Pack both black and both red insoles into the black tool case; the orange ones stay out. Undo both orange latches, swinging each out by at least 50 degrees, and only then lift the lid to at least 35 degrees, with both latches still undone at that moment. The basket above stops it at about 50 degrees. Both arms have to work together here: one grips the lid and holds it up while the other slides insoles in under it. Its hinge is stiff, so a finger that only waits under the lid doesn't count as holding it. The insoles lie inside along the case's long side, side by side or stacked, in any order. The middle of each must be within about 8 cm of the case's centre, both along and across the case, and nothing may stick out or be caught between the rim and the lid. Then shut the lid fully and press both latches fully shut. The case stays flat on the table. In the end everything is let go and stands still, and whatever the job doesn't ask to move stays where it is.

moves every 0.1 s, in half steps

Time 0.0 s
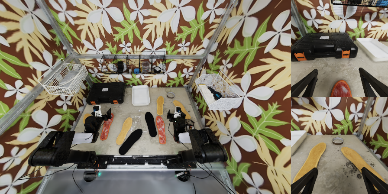C551 R563675350514524596599495487090 L411671352506517598600494495090

R497512494491500500500 L493512501491486495500
R493524487484502500500 L486522501482474488500
R485530481475500500500 L486522504477464483495
R477528476470502500500 L484510509476456481495
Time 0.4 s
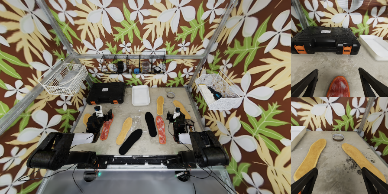C551 R562678348514529595599494487090 L412674351501525597600491501089

R468526471466500500500 L484502512477448476492
R465526468463502501500 L485504510473442474492
R463528464459502501500 L486506506471440473492
R463532460455504499500 L486508504469440472492
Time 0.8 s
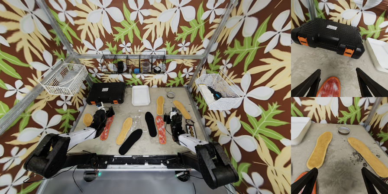C551 R555679345510542590599493493090 L414673355485536592595480523078

R457532457453504500500 L487508500469440472492
R457530452451504499500 L488510498471442473492
R452530445448502499500 L489518494469444474492
R450526441445502500500 L490522490468444476492
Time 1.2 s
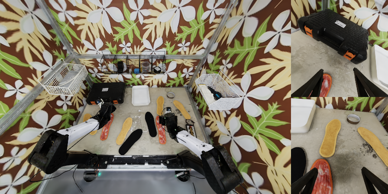C551 R543682340505563578600493500090 L416671358469551580581469550065

R442526435441502500500 L490518490467446478492
R437528432435502499500 L490514488468448479493
R427534425428500498500 L491514486468448479492
R419536418424498498500 L493512483468450479493
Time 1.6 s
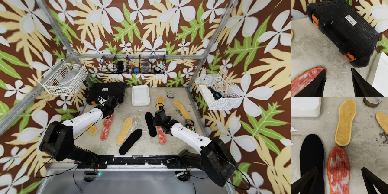C551 R529683334501582557600495506090 L418670361461566565562466571054

R420530421428496500500 L496512482467450480492
R422526426432496500500 L499512481467452480493
R440518443448498499500 L501514482467452478492
R450512457460498499500 L501514480465452477494
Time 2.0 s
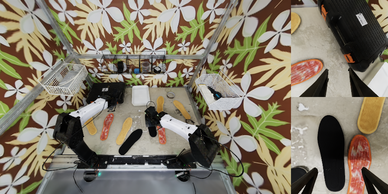C551 R515686328497595532599499511090 L420670364458577548540468586043

R477506467474500497500 L501514480465454477492
R493504476484502496500 L501514480462454477494
R504502480490502497500 L494514481462454477492
R503500486493502496500 L493514483462454477494
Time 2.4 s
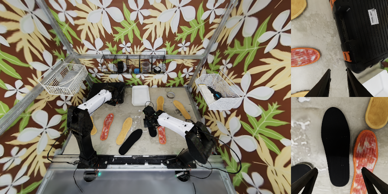C551 R512687326497596526599500511090 L424669368462587532517473595033

R502500488493500496500 L493516487467458482493
R504500488496500495500 L496518495468464483500
R502500492 L492526507475474491500
R500500496 L487532516481484497500
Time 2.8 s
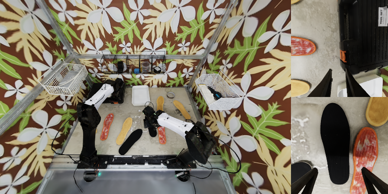C551 R513687324498597524599499512090 L425671374467592521500478598028

L484528500486492501500
L483518489486494504500
L485508481487496502500
L485508481489496503500
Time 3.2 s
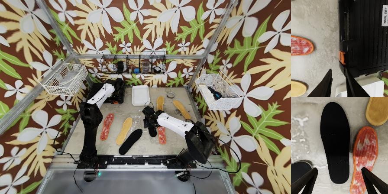C551 R513687324498597524599499511090 L425673376467593518498480598028

L486508484489496503500
L486508484489496503500
L487506486491498504500
L490506490494498503500
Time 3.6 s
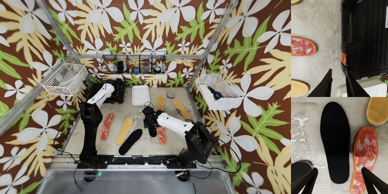C551 R513687324498597524599499511090 L424673374466593515497483599028

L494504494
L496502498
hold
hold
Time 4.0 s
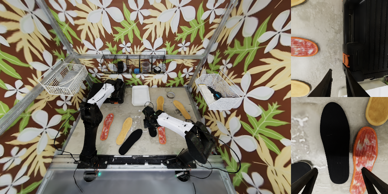C551 R513687324499597524599499511090 L423674373466593513497485599028

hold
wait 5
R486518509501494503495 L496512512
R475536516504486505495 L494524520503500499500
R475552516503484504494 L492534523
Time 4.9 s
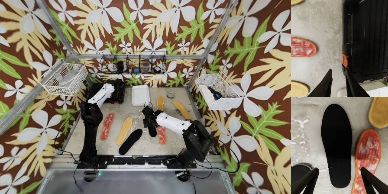C551 R511690326498597525599499513085 L423675375465593514496484599028

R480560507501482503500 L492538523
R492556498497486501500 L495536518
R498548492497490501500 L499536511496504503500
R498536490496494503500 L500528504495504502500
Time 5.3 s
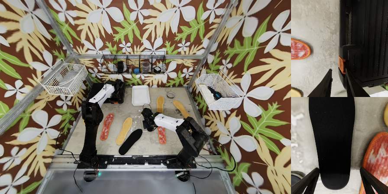C551 R510697327498597525598498517083 L422678378466593515495482598028

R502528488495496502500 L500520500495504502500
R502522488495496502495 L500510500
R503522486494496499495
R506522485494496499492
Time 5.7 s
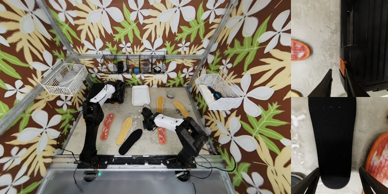C551 R509698327496596526598500518078 L422680378465593513496484599028

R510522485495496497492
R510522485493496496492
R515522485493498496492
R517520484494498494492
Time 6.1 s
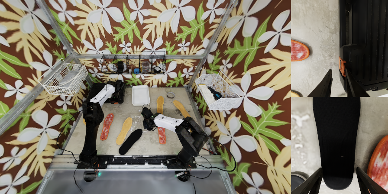C551 R508698327493596526598502519066 L422681378465593514497484599028

R519520485495498493492 L499502497
R522520485493500492492
R524518485494500490492
R522520485493500492492
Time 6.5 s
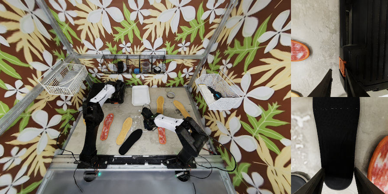C551 R508698328493596527598502519057 L422681378465593514497484599028

R520520484493500492492
R520520484493498492492
R518520483492498494492
R518520483492498494492
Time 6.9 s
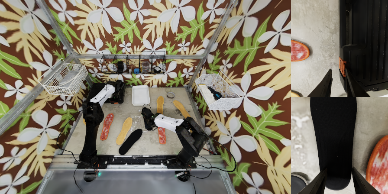C551 R508698328494596527598501519049 L422681378465593514497484599028

R517520482490498493492
R515520481490498493493
R515520481490498493495
R515520481490498493500
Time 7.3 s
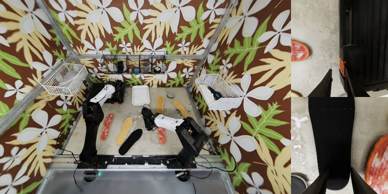C551 R508698328494596528598501519043 L422681378465593514497484599028

R512520482491498495500
R512520482491498495500
R512520482489498494500
R518506475488498493500
R526490469485498490500
R524462472487498491500
R525434475486498492500
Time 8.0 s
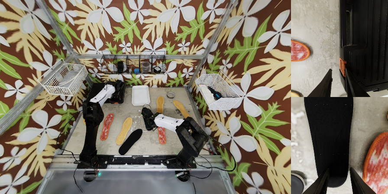C551 R510697327496597525598499519041 L422681378465593513497485599028

R513420489494498499500
R496408507503500506500
R492426511508500511500
R494446508506500510500
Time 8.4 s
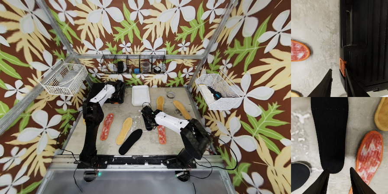C551 R511690325499598522598496520041 L422681378465593513497485599028

R496462503505500507500
R494466506505500507500
R494466508506500510500
R493464510506500510500
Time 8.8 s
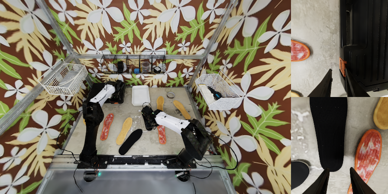C551 R512689325500598521598496520041 L422681378465593513497485599028

R491468509507500508500
R491476509505500507500
R494490503
hold
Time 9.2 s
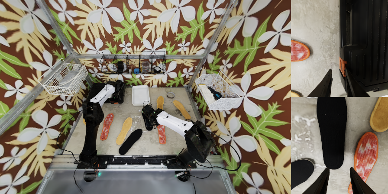C551 R511685325496597523598499520041 L422681378465593513497485599028

hold
hold
hold
R492502516500500500540 L506510506
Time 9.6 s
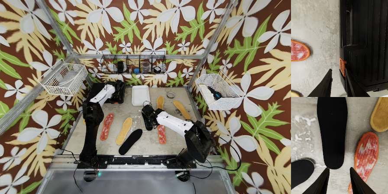C551 R511685325496597523598499520041 L422681378465593513497485599028

R483504532501498498540 L510518510503500499500
R471508555499498497531 L510528507
R466522568496498495510 L510534507
R472528560494498494505 L509534496
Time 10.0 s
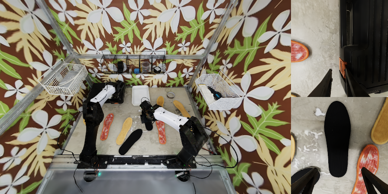C551 R505684335494597525598500520089 L422682378465592515497483599028

R479528548496498495500 L510538485
R489522521496498495500 L511538472
R496522507496498495500 L511538458495500497500
R501522498494500494500 L512538448490500497500
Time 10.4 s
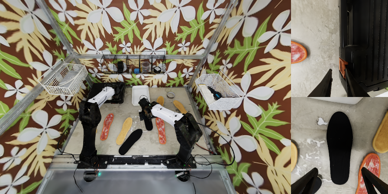C551 R503684340494596526598500521089 L422682376464591521497477597028

R502522496494500494500 L512538440485502499500
R502522496494500494500 L511536445483502498500
R502522496496500495500 L511530454484502496500
R502520496496500495500 L512512465488500496500
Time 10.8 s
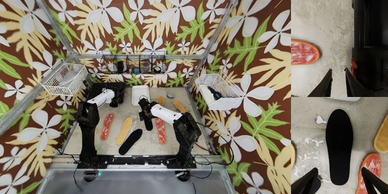C551 R503686340495597524598499521089 L421686368463592513497485599028

R503512499 L511482479493500496500
R503506499 L512460495
L511446506
L513446530505502496500
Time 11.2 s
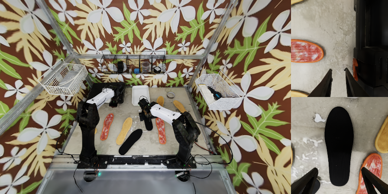C551 R503687339496597523598499521089 L421682367463592512497486599028

L511464540
L509490546499502497500
L504508548499502497500
L503510529
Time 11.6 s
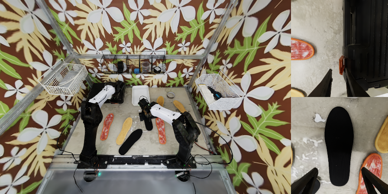C551 R503687339496597523598499521089 L422680375464592514496484599028

L504502514
L506494506
L508492506
L508492506
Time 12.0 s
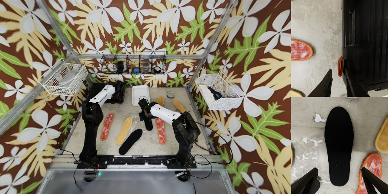C551 R503687339496597523598499521089 L422680376464592513496485599028

L506496506
L505500503
L504500502
hold
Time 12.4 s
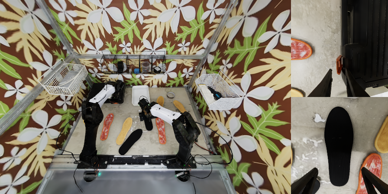C551 R503687340496597523598499521089 L423679376465593514497484599028

hold
hold
R496520503501500503500 L501512507
R492538507504500505500 L501522514
R494554503 L502530513503500499500
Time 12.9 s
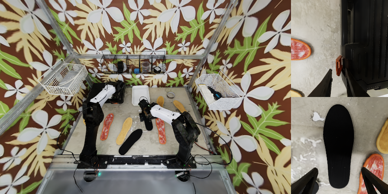C551 R504690339496597524598499521089 L423681377465593513497485599028

R492560502 L502534510
R493552505503500504500 L500530500
R492542507503500504500 L501526494
R494528508 L501514485505498498500
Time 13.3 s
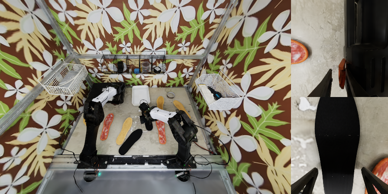C551 R504698338497597523598498521089 L422689376464593511498487599028

R495522504501500503500 L503498481510498498500
R495514504501500503495 L504486475511498497500
R494510503500500500495 L505484469510498498500
R495506502500500500492 L502488467505498498500
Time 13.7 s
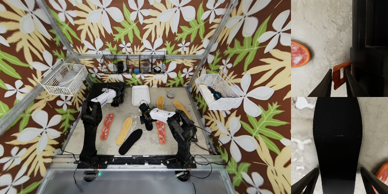C551 R504700338496597523598499521085 L422692373465593512497486599028

R496506503500500500492 L505494466
R498506504500500500492 L505490478
R499506502500500500492 L507484488
R499506502500500500492 L508482493
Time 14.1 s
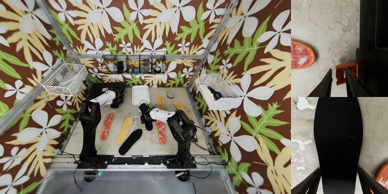C551 R504700339496597524598499521074 L421693370465593512497486599028

R500506500500500500492 L508482493
R500506500498500499492 L508482493
R501504498498500499492 L508482493
R501504498498500499495 L507482495
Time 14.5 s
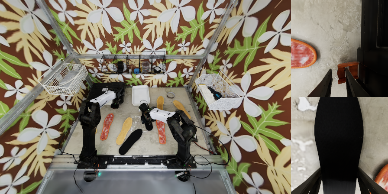C551 R503700339495597524598499521068 L422693369465593512497486599028

R501504498498500499495 L504484500
R501504498498500499506 L501488503
R501504498 L499496502
R501504498
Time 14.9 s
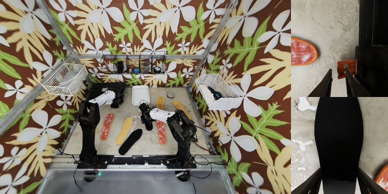C551 R503700339496597524598499521068 L422690369465593514496484599028

R501504498
R506490492496500498500
R511474488494500494500
R508446489494500494500
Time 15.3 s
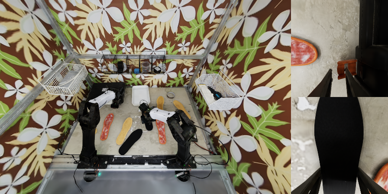C551 R504699338497597522598498521068 L422691369465593514496484599028

R507420490
R499410502503500504500
R493408510510500507500
R492422507509500509500
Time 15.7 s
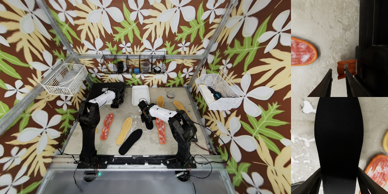C551 R504693339500598520598496521068 L422691369465593514496484599028

R493434505509500509500
R495446504509500509500
R495452504509500509500
R493450505510500510500
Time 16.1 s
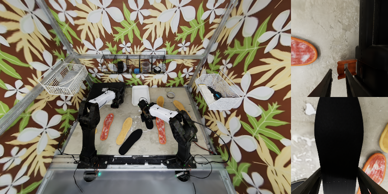C551 R504692338500598519598496521068 L422691369465593514496484599028

R492450507510500510500
R492456507509500509500
R493470505506500506500
R495488502
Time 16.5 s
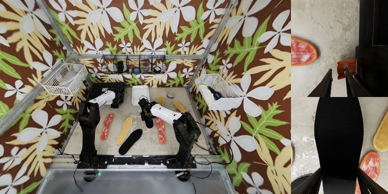C551 R504686339497597523598498521068 L422691369465593514496484599028

hold
hold
hold
R491494484500498500500 L498484495495500502500
R481486467498496499500 L496466491492500502500
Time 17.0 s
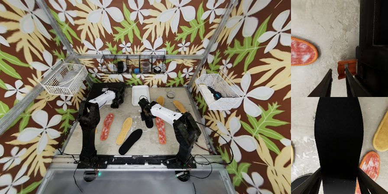C551 R503685338497597523598498521068 L422690368465593513496485599028

R457474436498490499500 L495440493494502503500
R436466411498484499500 L497424496
R416470389500480500500 L468414496499502506500
R406476379502478501500 L440408497502502510500
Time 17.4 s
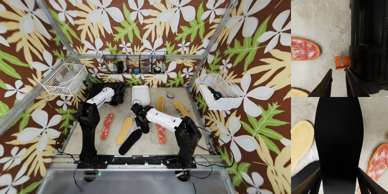C551 R491681324493597522594499533068 L422680369465593513497485599028

R407488377503480499500 L391430496503502515500
R408496383503480499500 L347448502507500522500
R413506399503484499500 L322470498505498525500
R418520411503486499500 L319484498503500529500
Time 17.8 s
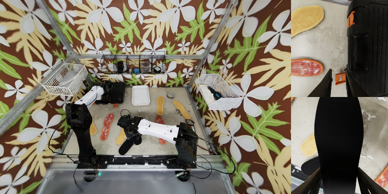C551 R475677304487597521588502548068 L400673367459590513494483598028

R435548431502490496500 L332490501504502527500
R448566445502492496500 L342490504504504527500
R468576471 L366492517504504522500
R482580488 L385496532504502518500
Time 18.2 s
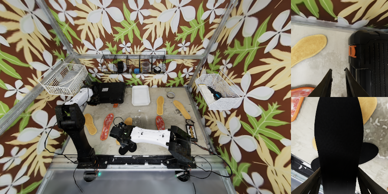C551 R467683294485597520584502554068 L376674366451586511493483598028

R496582498503502495500 L423504543504504514500
R502580501501502494500 L448514550502504510500
R504572500501502494500 L471518541498504508500
R507568499502502492500 L480516528499502506500
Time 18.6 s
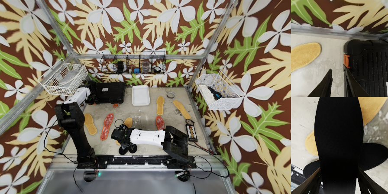C551 R467691294485597520584502554068 L370675370449585513495482598028

R507554499502502492520 L483508516499500506500
R507544499502502492520 L484504512
R507536499501502494513 L484504512
R510534498502502492500 L484504512
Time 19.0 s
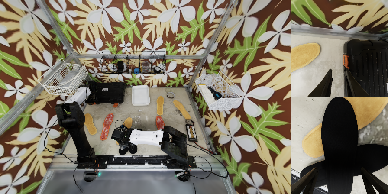C551 R466693294485597521585502553087 L369675371449585513495482598028

R511534497500502491500 L485506510
R511530497500502491500 L488506505
R506518497 L492504502
R503506499
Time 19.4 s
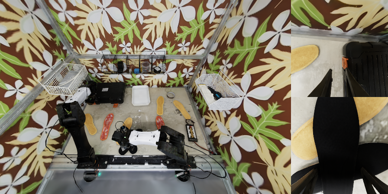C551 R468697294489597521585498553087 L368676372447584513495482598028

hold
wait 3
R508488498499498497500 L499512506
R514474496498498495500 L495524513
R511442501502500496500 L495532518
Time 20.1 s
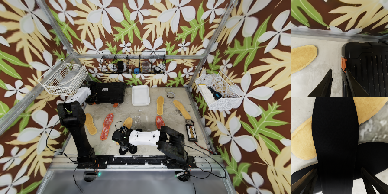C551 R468697294490597521585498552087 L367677373447584513495482598028

R502410508505502503500 L493534517
R533402531519514515500 L494526515
R576408550533524522500 L497518514
R629438560541534522500 L499508511
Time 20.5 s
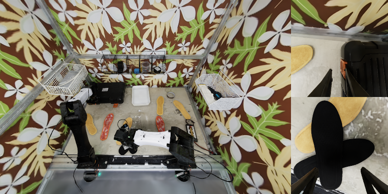C551 R473688295489596527587496550087 L367682375447584512495483598028

R647464569543540521500 L501504507
R648478575543542521500
R645480573545542522500
R639480570545540522500
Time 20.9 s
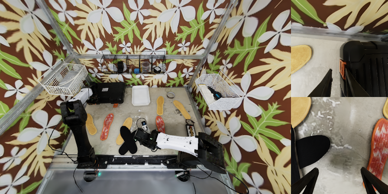C551 R505688304493587548596492528087 L366683376447584513495482598028

R636480568545538522500
R619482562540532519500
R603482553537526515500
R573482541528518511500
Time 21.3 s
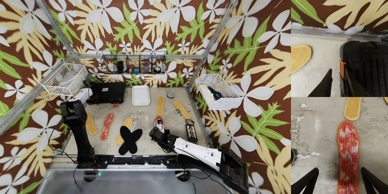C551 R527688310498578563600497507087 L366683376447584513495482598028

R557486533521512507500
R528484524516506504500
R509486516512500502500
R496484512508496502500
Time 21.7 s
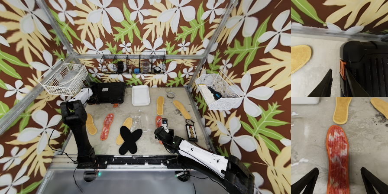C551 R533688313501574567600498501087 L366683376447584513495482598028

R495486509508496502500
R495486509506498501500
R495486509507498504500
R498488508505498503500
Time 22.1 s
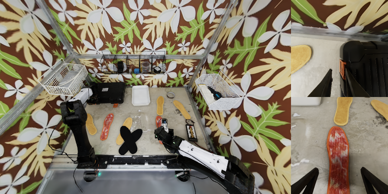C551 R533688313500573568600498502087 L366683376447584513495482598028

R499490506
R501496503
hold
hold
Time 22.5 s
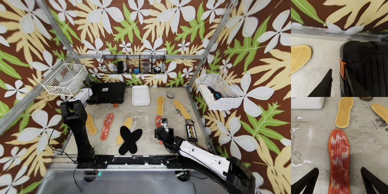C551 R532686314498572570600499504087 L366683376447584513495482598028

hold
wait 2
R495510502501500503500 L501508503
R491516504503498506500 L502516505503500499500
R491532504502498505495 L503524504
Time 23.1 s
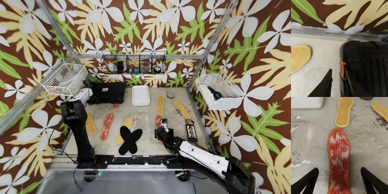C551 R533688314498571570600499503086 L366683376447584513495482598028

R492538502503496504495 L502532501
R492536502501496503494 L503536490
R492530502 L505542478
R489520503502498505500 L508542464
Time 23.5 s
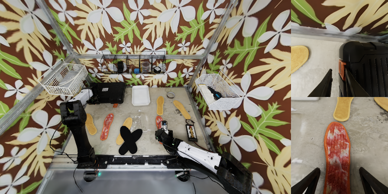C551 R534695313499572570600498504080 L366684377445581517496477597028

R489518503 L508542452494500494500
R489514503 L509542441488500493500
R490514502 L510540430483500493500
R490512502 L510540426478500490500
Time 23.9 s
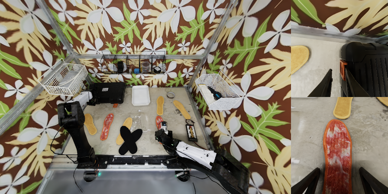C551 R534697313498571570600498504080 L366684374443580520496472596028

R491514500 L511538424476500489500
R494516499499498502500 L511524433476502489500
R496518498497498501500 L512512439478502490500
R496512498497498501495 L512492456481502490500
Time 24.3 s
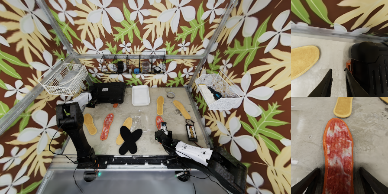C551 R533699314498571571600499504079 L366686368445582514495480598028

R498510495496498500495 L509472475486502492500
R499510493495498497492 L505464503494502494500
R499510493495498497492 L502464526
R501510494495498497492 L500488534
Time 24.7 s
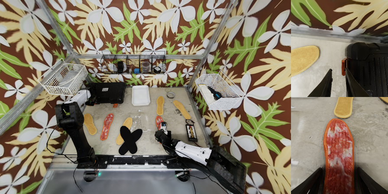C551 R533699314497570571600500504069 L366680371446583515495479598028

R502510492495498497492 L502512535495502497500
R502510492495498497492 L506518514492502498500
R502510492495498497492 L507512499493502496500
R504510493495500497492 L508502493
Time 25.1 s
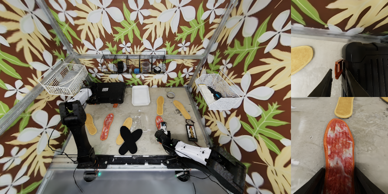C551 R532699314497570571600500504059 L366682375446583513495481598028

R506510494495500497492 L507496495
R506510494495500497495 L507498495
R506508494495500497495 L507500495
R504508493495498497506 L505500496
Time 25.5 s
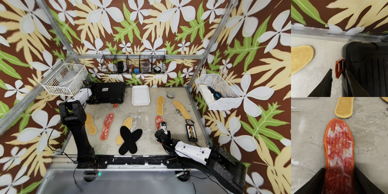C551 R532699314497570571600500504058 L366682374447584513495482598028

R503508495 L504498497
R504508493
R501506494
R508504489494500494500
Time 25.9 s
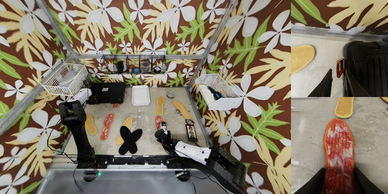C551 R532699314497570571600500504058 L366682374447584512495483598028

R516500483491500491500
R516482483490500490500
R517464484491500491500
R510444494
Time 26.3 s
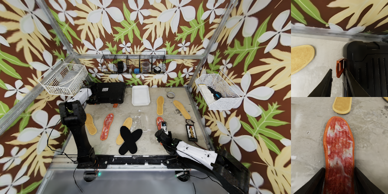C551 R534698312500575567600496505059 L366682374447584512495483598028

R501428503502502501500
R486418518511502508500
R478418524516502513500
R481438524516502513500
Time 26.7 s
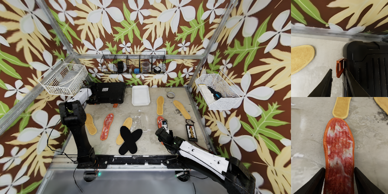C551 R535690311501577564600494506058 L366682374447584512495483598028

R483452523514502512500
R484460521516502513500
R481460524516502513500
R480458525518502514500
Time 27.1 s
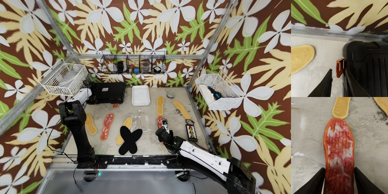C551 R535690310501577564600493506058 L366682374447584512495483598028

R480458525518502514500
R481462524518502514500
R484470521515502510500
R492482514509504505500
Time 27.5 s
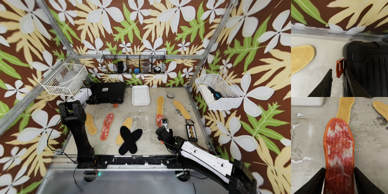C551 R533686313497573568600499506058 L366682374447584512495483598028

R500490509506504501500
R502496505
hold
R503504499
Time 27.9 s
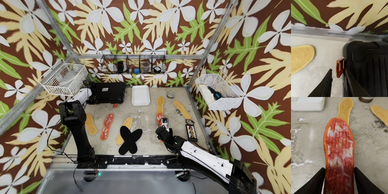C551 R533685314497572570600499505058 L366682374447584512495483598028

R502506496
R502504496
R502504496
R500504496
R500504496
R502504496
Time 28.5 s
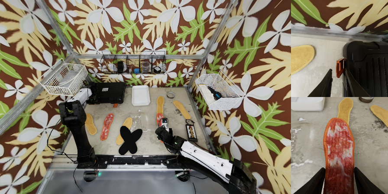C551 R533685314497571570600499504058 L366682374447584512495483598028

R504504497
R504504497
R481498501498492499500 L499508506502500501500
R461492504500486500500 L498518512504500502500
R418480508501472503500 L498528512
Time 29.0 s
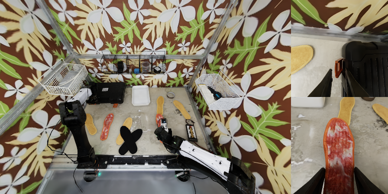C551 R531686313497573568600497507058 L366682375447584514495481598028

R381464515503462506500 L499542506
R344456521504448509500 L499550493
R321456520503440511500 L500558479493498501500
R312464517502434510500 L501552469493498501500
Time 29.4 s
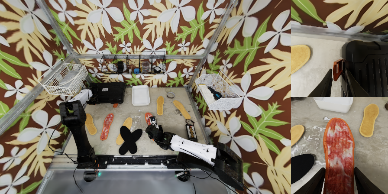C551 R510682316482573566596497529058 L366685375447583515495480598028

R306470514502432508500 L501542464
R306476512501430507500 L500532462
R307480508501428507500 L500514466
R311482505501428507500 L501510469
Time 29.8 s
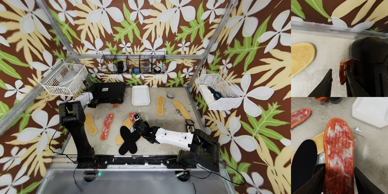C551 R482681320464574556583498556058 L367690370447584514495481598028

R315484503501428507500 L502518467497500501500
R319488498500430504500 L501520473
R326492498500430504500 L499518477493500501500
R340496494500434504500 L499514481494500499500
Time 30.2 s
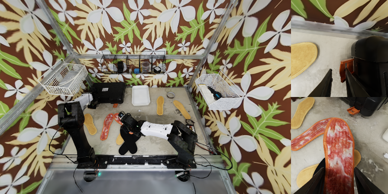C551 R455680323448574543563499578058 L367691369447584515495480598028

R353504491497436501500 L499512481
R366512487496440500500 L499512481
R373518484496442498500 L499512481
R384522483496446498500 L500510484
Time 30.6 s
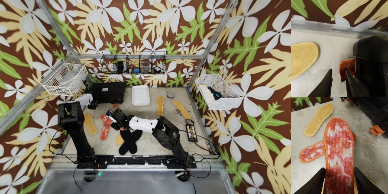C551 R433681326439573530543499590058 L367692368447584514496481598028

R389524483496448498500 L497506489
R403532487497454501500 L498502492
R418538488498462504500 L497500494
R449552484498472504500 L498502495
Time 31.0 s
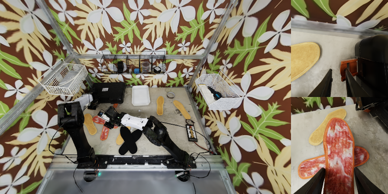C551 R419685328434573520529499596058 L367692367447584513495482598028

R470558484498480504500
R482552483498484504500
R482546486499486506500
R488550484498486504500
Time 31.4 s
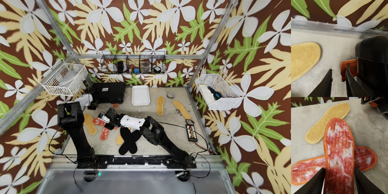C551 R417691328434573519526499597058 L367692366447584513495482598028

R492554482497488501500
R493544483497488501520
R493532483496488503520
R491520484498488504512
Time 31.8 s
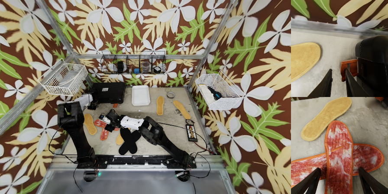C551 R417695328435574518526499597077 L367692366447584513495482598028

R491518484498488504500
R492520485498488504500
R493520483496488503500
R494520486497490501500
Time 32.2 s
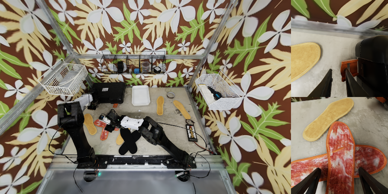C551 R417696327433573516523500597077 L367692366447584513495482598028

R497516489497494501500
R498506495
R497498496
hold
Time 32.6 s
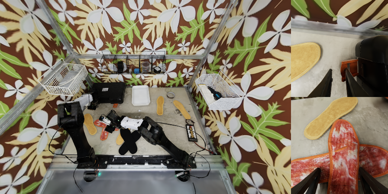C551 R416698326433573514521501598077 L367692366447584513495482598028

hold
hold
R504490497499500497500 L502484496497498501500
R506480497498500495500 L502468492494498499500
R504448502501502498500 L510440490492498498500
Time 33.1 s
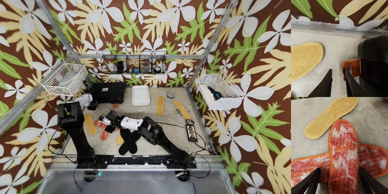C551 R416698326433573514521501598077 L367691364448585509495486599028

R500414509504504502500 L519416494496498495500
R513376543517520516500 L560406514501502482500
R526336578531534530500 L599410528501504469500
R557322610544550541495 L634434554499508454505
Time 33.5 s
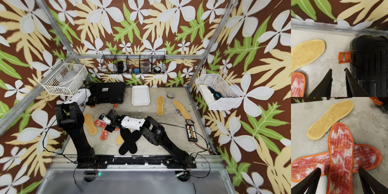C551 R419690327432571520525496597077 L374676368455589511494485599029

R573320634550562550495 L656466565498512444505
R589340652551568552492 L640508566494510447506
R596358656551570552492 L621538558489510453500
R597378645550566552492 L579554535489506469500
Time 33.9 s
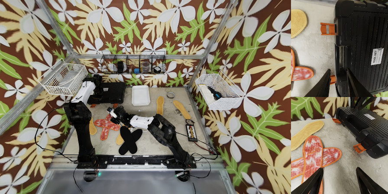C551 R433678344432552552551483584066 L393671381477596517497482598035

R596388633550562552494 L546558520492502485500
R590404623545556547500 L525548504493500492500
R587420617542552545500 L517536507
R563450611533542536500 L514526512
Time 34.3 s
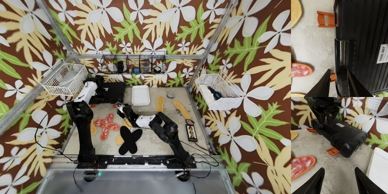C551 R445673360440529574572478566062 L396674381482597514496485599035

R542492604523534526500 L514526512
R515524585511524513500 L514526512
R496522575507516508500 L512526511
R489496567508512511500 L512524511
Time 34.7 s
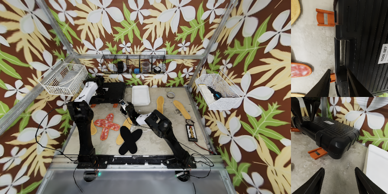C551 R447681372446525580578478559062 L397676381482597514496485599035

R486484560510510512500 L509516509
R496478546508510511500 L505506507
R505480532505508507500 L500496504
R512478524505508507500 L498492504
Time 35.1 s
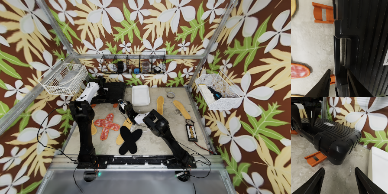C551 R444682375446523581578479558062 L398679382483598513496486599035

R512474524505508507500 L498492504
R513474523505508507500 L499492502
R513476523505508507500 L499492502
R512478520503508506500 L498496499
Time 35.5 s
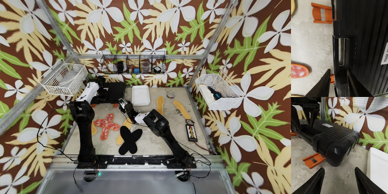C551 R445681376446521582579479558062 L398678382483598514496485599035

R508484515503506504500
R503492506
hold
hold
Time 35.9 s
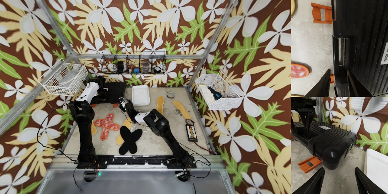C551 R446679378448519583581479555062 L398678382483598514496485599035

hold
hold
hold
L502506501503502495500
L505514503504504488500
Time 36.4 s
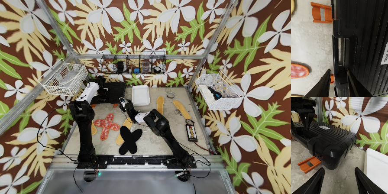C551 R446679378448519584581480555062 L398679382484598513496486599035

L507522499504506484500
L503518499506506485500
L495508502508504489500
L492500507510502494500
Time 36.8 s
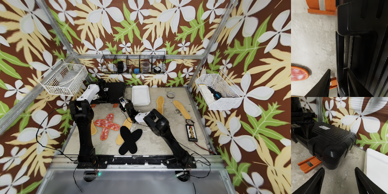C551 R446679378448519584581480555062 L399685381490599511497489599035

L493496510511500497500
L495498509508500498500
L495500504505500498500
L495502502
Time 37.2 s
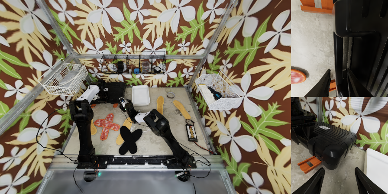C551 R446679378448519584581480555062 L399688382491599513497487599035

L496502498
L496498498
L495488502
L495486502
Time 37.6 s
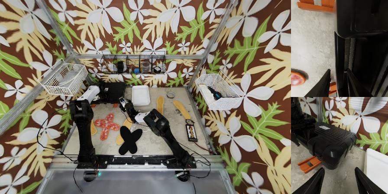C551 R446679378448519584581480555062 L399689381491599513497487599035

L495486502
L496486500
L496484500
L496486500
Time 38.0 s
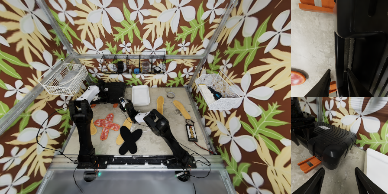C551 R446679378448519583581480555062 L399688381491599514496486599035

L496492500
hold
L501506498
L503506499
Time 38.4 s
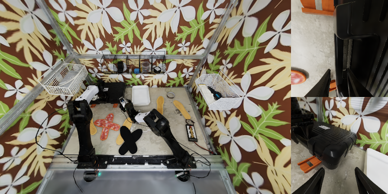C551 R446679378449520583581480555062 L398687381491598515496485599035

L500504500
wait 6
L500504500499500502491
L500504500500500500491
L500504500500500500482
L500504500500500500483
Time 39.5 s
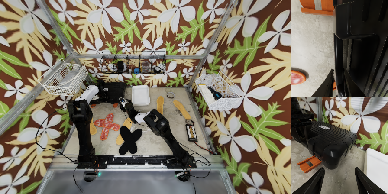C551 R446679378449520583581480555062 L398687382491598516496484599019

L501504498497500501486
L502504496497500501488
L502504496497500501493
L501504498497500501493
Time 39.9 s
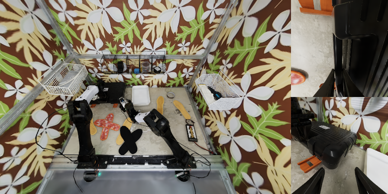C551 R446679378449520583581480555062 L398687382491598516497484599017

L501504498497500501493
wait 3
L500502500
L498500499
L499494497
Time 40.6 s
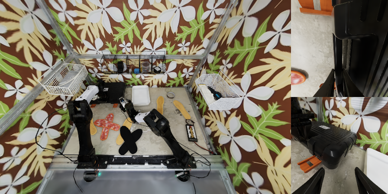C551 R446679378449520583581480555062 L398687382491598515497484599017

L498490495
L498482492497500501490
L497474489
L498464487
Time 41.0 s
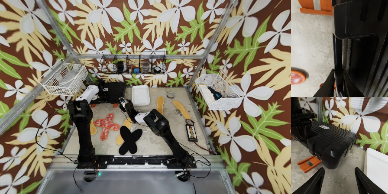C551 R446679378449520583581480555062 L398687382491599515497485599017

L499456486
L499450486
L498446490
L497444496
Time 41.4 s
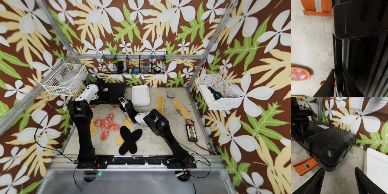C551 R446679378449520583581480555062 L398685379491599511498489599017

L497444501507498499490
L496448507510498498490
L496450512514498499490
L495452513514498499490
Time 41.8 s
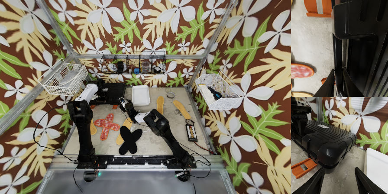C551 R446679378449520583581480555062 L398683378491599509498491600017

L497454514514498499490
L497454514514498499490
L497454514514498499490
L497454514514498499490
L496456516514498499490
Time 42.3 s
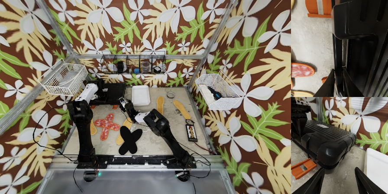C551 R446679378449520583581480555062 L398682378491599508498492600017

L497460514513498500490
L496464516515498501490
L495466518515498501490
L498468517515500501490
L498468517515500501490
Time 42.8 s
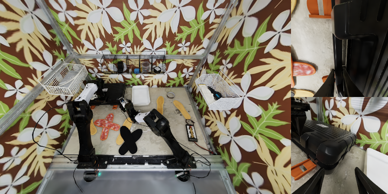C551 R446679378449520583581480555062 L398681377492599508497492600017

L496470516513500500490
L496476516513500500490
L498488517509500500490
L499498515506500501490
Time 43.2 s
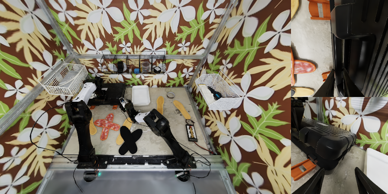C551 R446679378449520583581480555062 L398677378492599512497488599017

L497504514
L498506512
L498506512
L498506512
L498506512
L498506512
L498506512
L498506512
L499506511
L499506511
L500506509
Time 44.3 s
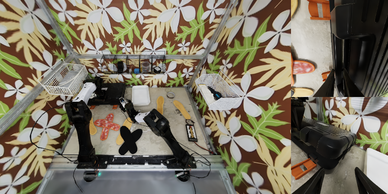C551 R446679378449520583581480555062 L398677378492599513497487599017

L500506509
L499506506
L500506504
L501506503
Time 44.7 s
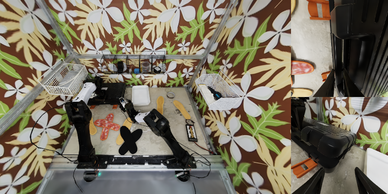C551 R446679378449520583581480555062 L398677379492599514497486599017

L499506502
L500506500
L500506500
L501506498
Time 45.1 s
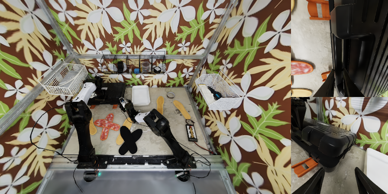C551 R446679378449520583581480555062 L398677380491599515497485599017

L501508498
L500508496
L500508496
R494504508 L500508496
R488508514 L500506496
R481508519 L500506496
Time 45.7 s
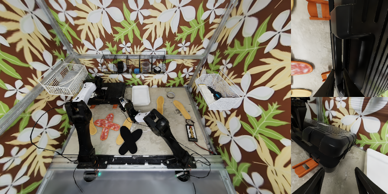C551 R445678379448519584581480555062 L398677380491598515497484599017

R474512523 L501508494
R482520517 L501508494
R490524510 L501508494
R495522504 L501506494
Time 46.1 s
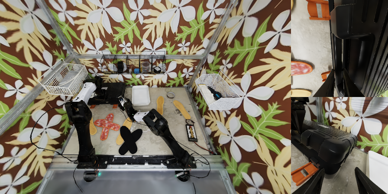C551 R443678381448518584581480555062 L398677380491598515497484599017

R495518504 L501506494
R495518504 L501506494
R496516503 L501506494
R499510502 L501506494
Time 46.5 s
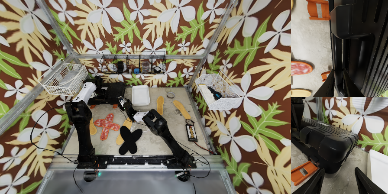C551 R443681381449520583581480555062 L398677380491598515497484599017

L501506494
R499496502 L501506494
R499494502 L501506494
L501506494
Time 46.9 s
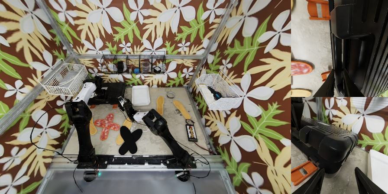C551 R443681381449520583581480555062 L398677380491598515497484599017

L501506494
L501506494
R497502505 L501506494
R494504511 L501506494
R492506516 L501506494
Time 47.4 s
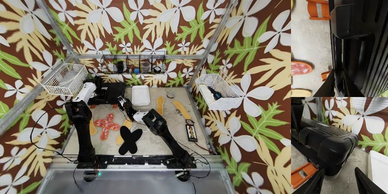C551 R442680382449519584581480555062 L398677380491598515497484599017

R492510519 L501506494
R492512519 L501506494497500501514
R491512518 L500506496497500501513
R492512516 L499504493497500501511
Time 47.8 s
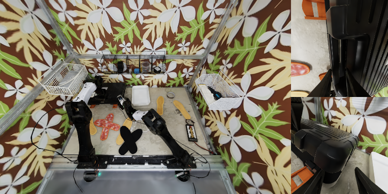C551 R440680386449518584582480554062 L398677382491598518498482598029

R492512516 L499506481491500500500
R492512516 L502490476491500500500
R493510517 L503472472489500499500
R496490512498498499500 L503454452494500499500
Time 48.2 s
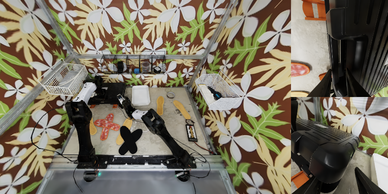C551 R439681388449518584582480554062 L397676382490598519498481598030

R498470508502500501500 L504438429496500498500
R497440505504500505500 L501448392500500500521
R496406507510500507500 L497450374504498502521
R494382511515500515500 L493468374505498503537
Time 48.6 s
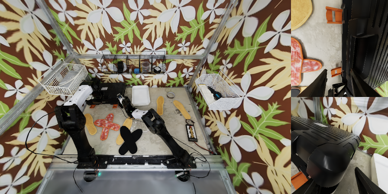C551 R438681389449521583581480555062 L397670368488597521498479598056

R494358515520500522500 L490484392506498506527
R494340520526500528500 L490504408501498503528
R495320527529500534500 L493510417495498502514
R495306531531500539500 L496504444494500499507
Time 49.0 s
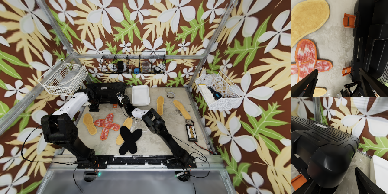C551 R438677391449520584581480555062 L396671356485596524497475597089

R494302533530500541500 L498498461492500498500
R495312534526500541500 L502496471493500496500
R496328532523498537500 L501498469490500497500
R496348532519498533500 L502498467488500496500
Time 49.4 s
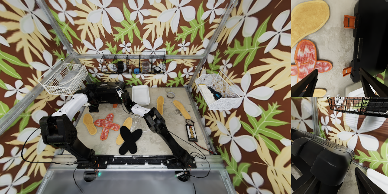C551 R437661397448508585583484553062 L395670356484595526497473596089

R496368532514498528500 L503498465488500496500
R497380530512498524500 L503498465488500496500
R497390526511498522500 L504500471488502496500
R499396520512498520500 L505504478491502495500
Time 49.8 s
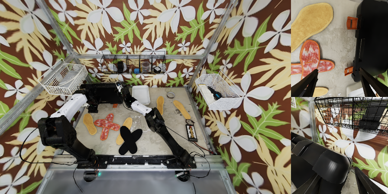C551 R436652402448504585584486552062 L395669353484596524497475597089

R500396513514498521500 L506506485493502496500
R502416505515498522500 L506504494
R501434498517498523500 L505502498
R503460495515498522495
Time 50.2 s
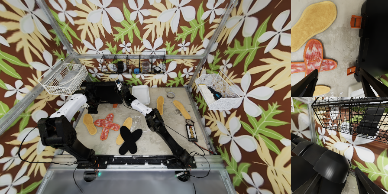C551 R436649405447502585584487552061 L396670351485597521497478598089

R503480495515498522495
R504498497513498518495
R504516497507500513500
R504514500504500509500
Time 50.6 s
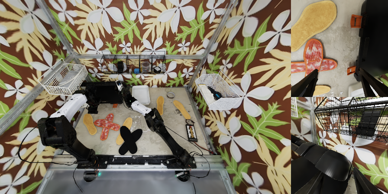C551 R436649404447495585584489553056 L396670351486597521497478598089

R504514500501500507500
R504514502
R502514501
R502514501
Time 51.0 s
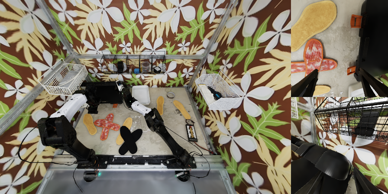C551 R436649404447494584585490552056 L396670351486597521497478598089

R502514501
R502514501
R502512501
R500508500
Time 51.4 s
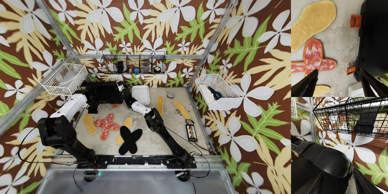C551 R436651405447494585585491552056 L396670352486597521497478597089

R500504500
hold
hold
R498504504 L509510487496504498500
R498506508499500497500 L519518474491508495500
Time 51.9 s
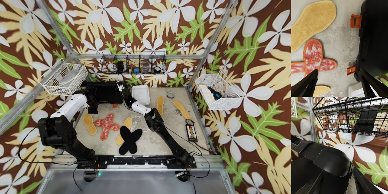C551 R436651405447494585585491552056 L396670351486597521497478597089

R499506511 L536532446486514492500
R500496513 L551538430482520488500
R500486513 L567546409478524486500
R498482512 L573552403476528485500
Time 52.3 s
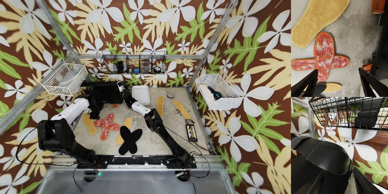C551 R436654407447494585585491552056 L403678339492599511506489599089

R497482510 L566550406476526485500
R498486508500500500500 L561546417478522486500
R499490506 L544532439483516489500
R500490504 L535524451488512493500
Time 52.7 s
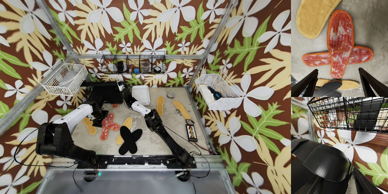C551 R436653408447494585585491552056 L411686326498600501516500599089

R499490502 L520512472493508496500
R500488500 L511504483496504495500
R500486500 L506500492
R500486500 L504498493
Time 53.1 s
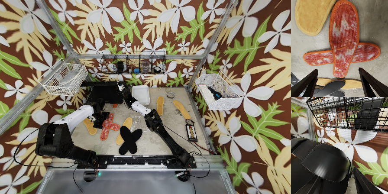C551 R436654408447495585585491552056 L413687325499600499519501598089

R500486500 L504498493
R500490500 L502498492
L502498492
L501498494
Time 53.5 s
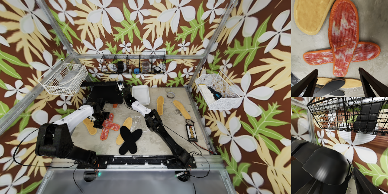C551 R436652408447494585585491552056 L413686325501600499519500598089

L499500493
L499500493
L500500496
hold
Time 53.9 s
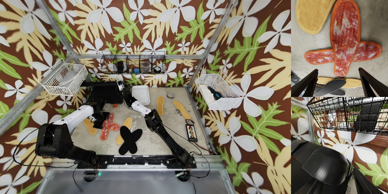C551 R436652408447494585585491552056 L414686324501600498519501598089

hold
hold
hold
R500498500500500500495 L505520516504502502496
R500498500500500500495 L509536530506506501500
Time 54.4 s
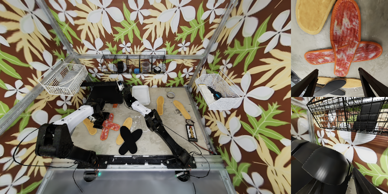C551 R436652408447494585585491552053 L414687324501600499519501598087

R500498500500500500495 L511556535506506501495
R500498500500500500495 L513568534504508502495
R500498500500500500495 L509564521501506503500
R500498500500500500495 L505552512499504502500
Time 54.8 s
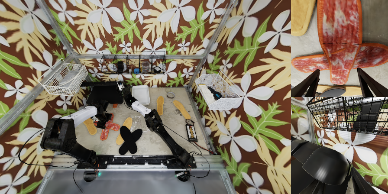C551 R436652408447494585585491552047 L415695326501600498522502598082

R500500500500500500495 L500534509
R500500500500500500495 L499522511
R500500500500500500495 L499514511
R500500500500500500495 L498514508
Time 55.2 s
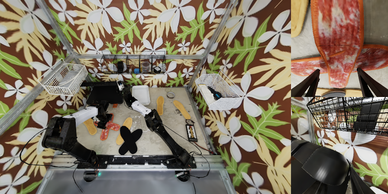C551 R436652408447494585585491552039 L416697326501600499523501597082

R500500500500500500495 L497512505
R500500500500500500495 L497512505
R498500499500500500495 L498510504
R498500499500500500495 L498506504
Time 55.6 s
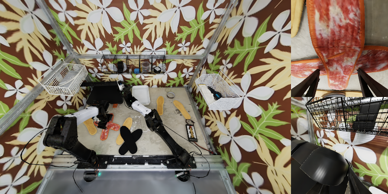C551 R436652409448494585585491552032 L416698327501600498523502597082

R498500499500500500495 L498502504
R498502499500500500495 L497500501
R498502499500500500495
R500502500500500500495
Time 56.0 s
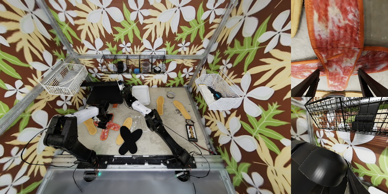C551 R437652409448494585585491552030 L415699327500600498523502597082

R500502500500500500495
R500502500500500500508 L500506500
L500512500
L500512500500500500495
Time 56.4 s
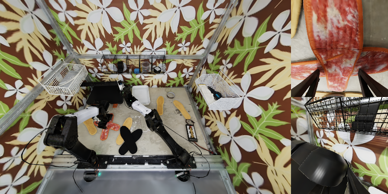C551 R437652409448494585585491552030 L415699328500600499523501597081

L499510497500500500495
L500506496498500499492
L499506493497500501492
L500506491497500501492
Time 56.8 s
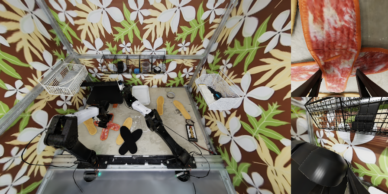C551 R437652409448494585585491552030 L415699328500600500523500597070

L500506491496500500492
L500506491496500500492
L500506491496500500492
L500506491496500500492
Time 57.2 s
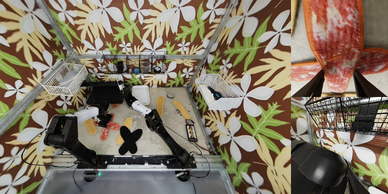C551 R437652409448494585585491552030 L415699328500600500523500597061

L500506491496500500492
L500506491497500501495
L500506491496500500495
L500488484493500501506
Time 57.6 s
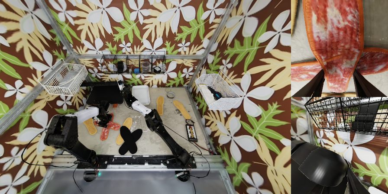C551 R437652409448494585585491552030 L415699328500600500523500597060

L498470474488500501500
L497442476488500501500
L500414479491500500500
L502404505504500500500
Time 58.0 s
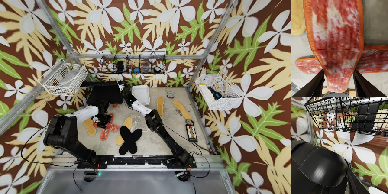C551 R437652409448494585585491552030 L415695324499600492523508597060

L504404527515500497500
L506430523515500497500
L505452516510500498500
L504466514508500498500
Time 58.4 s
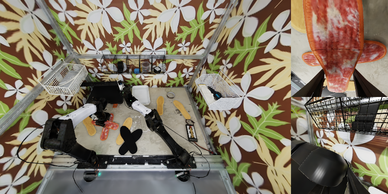C551 R437652409448494585585491552030 L415689325499600493523507597060

L505466516510500498500
L505466521513500498500
L504466522513500498500
L505470521513500498500
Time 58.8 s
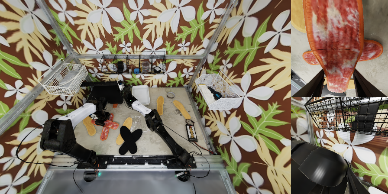C551 R437652409448494585585491552030 L415687326499600496523505597060

L502480513508500498500
L503492504
hold
hold
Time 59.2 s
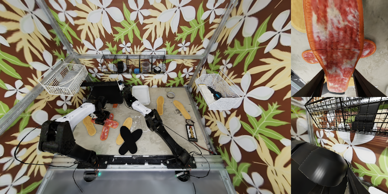C551 R437652409448494585585491552030 L415685327500600498523502597060

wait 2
L496494525513496498500
L488486548525492495500
L472468587545486492500
L457454618560480489500
L441438643575472488500
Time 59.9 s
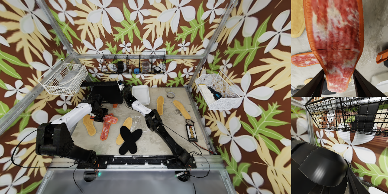C551 R437652409448494585585491552030 L411681337503599516515484598060

L434426662585470489500
L438430666580472491500
L443438667573476491500
L459458662557482494500
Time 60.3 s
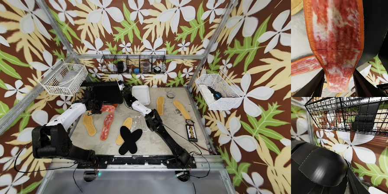C551 R437652409448494585585491552030 L403674355502589545502455589060

L467478659546486495500
L476496655533490497500
L481500651526494498500
L483504643523496499500
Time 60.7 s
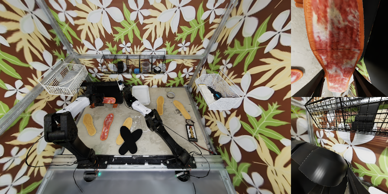C551 R437652409448494585585491552030 L400674379501581558497442581060

L487508634521496500500
L490520612516496500500
L493530598513498498500
L493536580509498500500
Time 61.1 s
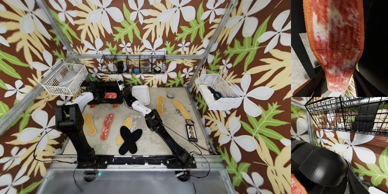C551 R437652409448494585585491552030 L398677394501579561496439579060

L495540572507498499500
L495538561
L498538551504498500500
L499536540
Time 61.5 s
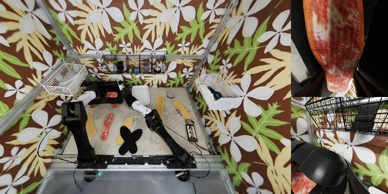C551 R437652409448494585585491552030 L398682400501579561496439579060

L501536537504500500500
L498530529
L497520526
L498512524506500501515
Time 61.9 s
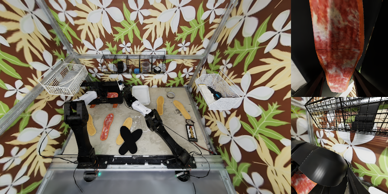C551 R437652409448494585585491552030 L398686402501580559496441580060

L498508524509500500515
L498508521506500501510
L499514518
L499514515
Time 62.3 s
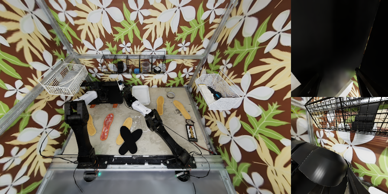C551 R437652409448494585585491552030 L398686403501579561496439579074

L499508511
L500500509
hold
hold
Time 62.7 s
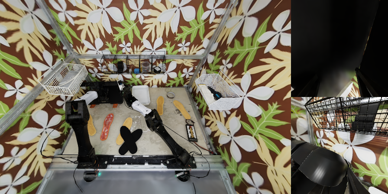C551 R437652409448494585585491552030 L398687405501578562496438578074

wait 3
L499488493502498501500
L499474488
L498460474504498500500
L498446461507498499500
L498432436504498500500
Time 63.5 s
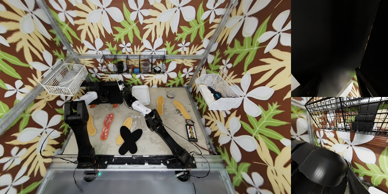C551 R437652409448494585585491552030 L398686403501578562496438578074

L498422424
L497426396500500500500
L498438372494500499500
L511458340486506501500
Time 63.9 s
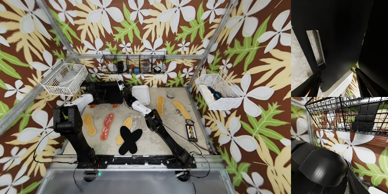C551 R437652409448494585585491552030 L400676387501578562496438578074

L518474322479510505500
L549496320474524511511
L576512328467538514511
L599526337465546518510
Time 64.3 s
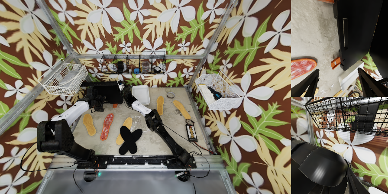C551 R437652409448494585585491552030 L405673365504583555505445583084

L605536338462550520505
L598538335461548522500
L592534336461548522500
L588534336462546525500
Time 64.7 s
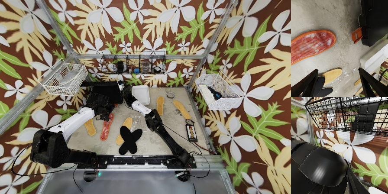C551 R437652409448494585585491552030 L429677341511592537538462584089

L585534337462544525500
L582536338462544525500
L577534339462540525500
L572532344464538524500
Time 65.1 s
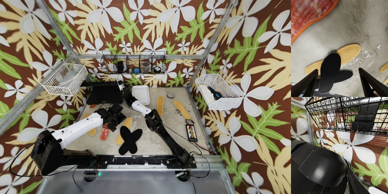C551 R437652409448494585585491552030 L446680322511597521562477575089

L570534349463538526500
L556534369468532526500
L548524390473528522500
L534512420480518516500
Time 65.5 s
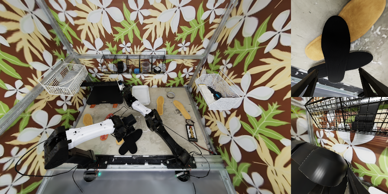C551 R437652409448494585585491552030 L463686300504600505582494557089

L521506439484512512500
L501502460487504511500
L486500472490500510500
L476496481491498509500
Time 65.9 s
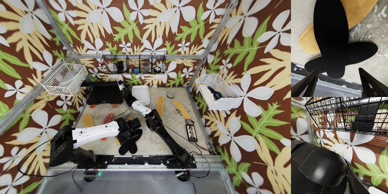C551 R437652409448494585585491552030 L467687296502600502585497552089

L475496482492496507500
L475498482492496507500
L477498483492496507500
L478498486494498506500
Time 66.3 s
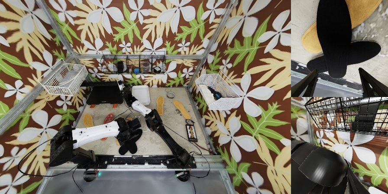C551 R437652409448494585585491552030 L466687295501600501585499553089

L483496489495498504500
L489496494
L493496496
L496498498
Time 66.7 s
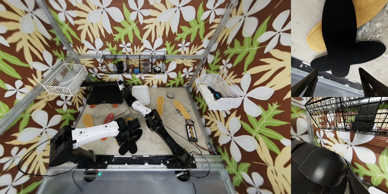C551 R437652409448494585585491552030 L465687294498600498585502553089

hold
hold
L498504499
hold
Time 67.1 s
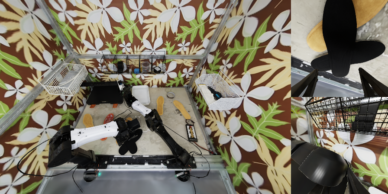C551 R437652409448494585585491552030 L465686294499600499585502553089

hold
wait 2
L510522507502498496500
L518542512504498493500
L517556511503496495495
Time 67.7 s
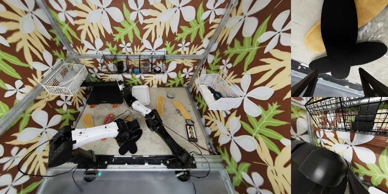C551 R437652409448494585585491552030 L465689294500600499584501554088

L514562512502496496495
L510556510501498498500
L507548508500498500500
L503534506
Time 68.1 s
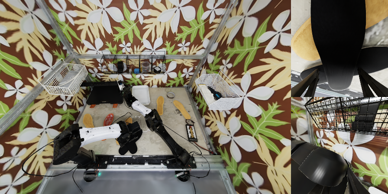C551 R437652409448494585585491552030 L465697294500600499584501554085

L502528505499498502500
L500520504499498502495
L500514504499498502495
L498512504499498502492
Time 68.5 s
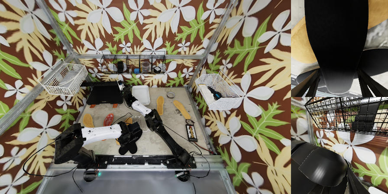C551 R437652409448494585585491552030 L465698294500600499584500554080

L498510504498498504492
L498510504498498504492
L498510504498500504492
L500508504499500502492
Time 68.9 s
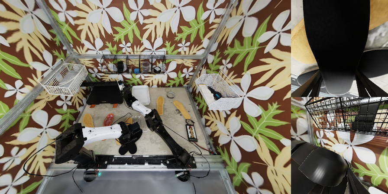C551 R437652409448494585585491552030 L465699294499600499584502555068

L502506505502500501492
L502506505502500501492
L502506505502500501495
L500506504502500501495
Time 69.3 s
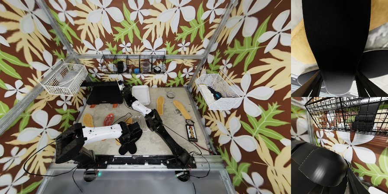C551 R437652409448494585585491552030 L465699294499600498584502555067

L494488499500500504506
L487472495498500508500
L490444497499500506500
L492418498
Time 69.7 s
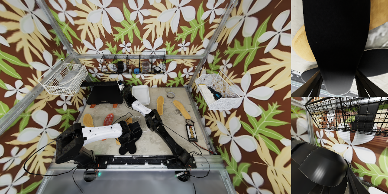C551 R437652409448494585585491552030 L464698293497600497584504555067

L501414503503500499500
L504418505505500496500
L497442501
L495462497
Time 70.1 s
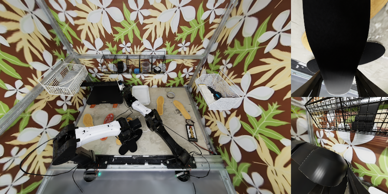C551 R437652409448494585585491552030 L466688295498600498584502555067

L491472495
L495474497
L498474499
L499474502505500496500
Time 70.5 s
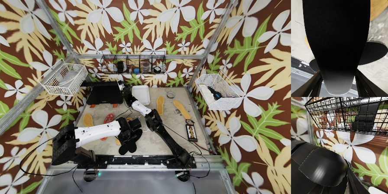C551 R437652409448494585585491552030 L465687294497600497584504555068

L501476503505500496500
L501484503
L500494500
hold
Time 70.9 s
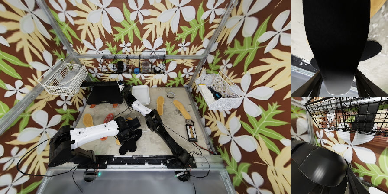C551 R437652409448494585585491552030 L465685294499600499583502555068

hold
hold
hold
L489498517504496497500
L475496534510490494500
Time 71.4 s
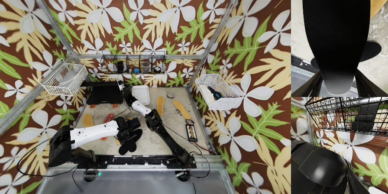C551 R437652409448494585585491552030 L465685295499600499583502555068

L448490563517478489500
L423486584523470487500
L402484606528462486500
L393482620532460483500
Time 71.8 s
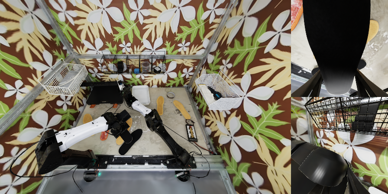C551 R437652409448494585585491552030 L451681309505599511568488572068

L387482626535458482500
L387480630535458480500
L391478632537458481500
L392478633538458480500
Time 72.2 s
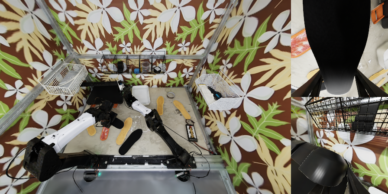C551 R437652409448494585585491552030 L433677326507596527545473585068

L394476634539460478500
L395472637539458478500
L398472643539460478500
L400466653541460479500
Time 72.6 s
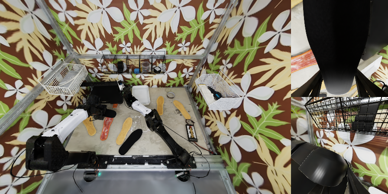C551 R437652409448494585585491552030 L412675344503590543516457589068

L419468661540466481500
L435474663537474486500
L465486663532486490500
L481494658529494493500
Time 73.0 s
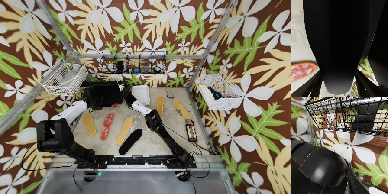C551 R437652409448494585585491552030 L400673368499583555497445583068

L492498655525498495500
L495502649524502497500
L500510636520502497500
L502522619517504498500
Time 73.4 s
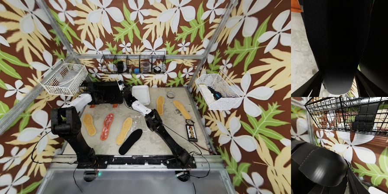C551 R437652409448494585585491552030 L398675389499579561495439579068

L504532598513504498500
L506538582508504498500
L506538569506504497500
L508536561506504497500
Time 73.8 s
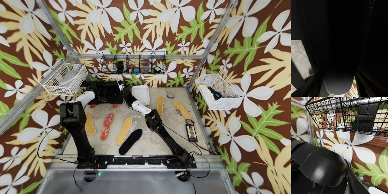C551 R437652409448494585585491552030 L396681399499579561495439579068

L511536547504504497500
L513538539504506497500
L513528530504506497500
L513520523505506498500
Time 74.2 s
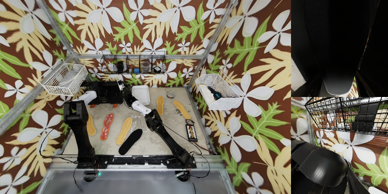C551 R437652409448494585585491552030 L396685402499580560494440580068

L511512522505504498514
L511508522508504498514
L511508522508506498509
L512510520505506498500
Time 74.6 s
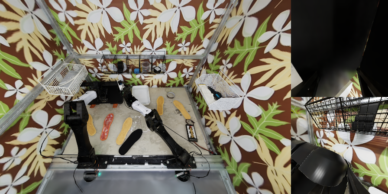C551 R437652409448494585585491552030 L396685403499580561494439579080

L511510517505504498500
L510508512
L505502507
hold
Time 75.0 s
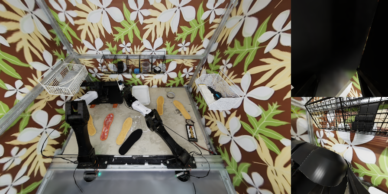C551 R437652409448494585585491552030 L398686405500578563495437578080

hold
L499504497
L499504497
L499502497
hold
L499502497
L499502497
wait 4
L499488493
L498474487502500501500
L499460472504500500500
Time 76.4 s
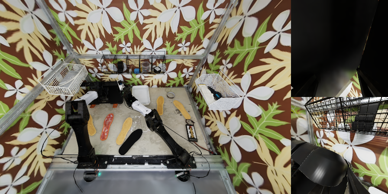C551 R437652409448494585585491552030 L398686405501578563495437578080

L499446456
L500432432
L501426417500500500500
L505432385496504500500
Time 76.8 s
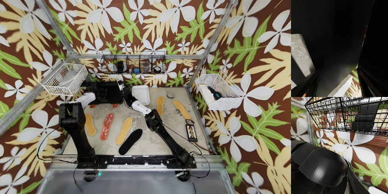C551 R437652409448494585585491552030 L399680395501578563496437578080

L507444361491506500500
L511462336483524507500
L514474326480542512500
L516494343475564521508
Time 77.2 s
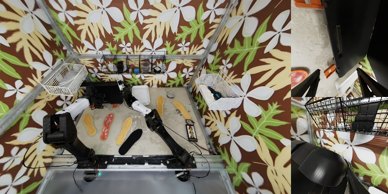C551 R437652409448494585585491552030 L401675371505583556509444583082

L523512360472580526508
L524524379471590530506
L527532378470596531500
L523528376470596531500
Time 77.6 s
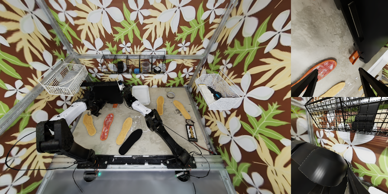C551 R437652409448494585585491552030 L404680354513591538550461577089

L520522377470598531500
L521520380471598532500
L521520380471598532500
L523522381470596531500
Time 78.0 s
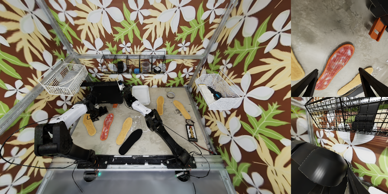C551 R437652409448494585585491552030 L408684338513597518585479548089

L518520385471592532500
L514518398475580530500
L511514408477570526500
L506506429484552521500
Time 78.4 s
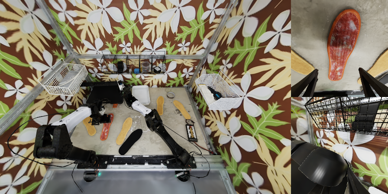C551 R437652409448494585585491552030 L412688325505600502599495511089

L505502444488538514500
L498496461493522510500
L495494472496510507500
L493492478497504505500
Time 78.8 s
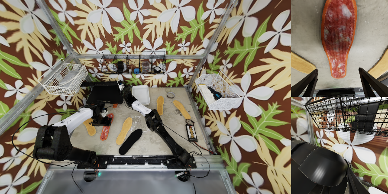C551 R437652409448494585585491552030 L413689322501600499600498499089

L494492481
L496490482
L496490482
L497492485
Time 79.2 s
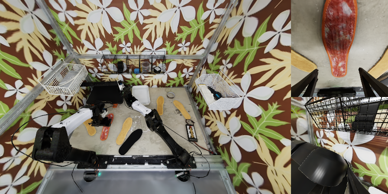C551 R437652409448494585585491552030 L412688320500600499600500498089

L498496487
L499500493
hold
hold
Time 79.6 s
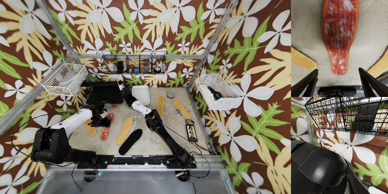C551 R437652409448494585585491552030 L412688319500600498600500498089

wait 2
L499520515504500500495
L499542527507502499495
L499558527507502499492
L497566526505502498494
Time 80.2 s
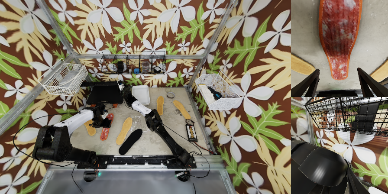C551 R437652409448494585585491552030 L412692319500600498600500498083

L499558520503502499500
L499546518
L500534513503502499500
L498526508500500500500
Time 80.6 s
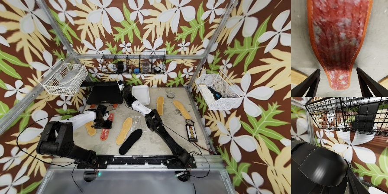C551 R437652409448494585585491552030 L412700320500600498600500497080

L499518506500500500495
L499514506500500500495
L497512505500500500492
L497510505498500499492
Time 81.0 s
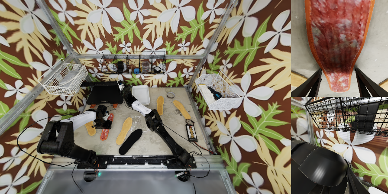C551 R437652409448494585585491552030 L412700320500600499600500497071

L498510504498500499492
L498510504498500499492
L498508504498500499492
L501508503498500499492
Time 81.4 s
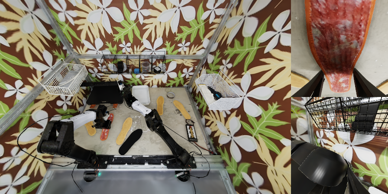C551 R437652409448494585585491552030 L412701321500600499600500496060

L499508502498500499492
L499508502498500499492
L499508502498500499495
L499508502498500499495
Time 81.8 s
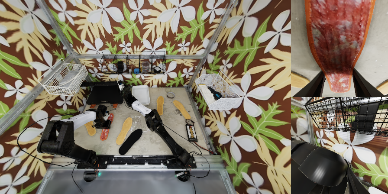C551 R437652409448494585585491552030 L412701321500600499600500496058

L499492493494500499506
L498474483491500500500
L499446486491500500500
L498420490494498499500
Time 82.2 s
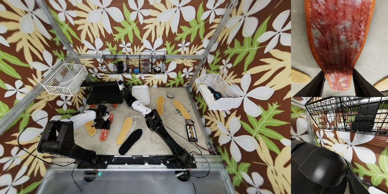C551 R437652409448494585585491552030 L412698319499600495600501496058

L500412509504498497500
L501416514510498498500
L501444507505498498500
L500466500
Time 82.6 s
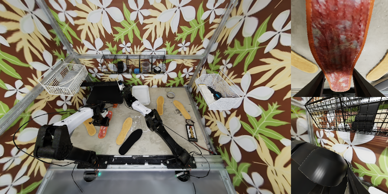C551 R437652409448494585585491552030 L412689321499600498600501496058

L501478498
L502480501
L502480505
L502480505
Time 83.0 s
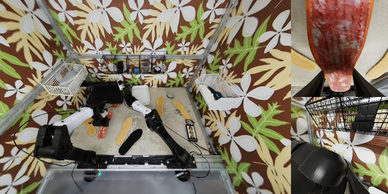C551 R437652409448494585585491552030 L412689320499600496600501496058

L501482507505500498500
L502486505
L501492503
hold
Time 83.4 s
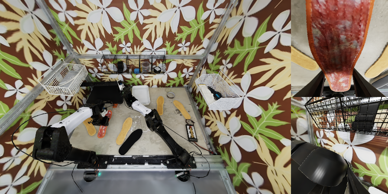C551 R437652409448494585585491552030 L412687321499600498600501496058

hold
hold
L500496513506486494500
L498492524508472489500
L494486540514456482500
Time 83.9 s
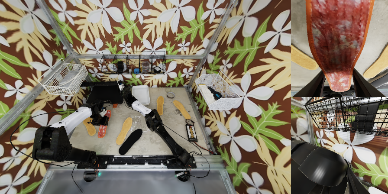C551 R437652409448494585585491552030 L411686322501600498600499501058

L494480554518446480500
L491476568525430475500
L489474580529420472500
L485472587530412469500
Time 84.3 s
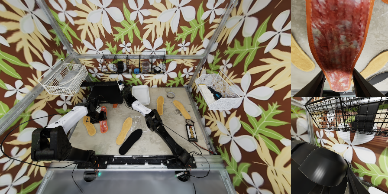C551 R437652409448494585585491552030 L408683330510599511592486536058

L482466593533408468500
L480462596533408468500
L479462598533406468500
L476458600535406469500
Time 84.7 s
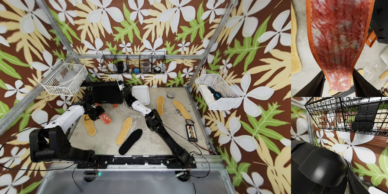C551 R437652409448494585585491552030 L405679341513595530564469570058

L474460599535406469500
L471460605537410470500
L468460610537412470500
L469466626536418471500
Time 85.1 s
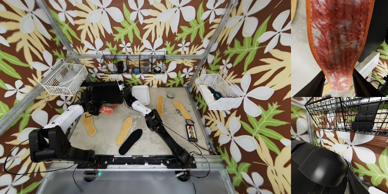C551 R437652409448494585585491552030 L402673354510587548525451584058

L467476639534424475500
L473492647527444483500
L482500647524464490500
L491506647522480496500
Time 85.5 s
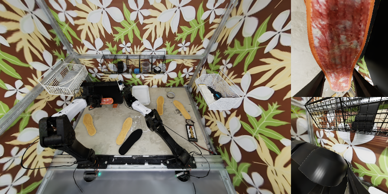C551 R437652409448494585585491552030 L398672371503582557499443582058

L498510644521490500500
L500520627515494501500
L500530614512496502500
L503538592508498502500
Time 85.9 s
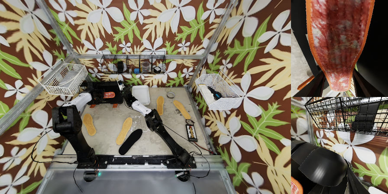C551 R437652409448494585585491552030 L397675392502578563495437578058

L503546579
L504548565501500503500
L506550557498500504500
L507546547
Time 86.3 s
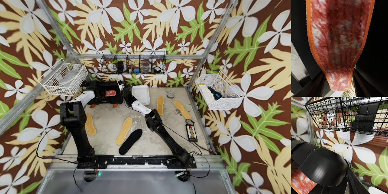C551 R437652409448494585585491552030 L397679401502578563495437578058

L509548534494500503500
L507542520494500503500
L506534514
L505528507498498504515
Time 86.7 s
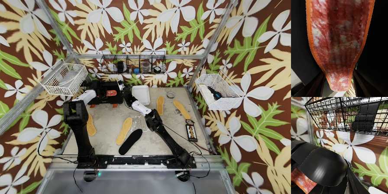C551 R437652409448494585585491552030 L397682404502579561495439579060

L505526507498498504515
L506526510498498504510
L507526508
L507522508
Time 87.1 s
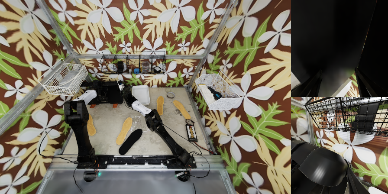C551 R437652409448494585585491552030 L398684404502580560495440580072

L502516505
L499504506
L497498505
L498498504
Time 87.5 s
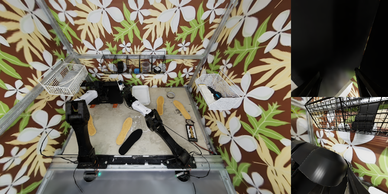C551 R437652409448494585585491552030 L398685405501580560495440580072

hold
hold
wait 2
L498486495504502500500
L498472490509500500500
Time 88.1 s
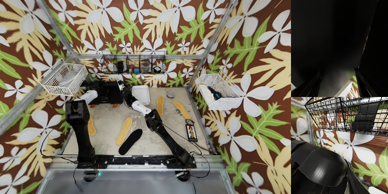C551 R437652409448494585585491552030 L398685405500579561495439579072

L500462470509502500500
L503446452509502500500
L504424434509502500500
L505420423504502500500
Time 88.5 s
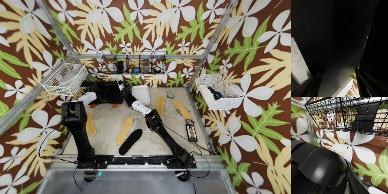C551 R437652409448494585585491552030 L399682398501578562495438578072

L505426398500504500500
L504440375496506500500
L517460346492520507500
L530472334491532513500
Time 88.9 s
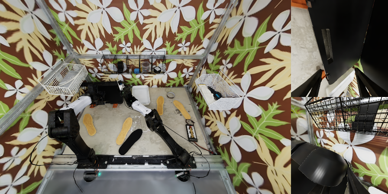C551 R437652409448494585585491552030 L400674379501579561499439579072

L555488346494556524511
L577502364497576530511
L593514377497590535511
L602522382496596537506
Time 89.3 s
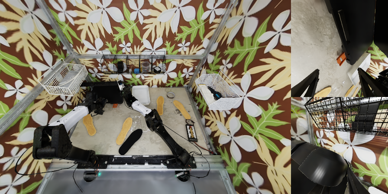C551 R437652409448494585585491552030 L410675359509581558533443575086

L597522382496596537505
L593522382498594538500
L591522381497594539500
L588524379497594539500
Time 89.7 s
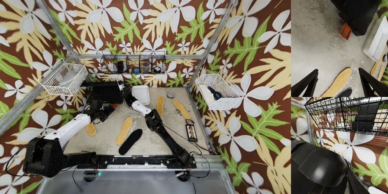C551 R437652409448494585585491552030 L424677344519584551569452554089

L583526379495592538500
L576530380496588541500
L573530380496588541500
L568532382498586542500
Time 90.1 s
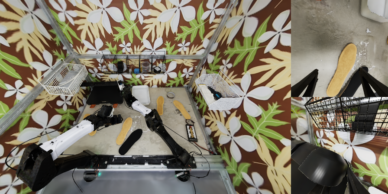C551 R437652409448494585585491552030 L442681326526589538595468508089

L564532385498584542500
L561530385498584542500
L559530389498582542500
L557532394498578542500
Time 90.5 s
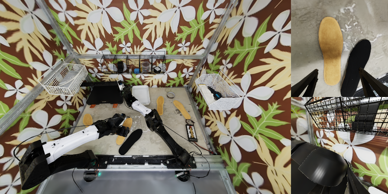C551 R437652409448494585585491552030 L456685308524593526592486463089

L548526410499568536500
L545512429500560530500
L532502449503544520500
L523502462500534516500
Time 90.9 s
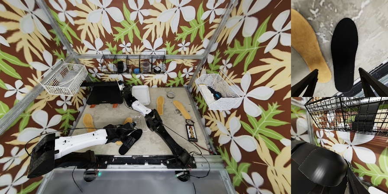C551 R437652409448494585585491552030 L466688297519596519577497436089

L503500477501520512500
L495498488500510509500
L488496493502506505500
L489496494
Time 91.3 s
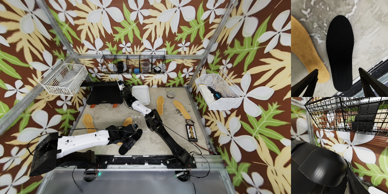C551 R437652409448494585585491552030 L467689295518597518574499432089

L489496494
L489496494
L489496494
L493496496
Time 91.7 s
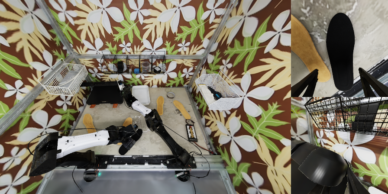C551 R437652409448494585585491552030 L466689295516597518572501431089

L495494497
L498496499
hold
hold
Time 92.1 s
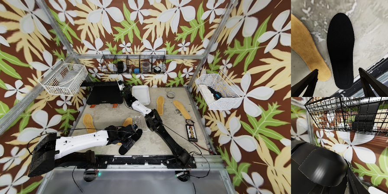C551 R437652409448494585585491552029 L466688295516597518572501431089

hold
L510514498499494497500
L517526498501488494500
L521544495500484496500
L518562492498484499500
L511562492497486501500
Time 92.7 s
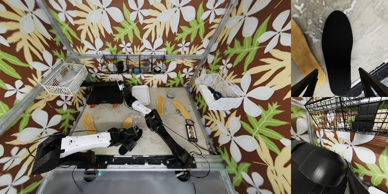C551 R437652409448494585585491552029 L468693293516597519575500433089

L505552496500490500500
L504540502501492498500
L503536504
L499534502499496502500
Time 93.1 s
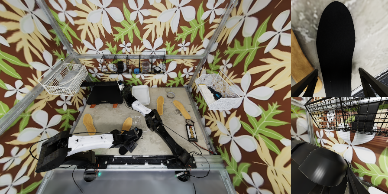C551 R437652409448494585585491552029 L469697293516597519576500435089

L496532500
L494524499498496504495
L494520499499496502495
L494516499499496502492
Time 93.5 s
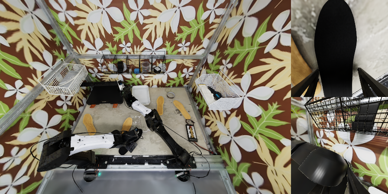C551 R437652409448494585585491552029 L469699293516597519576500435084

L494516499498496504492
L494516499498496504492
L496516500499496502492
L496514498499496502492
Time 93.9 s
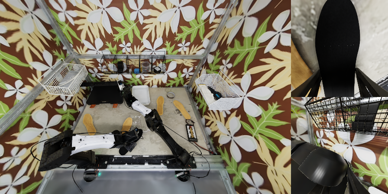C551 R437652409448494585585491552029 L468700293515597519576501436072

L496508498497498501492
L496506500499498502492
L496506498499500502492
L496506498499500502495
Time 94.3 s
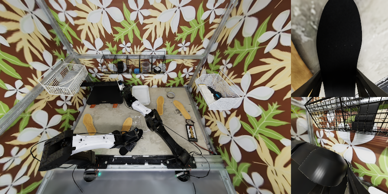C551 R437652409448494585585491552029 L468701293516597519577501436068

L496506498499500502495
L487492495497500505506
L479478493495500509500
L479450493495500509500
L480420494496500507500
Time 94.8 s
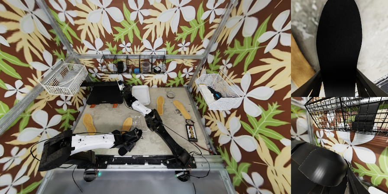C551 R437652409448494585585491552029 L466699292512598518577502436068

L497408501498502499500
L513408509503502490500
L510436507502502492500
L501460503
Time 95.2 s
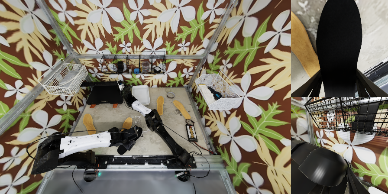C551 R437652409448494585585491552029 L468690293514597519577502436068

L500472500
L504472502
L507470504501502494500
L509470505501502494500
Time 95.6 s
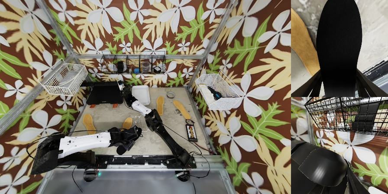C551 R437652409448494585585491552029 L466689292512598518577502436068

L509472505501502494500
L507482504
L502494501
hold
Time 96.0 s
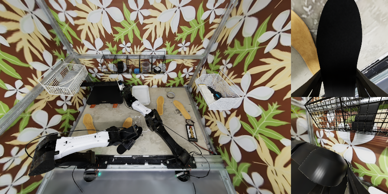C551 R437652409448494585585491552029 L467686293514597519577501436068

hold
hold
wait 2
L493496512501488494500
L485494524503476490500
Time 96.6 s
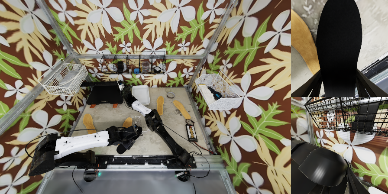C551 R437652409448494585585491552029 L467686293514597518577501436068

L463488544504456480500
L446488555504442475500
L424492570504426471500
L417490578506418467500
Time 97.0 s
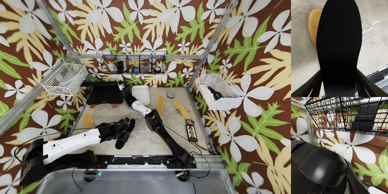C551 R437652409448494585585491552029 L457682304520594528593491464068

L414492583505414464500
L415490586506412463500
L417488587507412461500
L417488587507412461500
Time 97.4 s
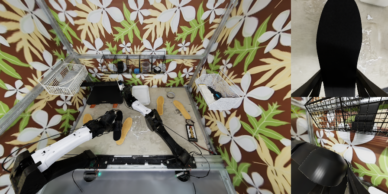C551 R437652409448494585585491552029 L441679319519589541596475511068

L417488587508412459500
L416486589510412460500
L415488591511412458500
L415488595510410460500
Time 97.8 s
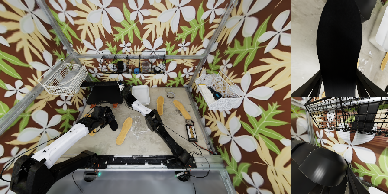C551 R437652409448494585585491552029 L427677330512585551578460548068

L415482600511408458500
L417470605515408458500
L412468605517406459500
L409472603516406461500
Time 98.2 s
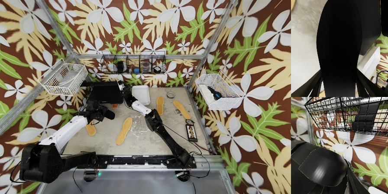C551 R437652409448494585585491552029 L412675344501583556539448576068

L412478614516412466500
L414482622517418468500
L434490635519438478500
L452496640519454485500
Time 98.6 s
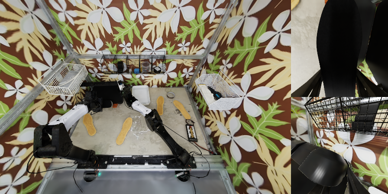C551 R437652409448494585585491552029 L399672366490580559495440580068

L475504641517472493500
L483508638517482498500
L488516628516488500500
L492524616513492500500
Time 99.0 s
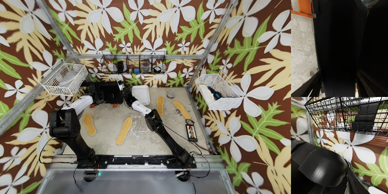C551 R437652409448494585585491552029 L396674387487576563487435575068

L496534596508494502500
L499542583505496503500
L501546566501496503500
L500550555499498502500
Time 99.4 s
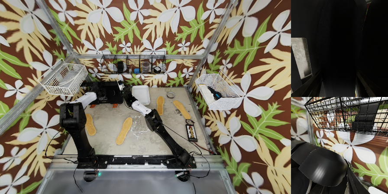C551 R437652409448494585585491552029 L395679399486575564486434574068

L501546544496498503500
L503544536495498502500
L507534522495498502500
L504528509495498502500
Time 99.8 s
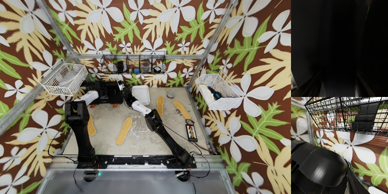C551 R437652409448494585585491552029 L395682405486576564486435574068

L504526500495498502514
L504524500495498502514
L506524501496498503509
L506524501
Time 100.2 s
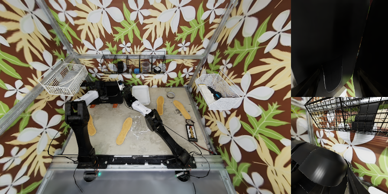C551 R437652409448494585585491552029 L395682405486576564486435575081

L502524501
L504518502
L504508502
L504498502
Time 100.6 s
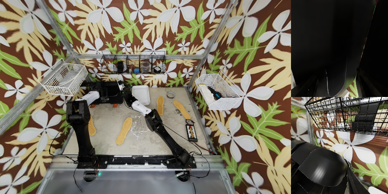C551 R437652409448494585585491552029 L395685404485577561486437576081

L501496503
L499496502
hold
hold
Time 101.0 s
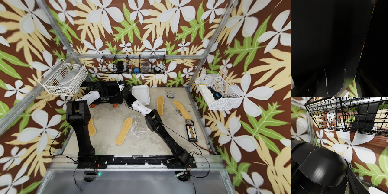C551 R437652409448494585585491552029 L395685405485577562486436576081

hold
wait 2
L500486491504500500500
L499472486510500498500
L500460466509500500500
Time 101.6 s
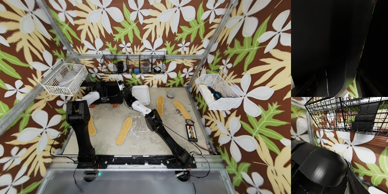C551 R437652409448494585585491552029 L395685404485576564486435574081

L501444451507500499500
R500500500500500500522 L503440431503500499460
R500500500500500500522 L504438420499502497460
R500496500502500501513 L513444396493508496460
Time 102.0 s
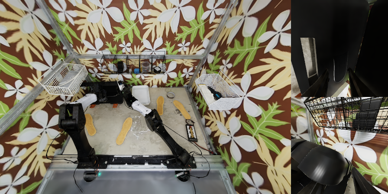C551 R437653409448496585585491552051 L396680395485575564486434574042

R502492501 L521446375489516494460
R505486496507502504500 L537424397497518496468
R507482490509502505500 L548400432507520499491
R513480484509502505500 L551380489520516504500
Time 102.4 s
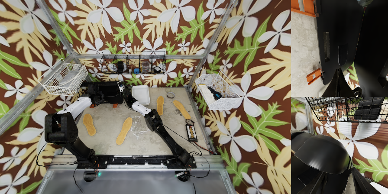C551 R437657409447498585585491552051 L399668381488575565489434574000

R517452477511502508500 L555378520527512505500
R523408469518502514500 L550374543530508507500
R523370465524502519500 L541362551535504507500
R527358458527502521500 L533370556532502508500
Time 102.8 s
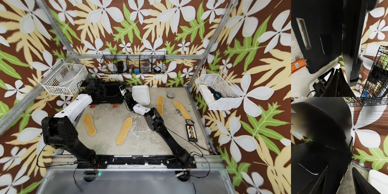C551 R440667404447504585584490553051 L409647387491562578496421562000

R527366453527502521500 L531388560528502506500
R541388431522502519500 L520434569518502505500
R553406415518500517500 L511478576507502504500
R579408404509500516519 L501506578
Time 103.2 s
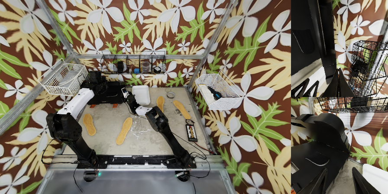C551 R448666394447504584584490554055 L413636400491552585497415552000

R596396406504498518519 L498514576
R601386422502500522524 L495506565
R597384438502500522515 L497498557
R578400460505500521515 L496494532
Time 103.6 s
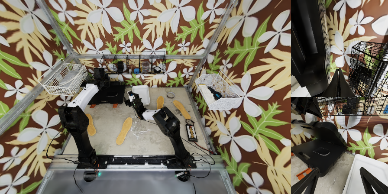C551 R463660381446508584584496554085 L414637411491552585497414552000

R563422470503502515507 L495498513
R532440483505500512500 L496502500
R515446490506500510500 L496500500
R504448493509498509500 L495498502
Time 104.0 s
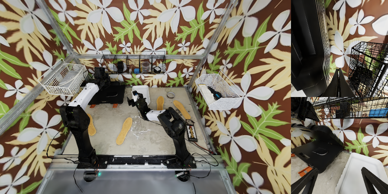C551 R469658379447508585585499553089 L414637411491553585498415553000

R504448493510500507500 L495496502
R504448493510500507500 L496498503
R503448495510500507500 L496502503
R503450495510500507500 L497506501
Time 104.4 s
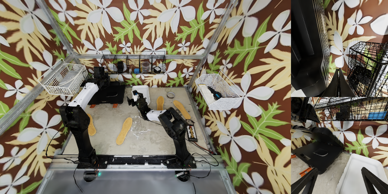C551 R469655379447506585585500553089 L413637412491553585499415553000

R502464496508500506500 L499506502
R501482498
hold
R500506500
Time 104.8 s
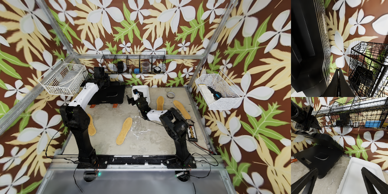C551 R469650378447502585585500553089 L413637412491553584499415553000

R500506500
R500506500
R500506500
R500504500
R499504502
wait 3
L500506500503498499506
L501514498
L500526496
L501538489
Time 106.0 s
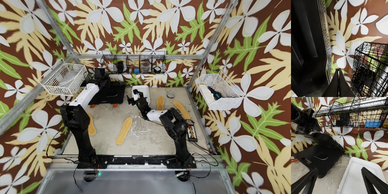C551 R470651378447502585585500553089 L413642412491554584499416554000

L502534479498498499500
L503524470496498500500
L502516458494498499500
L503512452491498500500
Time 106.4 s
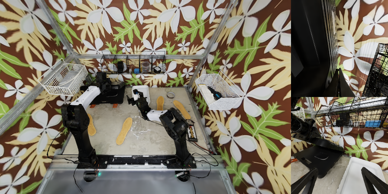C551 R470651378447502585585500553089 L413650409491559581499419559000

L505512448491498500500
L507516449489498499500
L506524446487498500500
L504530446485498499500
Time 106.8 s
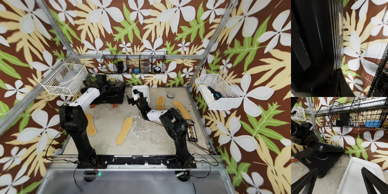C551 R470651378447502585585500553089 L413655404491563577499423563000

L504534446483498498500
L507536445483498498500
L508536447482500499500
L510536448482500499500
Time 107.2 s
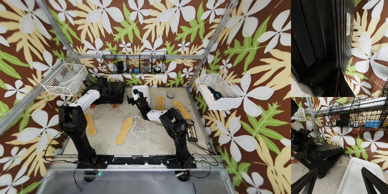C551 R469650378447502585585500553089 L412662398491570571498428570000

L510538451482500499500
R500506500 L512538452481500497500
R500504500 L513540455481500497500
L514542457481500497500
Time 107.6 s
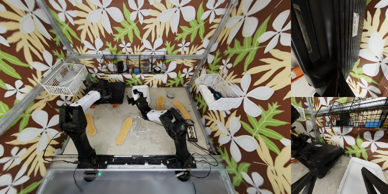C551 R469651378447502585585500553089 L412668394490575565498434575000

L515546460480500499500
L515550463480500499500
L514554465480502499500
L513562466479502498500
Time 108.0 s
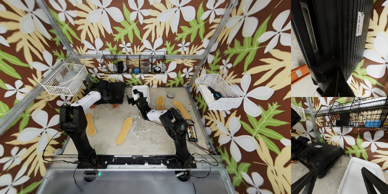C551 R469651378447502585585500553089 L413671392491578562498438578000

L513568468478500499500
L512570470478500499500
L511556472480500499500
L511540472485500499500
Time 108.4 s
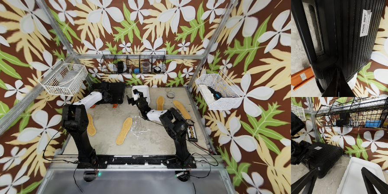C551 R469651378447502585585500553089 L413677391491581557497442582000

L511530474489500499500
L511524476491500500500
L510506469494500499500
L508484464499498502500
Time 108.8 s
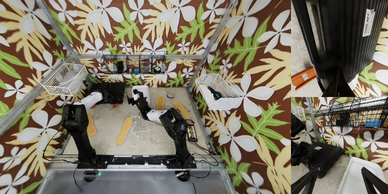C551 R469651378447502585585500553089 L413678390491582556497443582000

L508466452516494504500
L509452441532490508500
L509450437549486510500
L508448447560482512500
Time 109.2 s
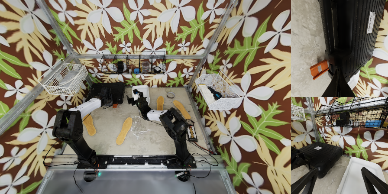C551 R469651378447502585585500553089 L415678378487576563498436577000

L508454452564480512500
L508456452567478511500
L516478445557480508500
L526498439548484503500
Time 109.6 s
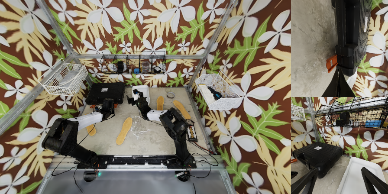C551 R469651378447502585585500553089 L419682365480561577500422562000

L522520459536488501500
L513536480524492497500
L501536498516492500500
L494544499506494501500
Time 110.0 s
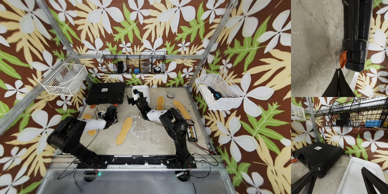C551 R469651378447502585585500553089 L423691360479556580500418557000

L492524498506494501500
L492504498506494501500
L494492499507494499500
L491492495506496501500
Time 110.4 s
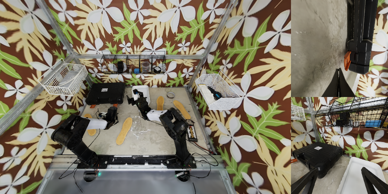C551 R469651378447502585585500553089 L423693361478555580500418557000

L491494495504496500500
L492496494
L494496494
L495494497
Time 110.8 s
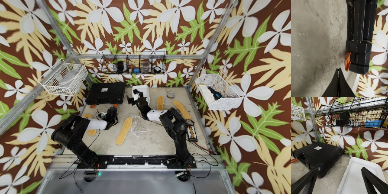C551 R469651378447502585585500553089 L422693360477555581499417556000

L496494500
L499494502
L502494501
L502494501
L500496500
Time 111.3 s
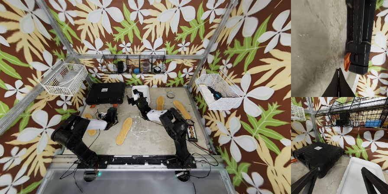C551 R469651378447502585585500553089 L422693360477554581499417555000

hold
hold
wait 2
L502508508502500501500
L505516516504500500500
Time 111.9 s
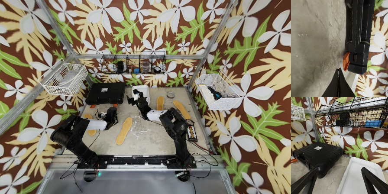C551 R469651378447502585585500553089 L422692361477553582498416554000

L504532518502500501500
L502548517496500503500
L502536513
L504516514
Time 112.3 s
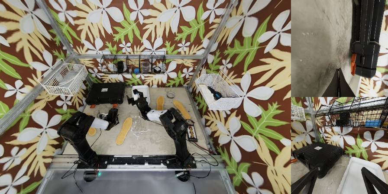C551 R469651378447502585585500553089 L422698361477554581499417556000

L505502521
L505502528
L505504532
L503508533
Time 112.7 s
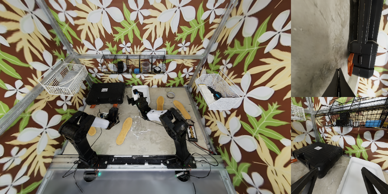C551 R469651378447502585585500553089 L423697364477553582498416554000

L499510531496502503500
L496514529494502503500
L497508523492502502500
L499504515489504503500
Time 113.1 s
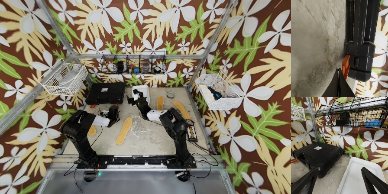C551 R469651378447502585585500553089 L422695367476551582498415552000

L500500509489504503500
L500492509492504502500
L500478516495504502500
L500466525496504500500
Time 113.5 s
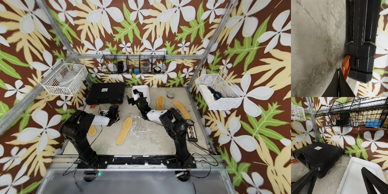C551 R469651378447502585585500553089 L422695368475554580499417555000

L501460537
L501458544
L501462548500504500500
L502470547
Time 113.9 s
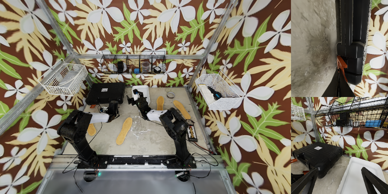C551 R469651378447502585585500553089 L422689373475554580498417555000

L501480544
L501486544500504500500
L501498532
L500512521495504502500
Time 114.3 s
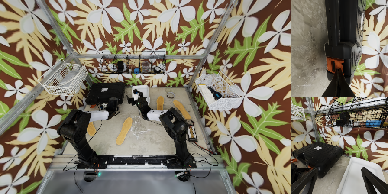C551 R469651378447502585585500553089 L422684378476552582497415553000

L501518512495504502500
L501518512495504502500
L502516510495504502500
L502516510495504502500
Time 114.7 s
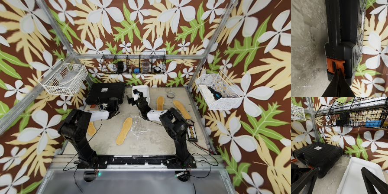C551 R469651378447502585585500553089 L422685379476552582498415553000

L502512510495504502500
L502508505
L500504504
L501502503
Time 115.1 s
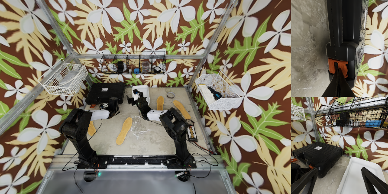C551 R469651378447502585585500553089 L422686380477554581500417555000

hold
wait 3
L499492486
L499488468
L488476437
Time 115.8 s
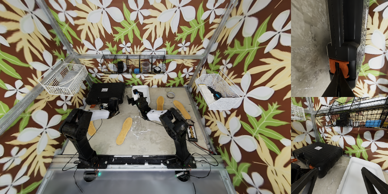C551 R469651378447502585585500553089 L422687378477555580500417556000

L477462411
L435458418503496504500
L394468439501494507500
L356496450496490512500
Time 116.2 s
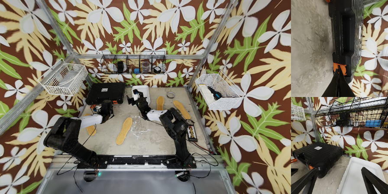C551 R469651378447503585585500553089 L409682368472554580498417555000

L350510454493490512500
L360506457495494513500
L365494464500496513500
L373490470504496514500
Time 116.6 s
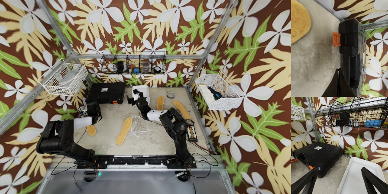C551 R469651378447503585585500553089 L381685361461556573496420559000

L383492473507496513500
L427514484508498511500
L464544492505502507500
L498564492498504504500
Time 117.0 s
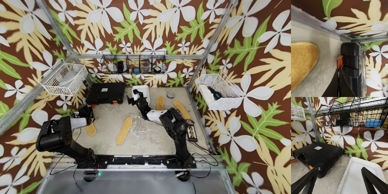C551 R469651378447503585585500553089 L367689359455554572497419558000

L510560490496504500500
L509526491
L507504495
L508498493
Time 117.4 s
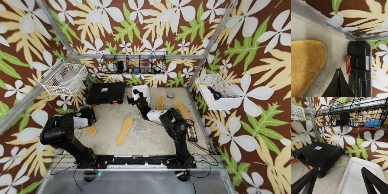C551 R469651378447503585585500553089 L367694359456555571497420560000

L509500491
L509502491
L510504490
L509502491
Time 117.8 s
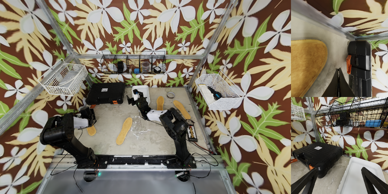C551 R469651378447503585585500553089 L367695358456555571497420560000

L506498497
L503494499
L502492501
L502492501
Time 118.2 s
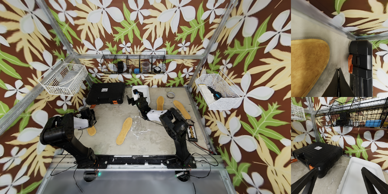C551 R469651378447503585585500553089 L367695357456555571497420560000

L500492500
L499492502
L499494502
hold
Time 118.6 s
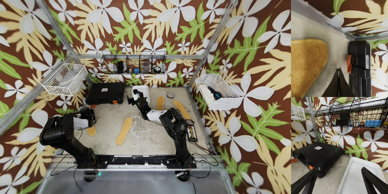C551 R469651378447503585585500553089 L367694358456554572497419559000

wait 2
L499504506
L499510511502496501500
L500516516
L501524519500496500500
L497522514
L493512512
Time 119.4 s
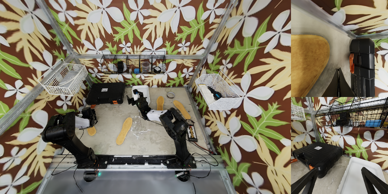C551 R469651378447503585585500553089 L369697359456555571498420560000

L492506519
L492506523
L493508530
L494510528
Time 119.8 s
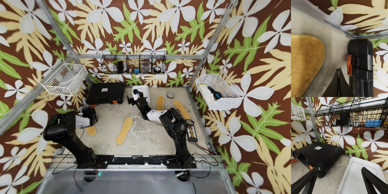C551 R469651378447503585585500553089 L368696362456553572498419559000

L494512528496496498500
L496516525495496497500
L495514518493496496500
L497512510493496496500
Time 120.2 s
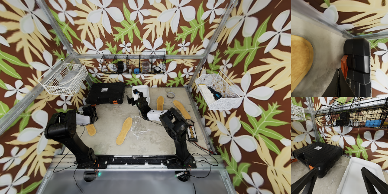C551 R469651378447503585585500553089 L368695366456553573499419558000

L498506508493496496500
L497498510493496496500
L497488519495496497500
L496478525496496498500
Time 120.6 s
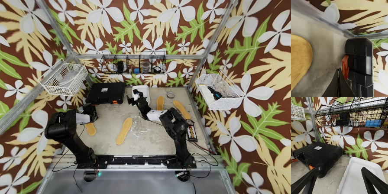C551 R469651378447503585585500553089 L368695366456556571498421561000

L495468534
L494460540503496499500
L494464540504496500500
L494472537504494500500
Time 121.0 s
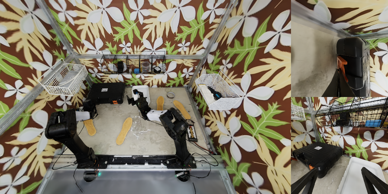C551 R469651378447503585585500553089 L367691372456555571498421561000

L495480536503496499500
L494486537
L494496528
L496508516
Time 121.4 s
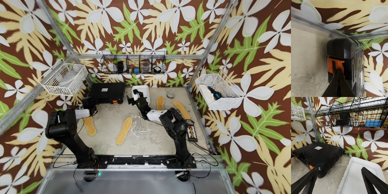C551 R469651378447503585585500553089 L367685377455553572499419558000

L497520505
L498524504496496498500
L498522504
L498520504
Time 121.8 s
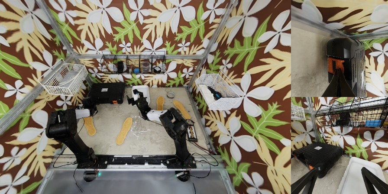C551 R469651378447503585585500553089 L367687377455554572498420559000

L497514505
L497502505
L497496505
L500494504
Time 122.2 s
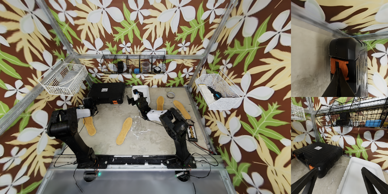C551 R469651378447503585585500553089 L367688377455555570497420560000

L500496504
L500496504
L500496504
L500496504
L500496504
L501496503
L501496503
L501496503
L501496503
L501496503
L501496503
L501496503
hold
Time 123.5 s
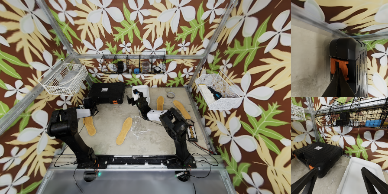C551 R469651378447503585585500553089 L367688377454554570497420560000

L500492487
L502488471
L507480440498500499514
L513474412496500498509
L532464390492498498540
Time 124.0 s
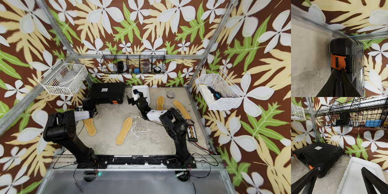C551 R469651378447503585585500553089 L368683371455552573497418557018

L542464379489498499536
L548476385486498497540
L548488394483496498531
L537504413483496498535
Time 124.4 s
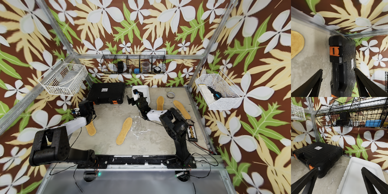C551 R469651378447503585585500553089 L376671360456548576499415553076

L526516426483496498520
L512530440483494498508
L503538452482494499500
L499542459482494499500
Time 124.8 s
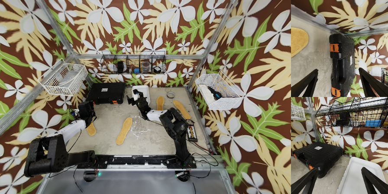C551 R469651378447503585585500553089 L378669356456548576498415553089

L497540462482494499500
L497538462483496498500
L498536465485496499500
L498530470487496500500
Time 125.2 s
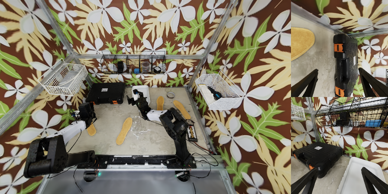C551 R469651378447503585585500553089 L378672353456552573497418557089

L497518480491496500500
L498508490
hold
hold
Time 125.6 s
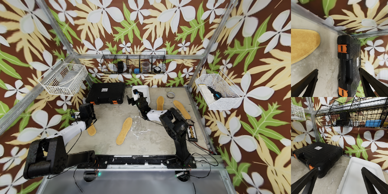C551 R469651378447503585585500553089 L378674351454554571496420559089

hold
hold
hold
hold
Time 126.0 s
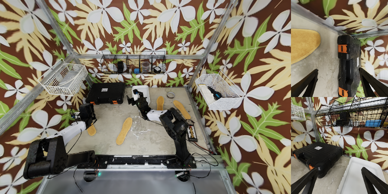C551 R469651378447503585585500553089 L378674351454554570496420560089

hold
hold
hold
hold
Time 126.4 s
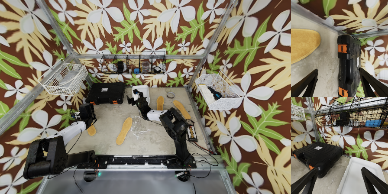C551 R469651378447503585585500553089 L378674351454554570496420560089

hold
hold
hold
hold
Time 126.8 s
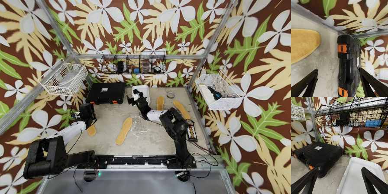C551 R469651378447503585585500553089 L378674351454554570496420560089

done
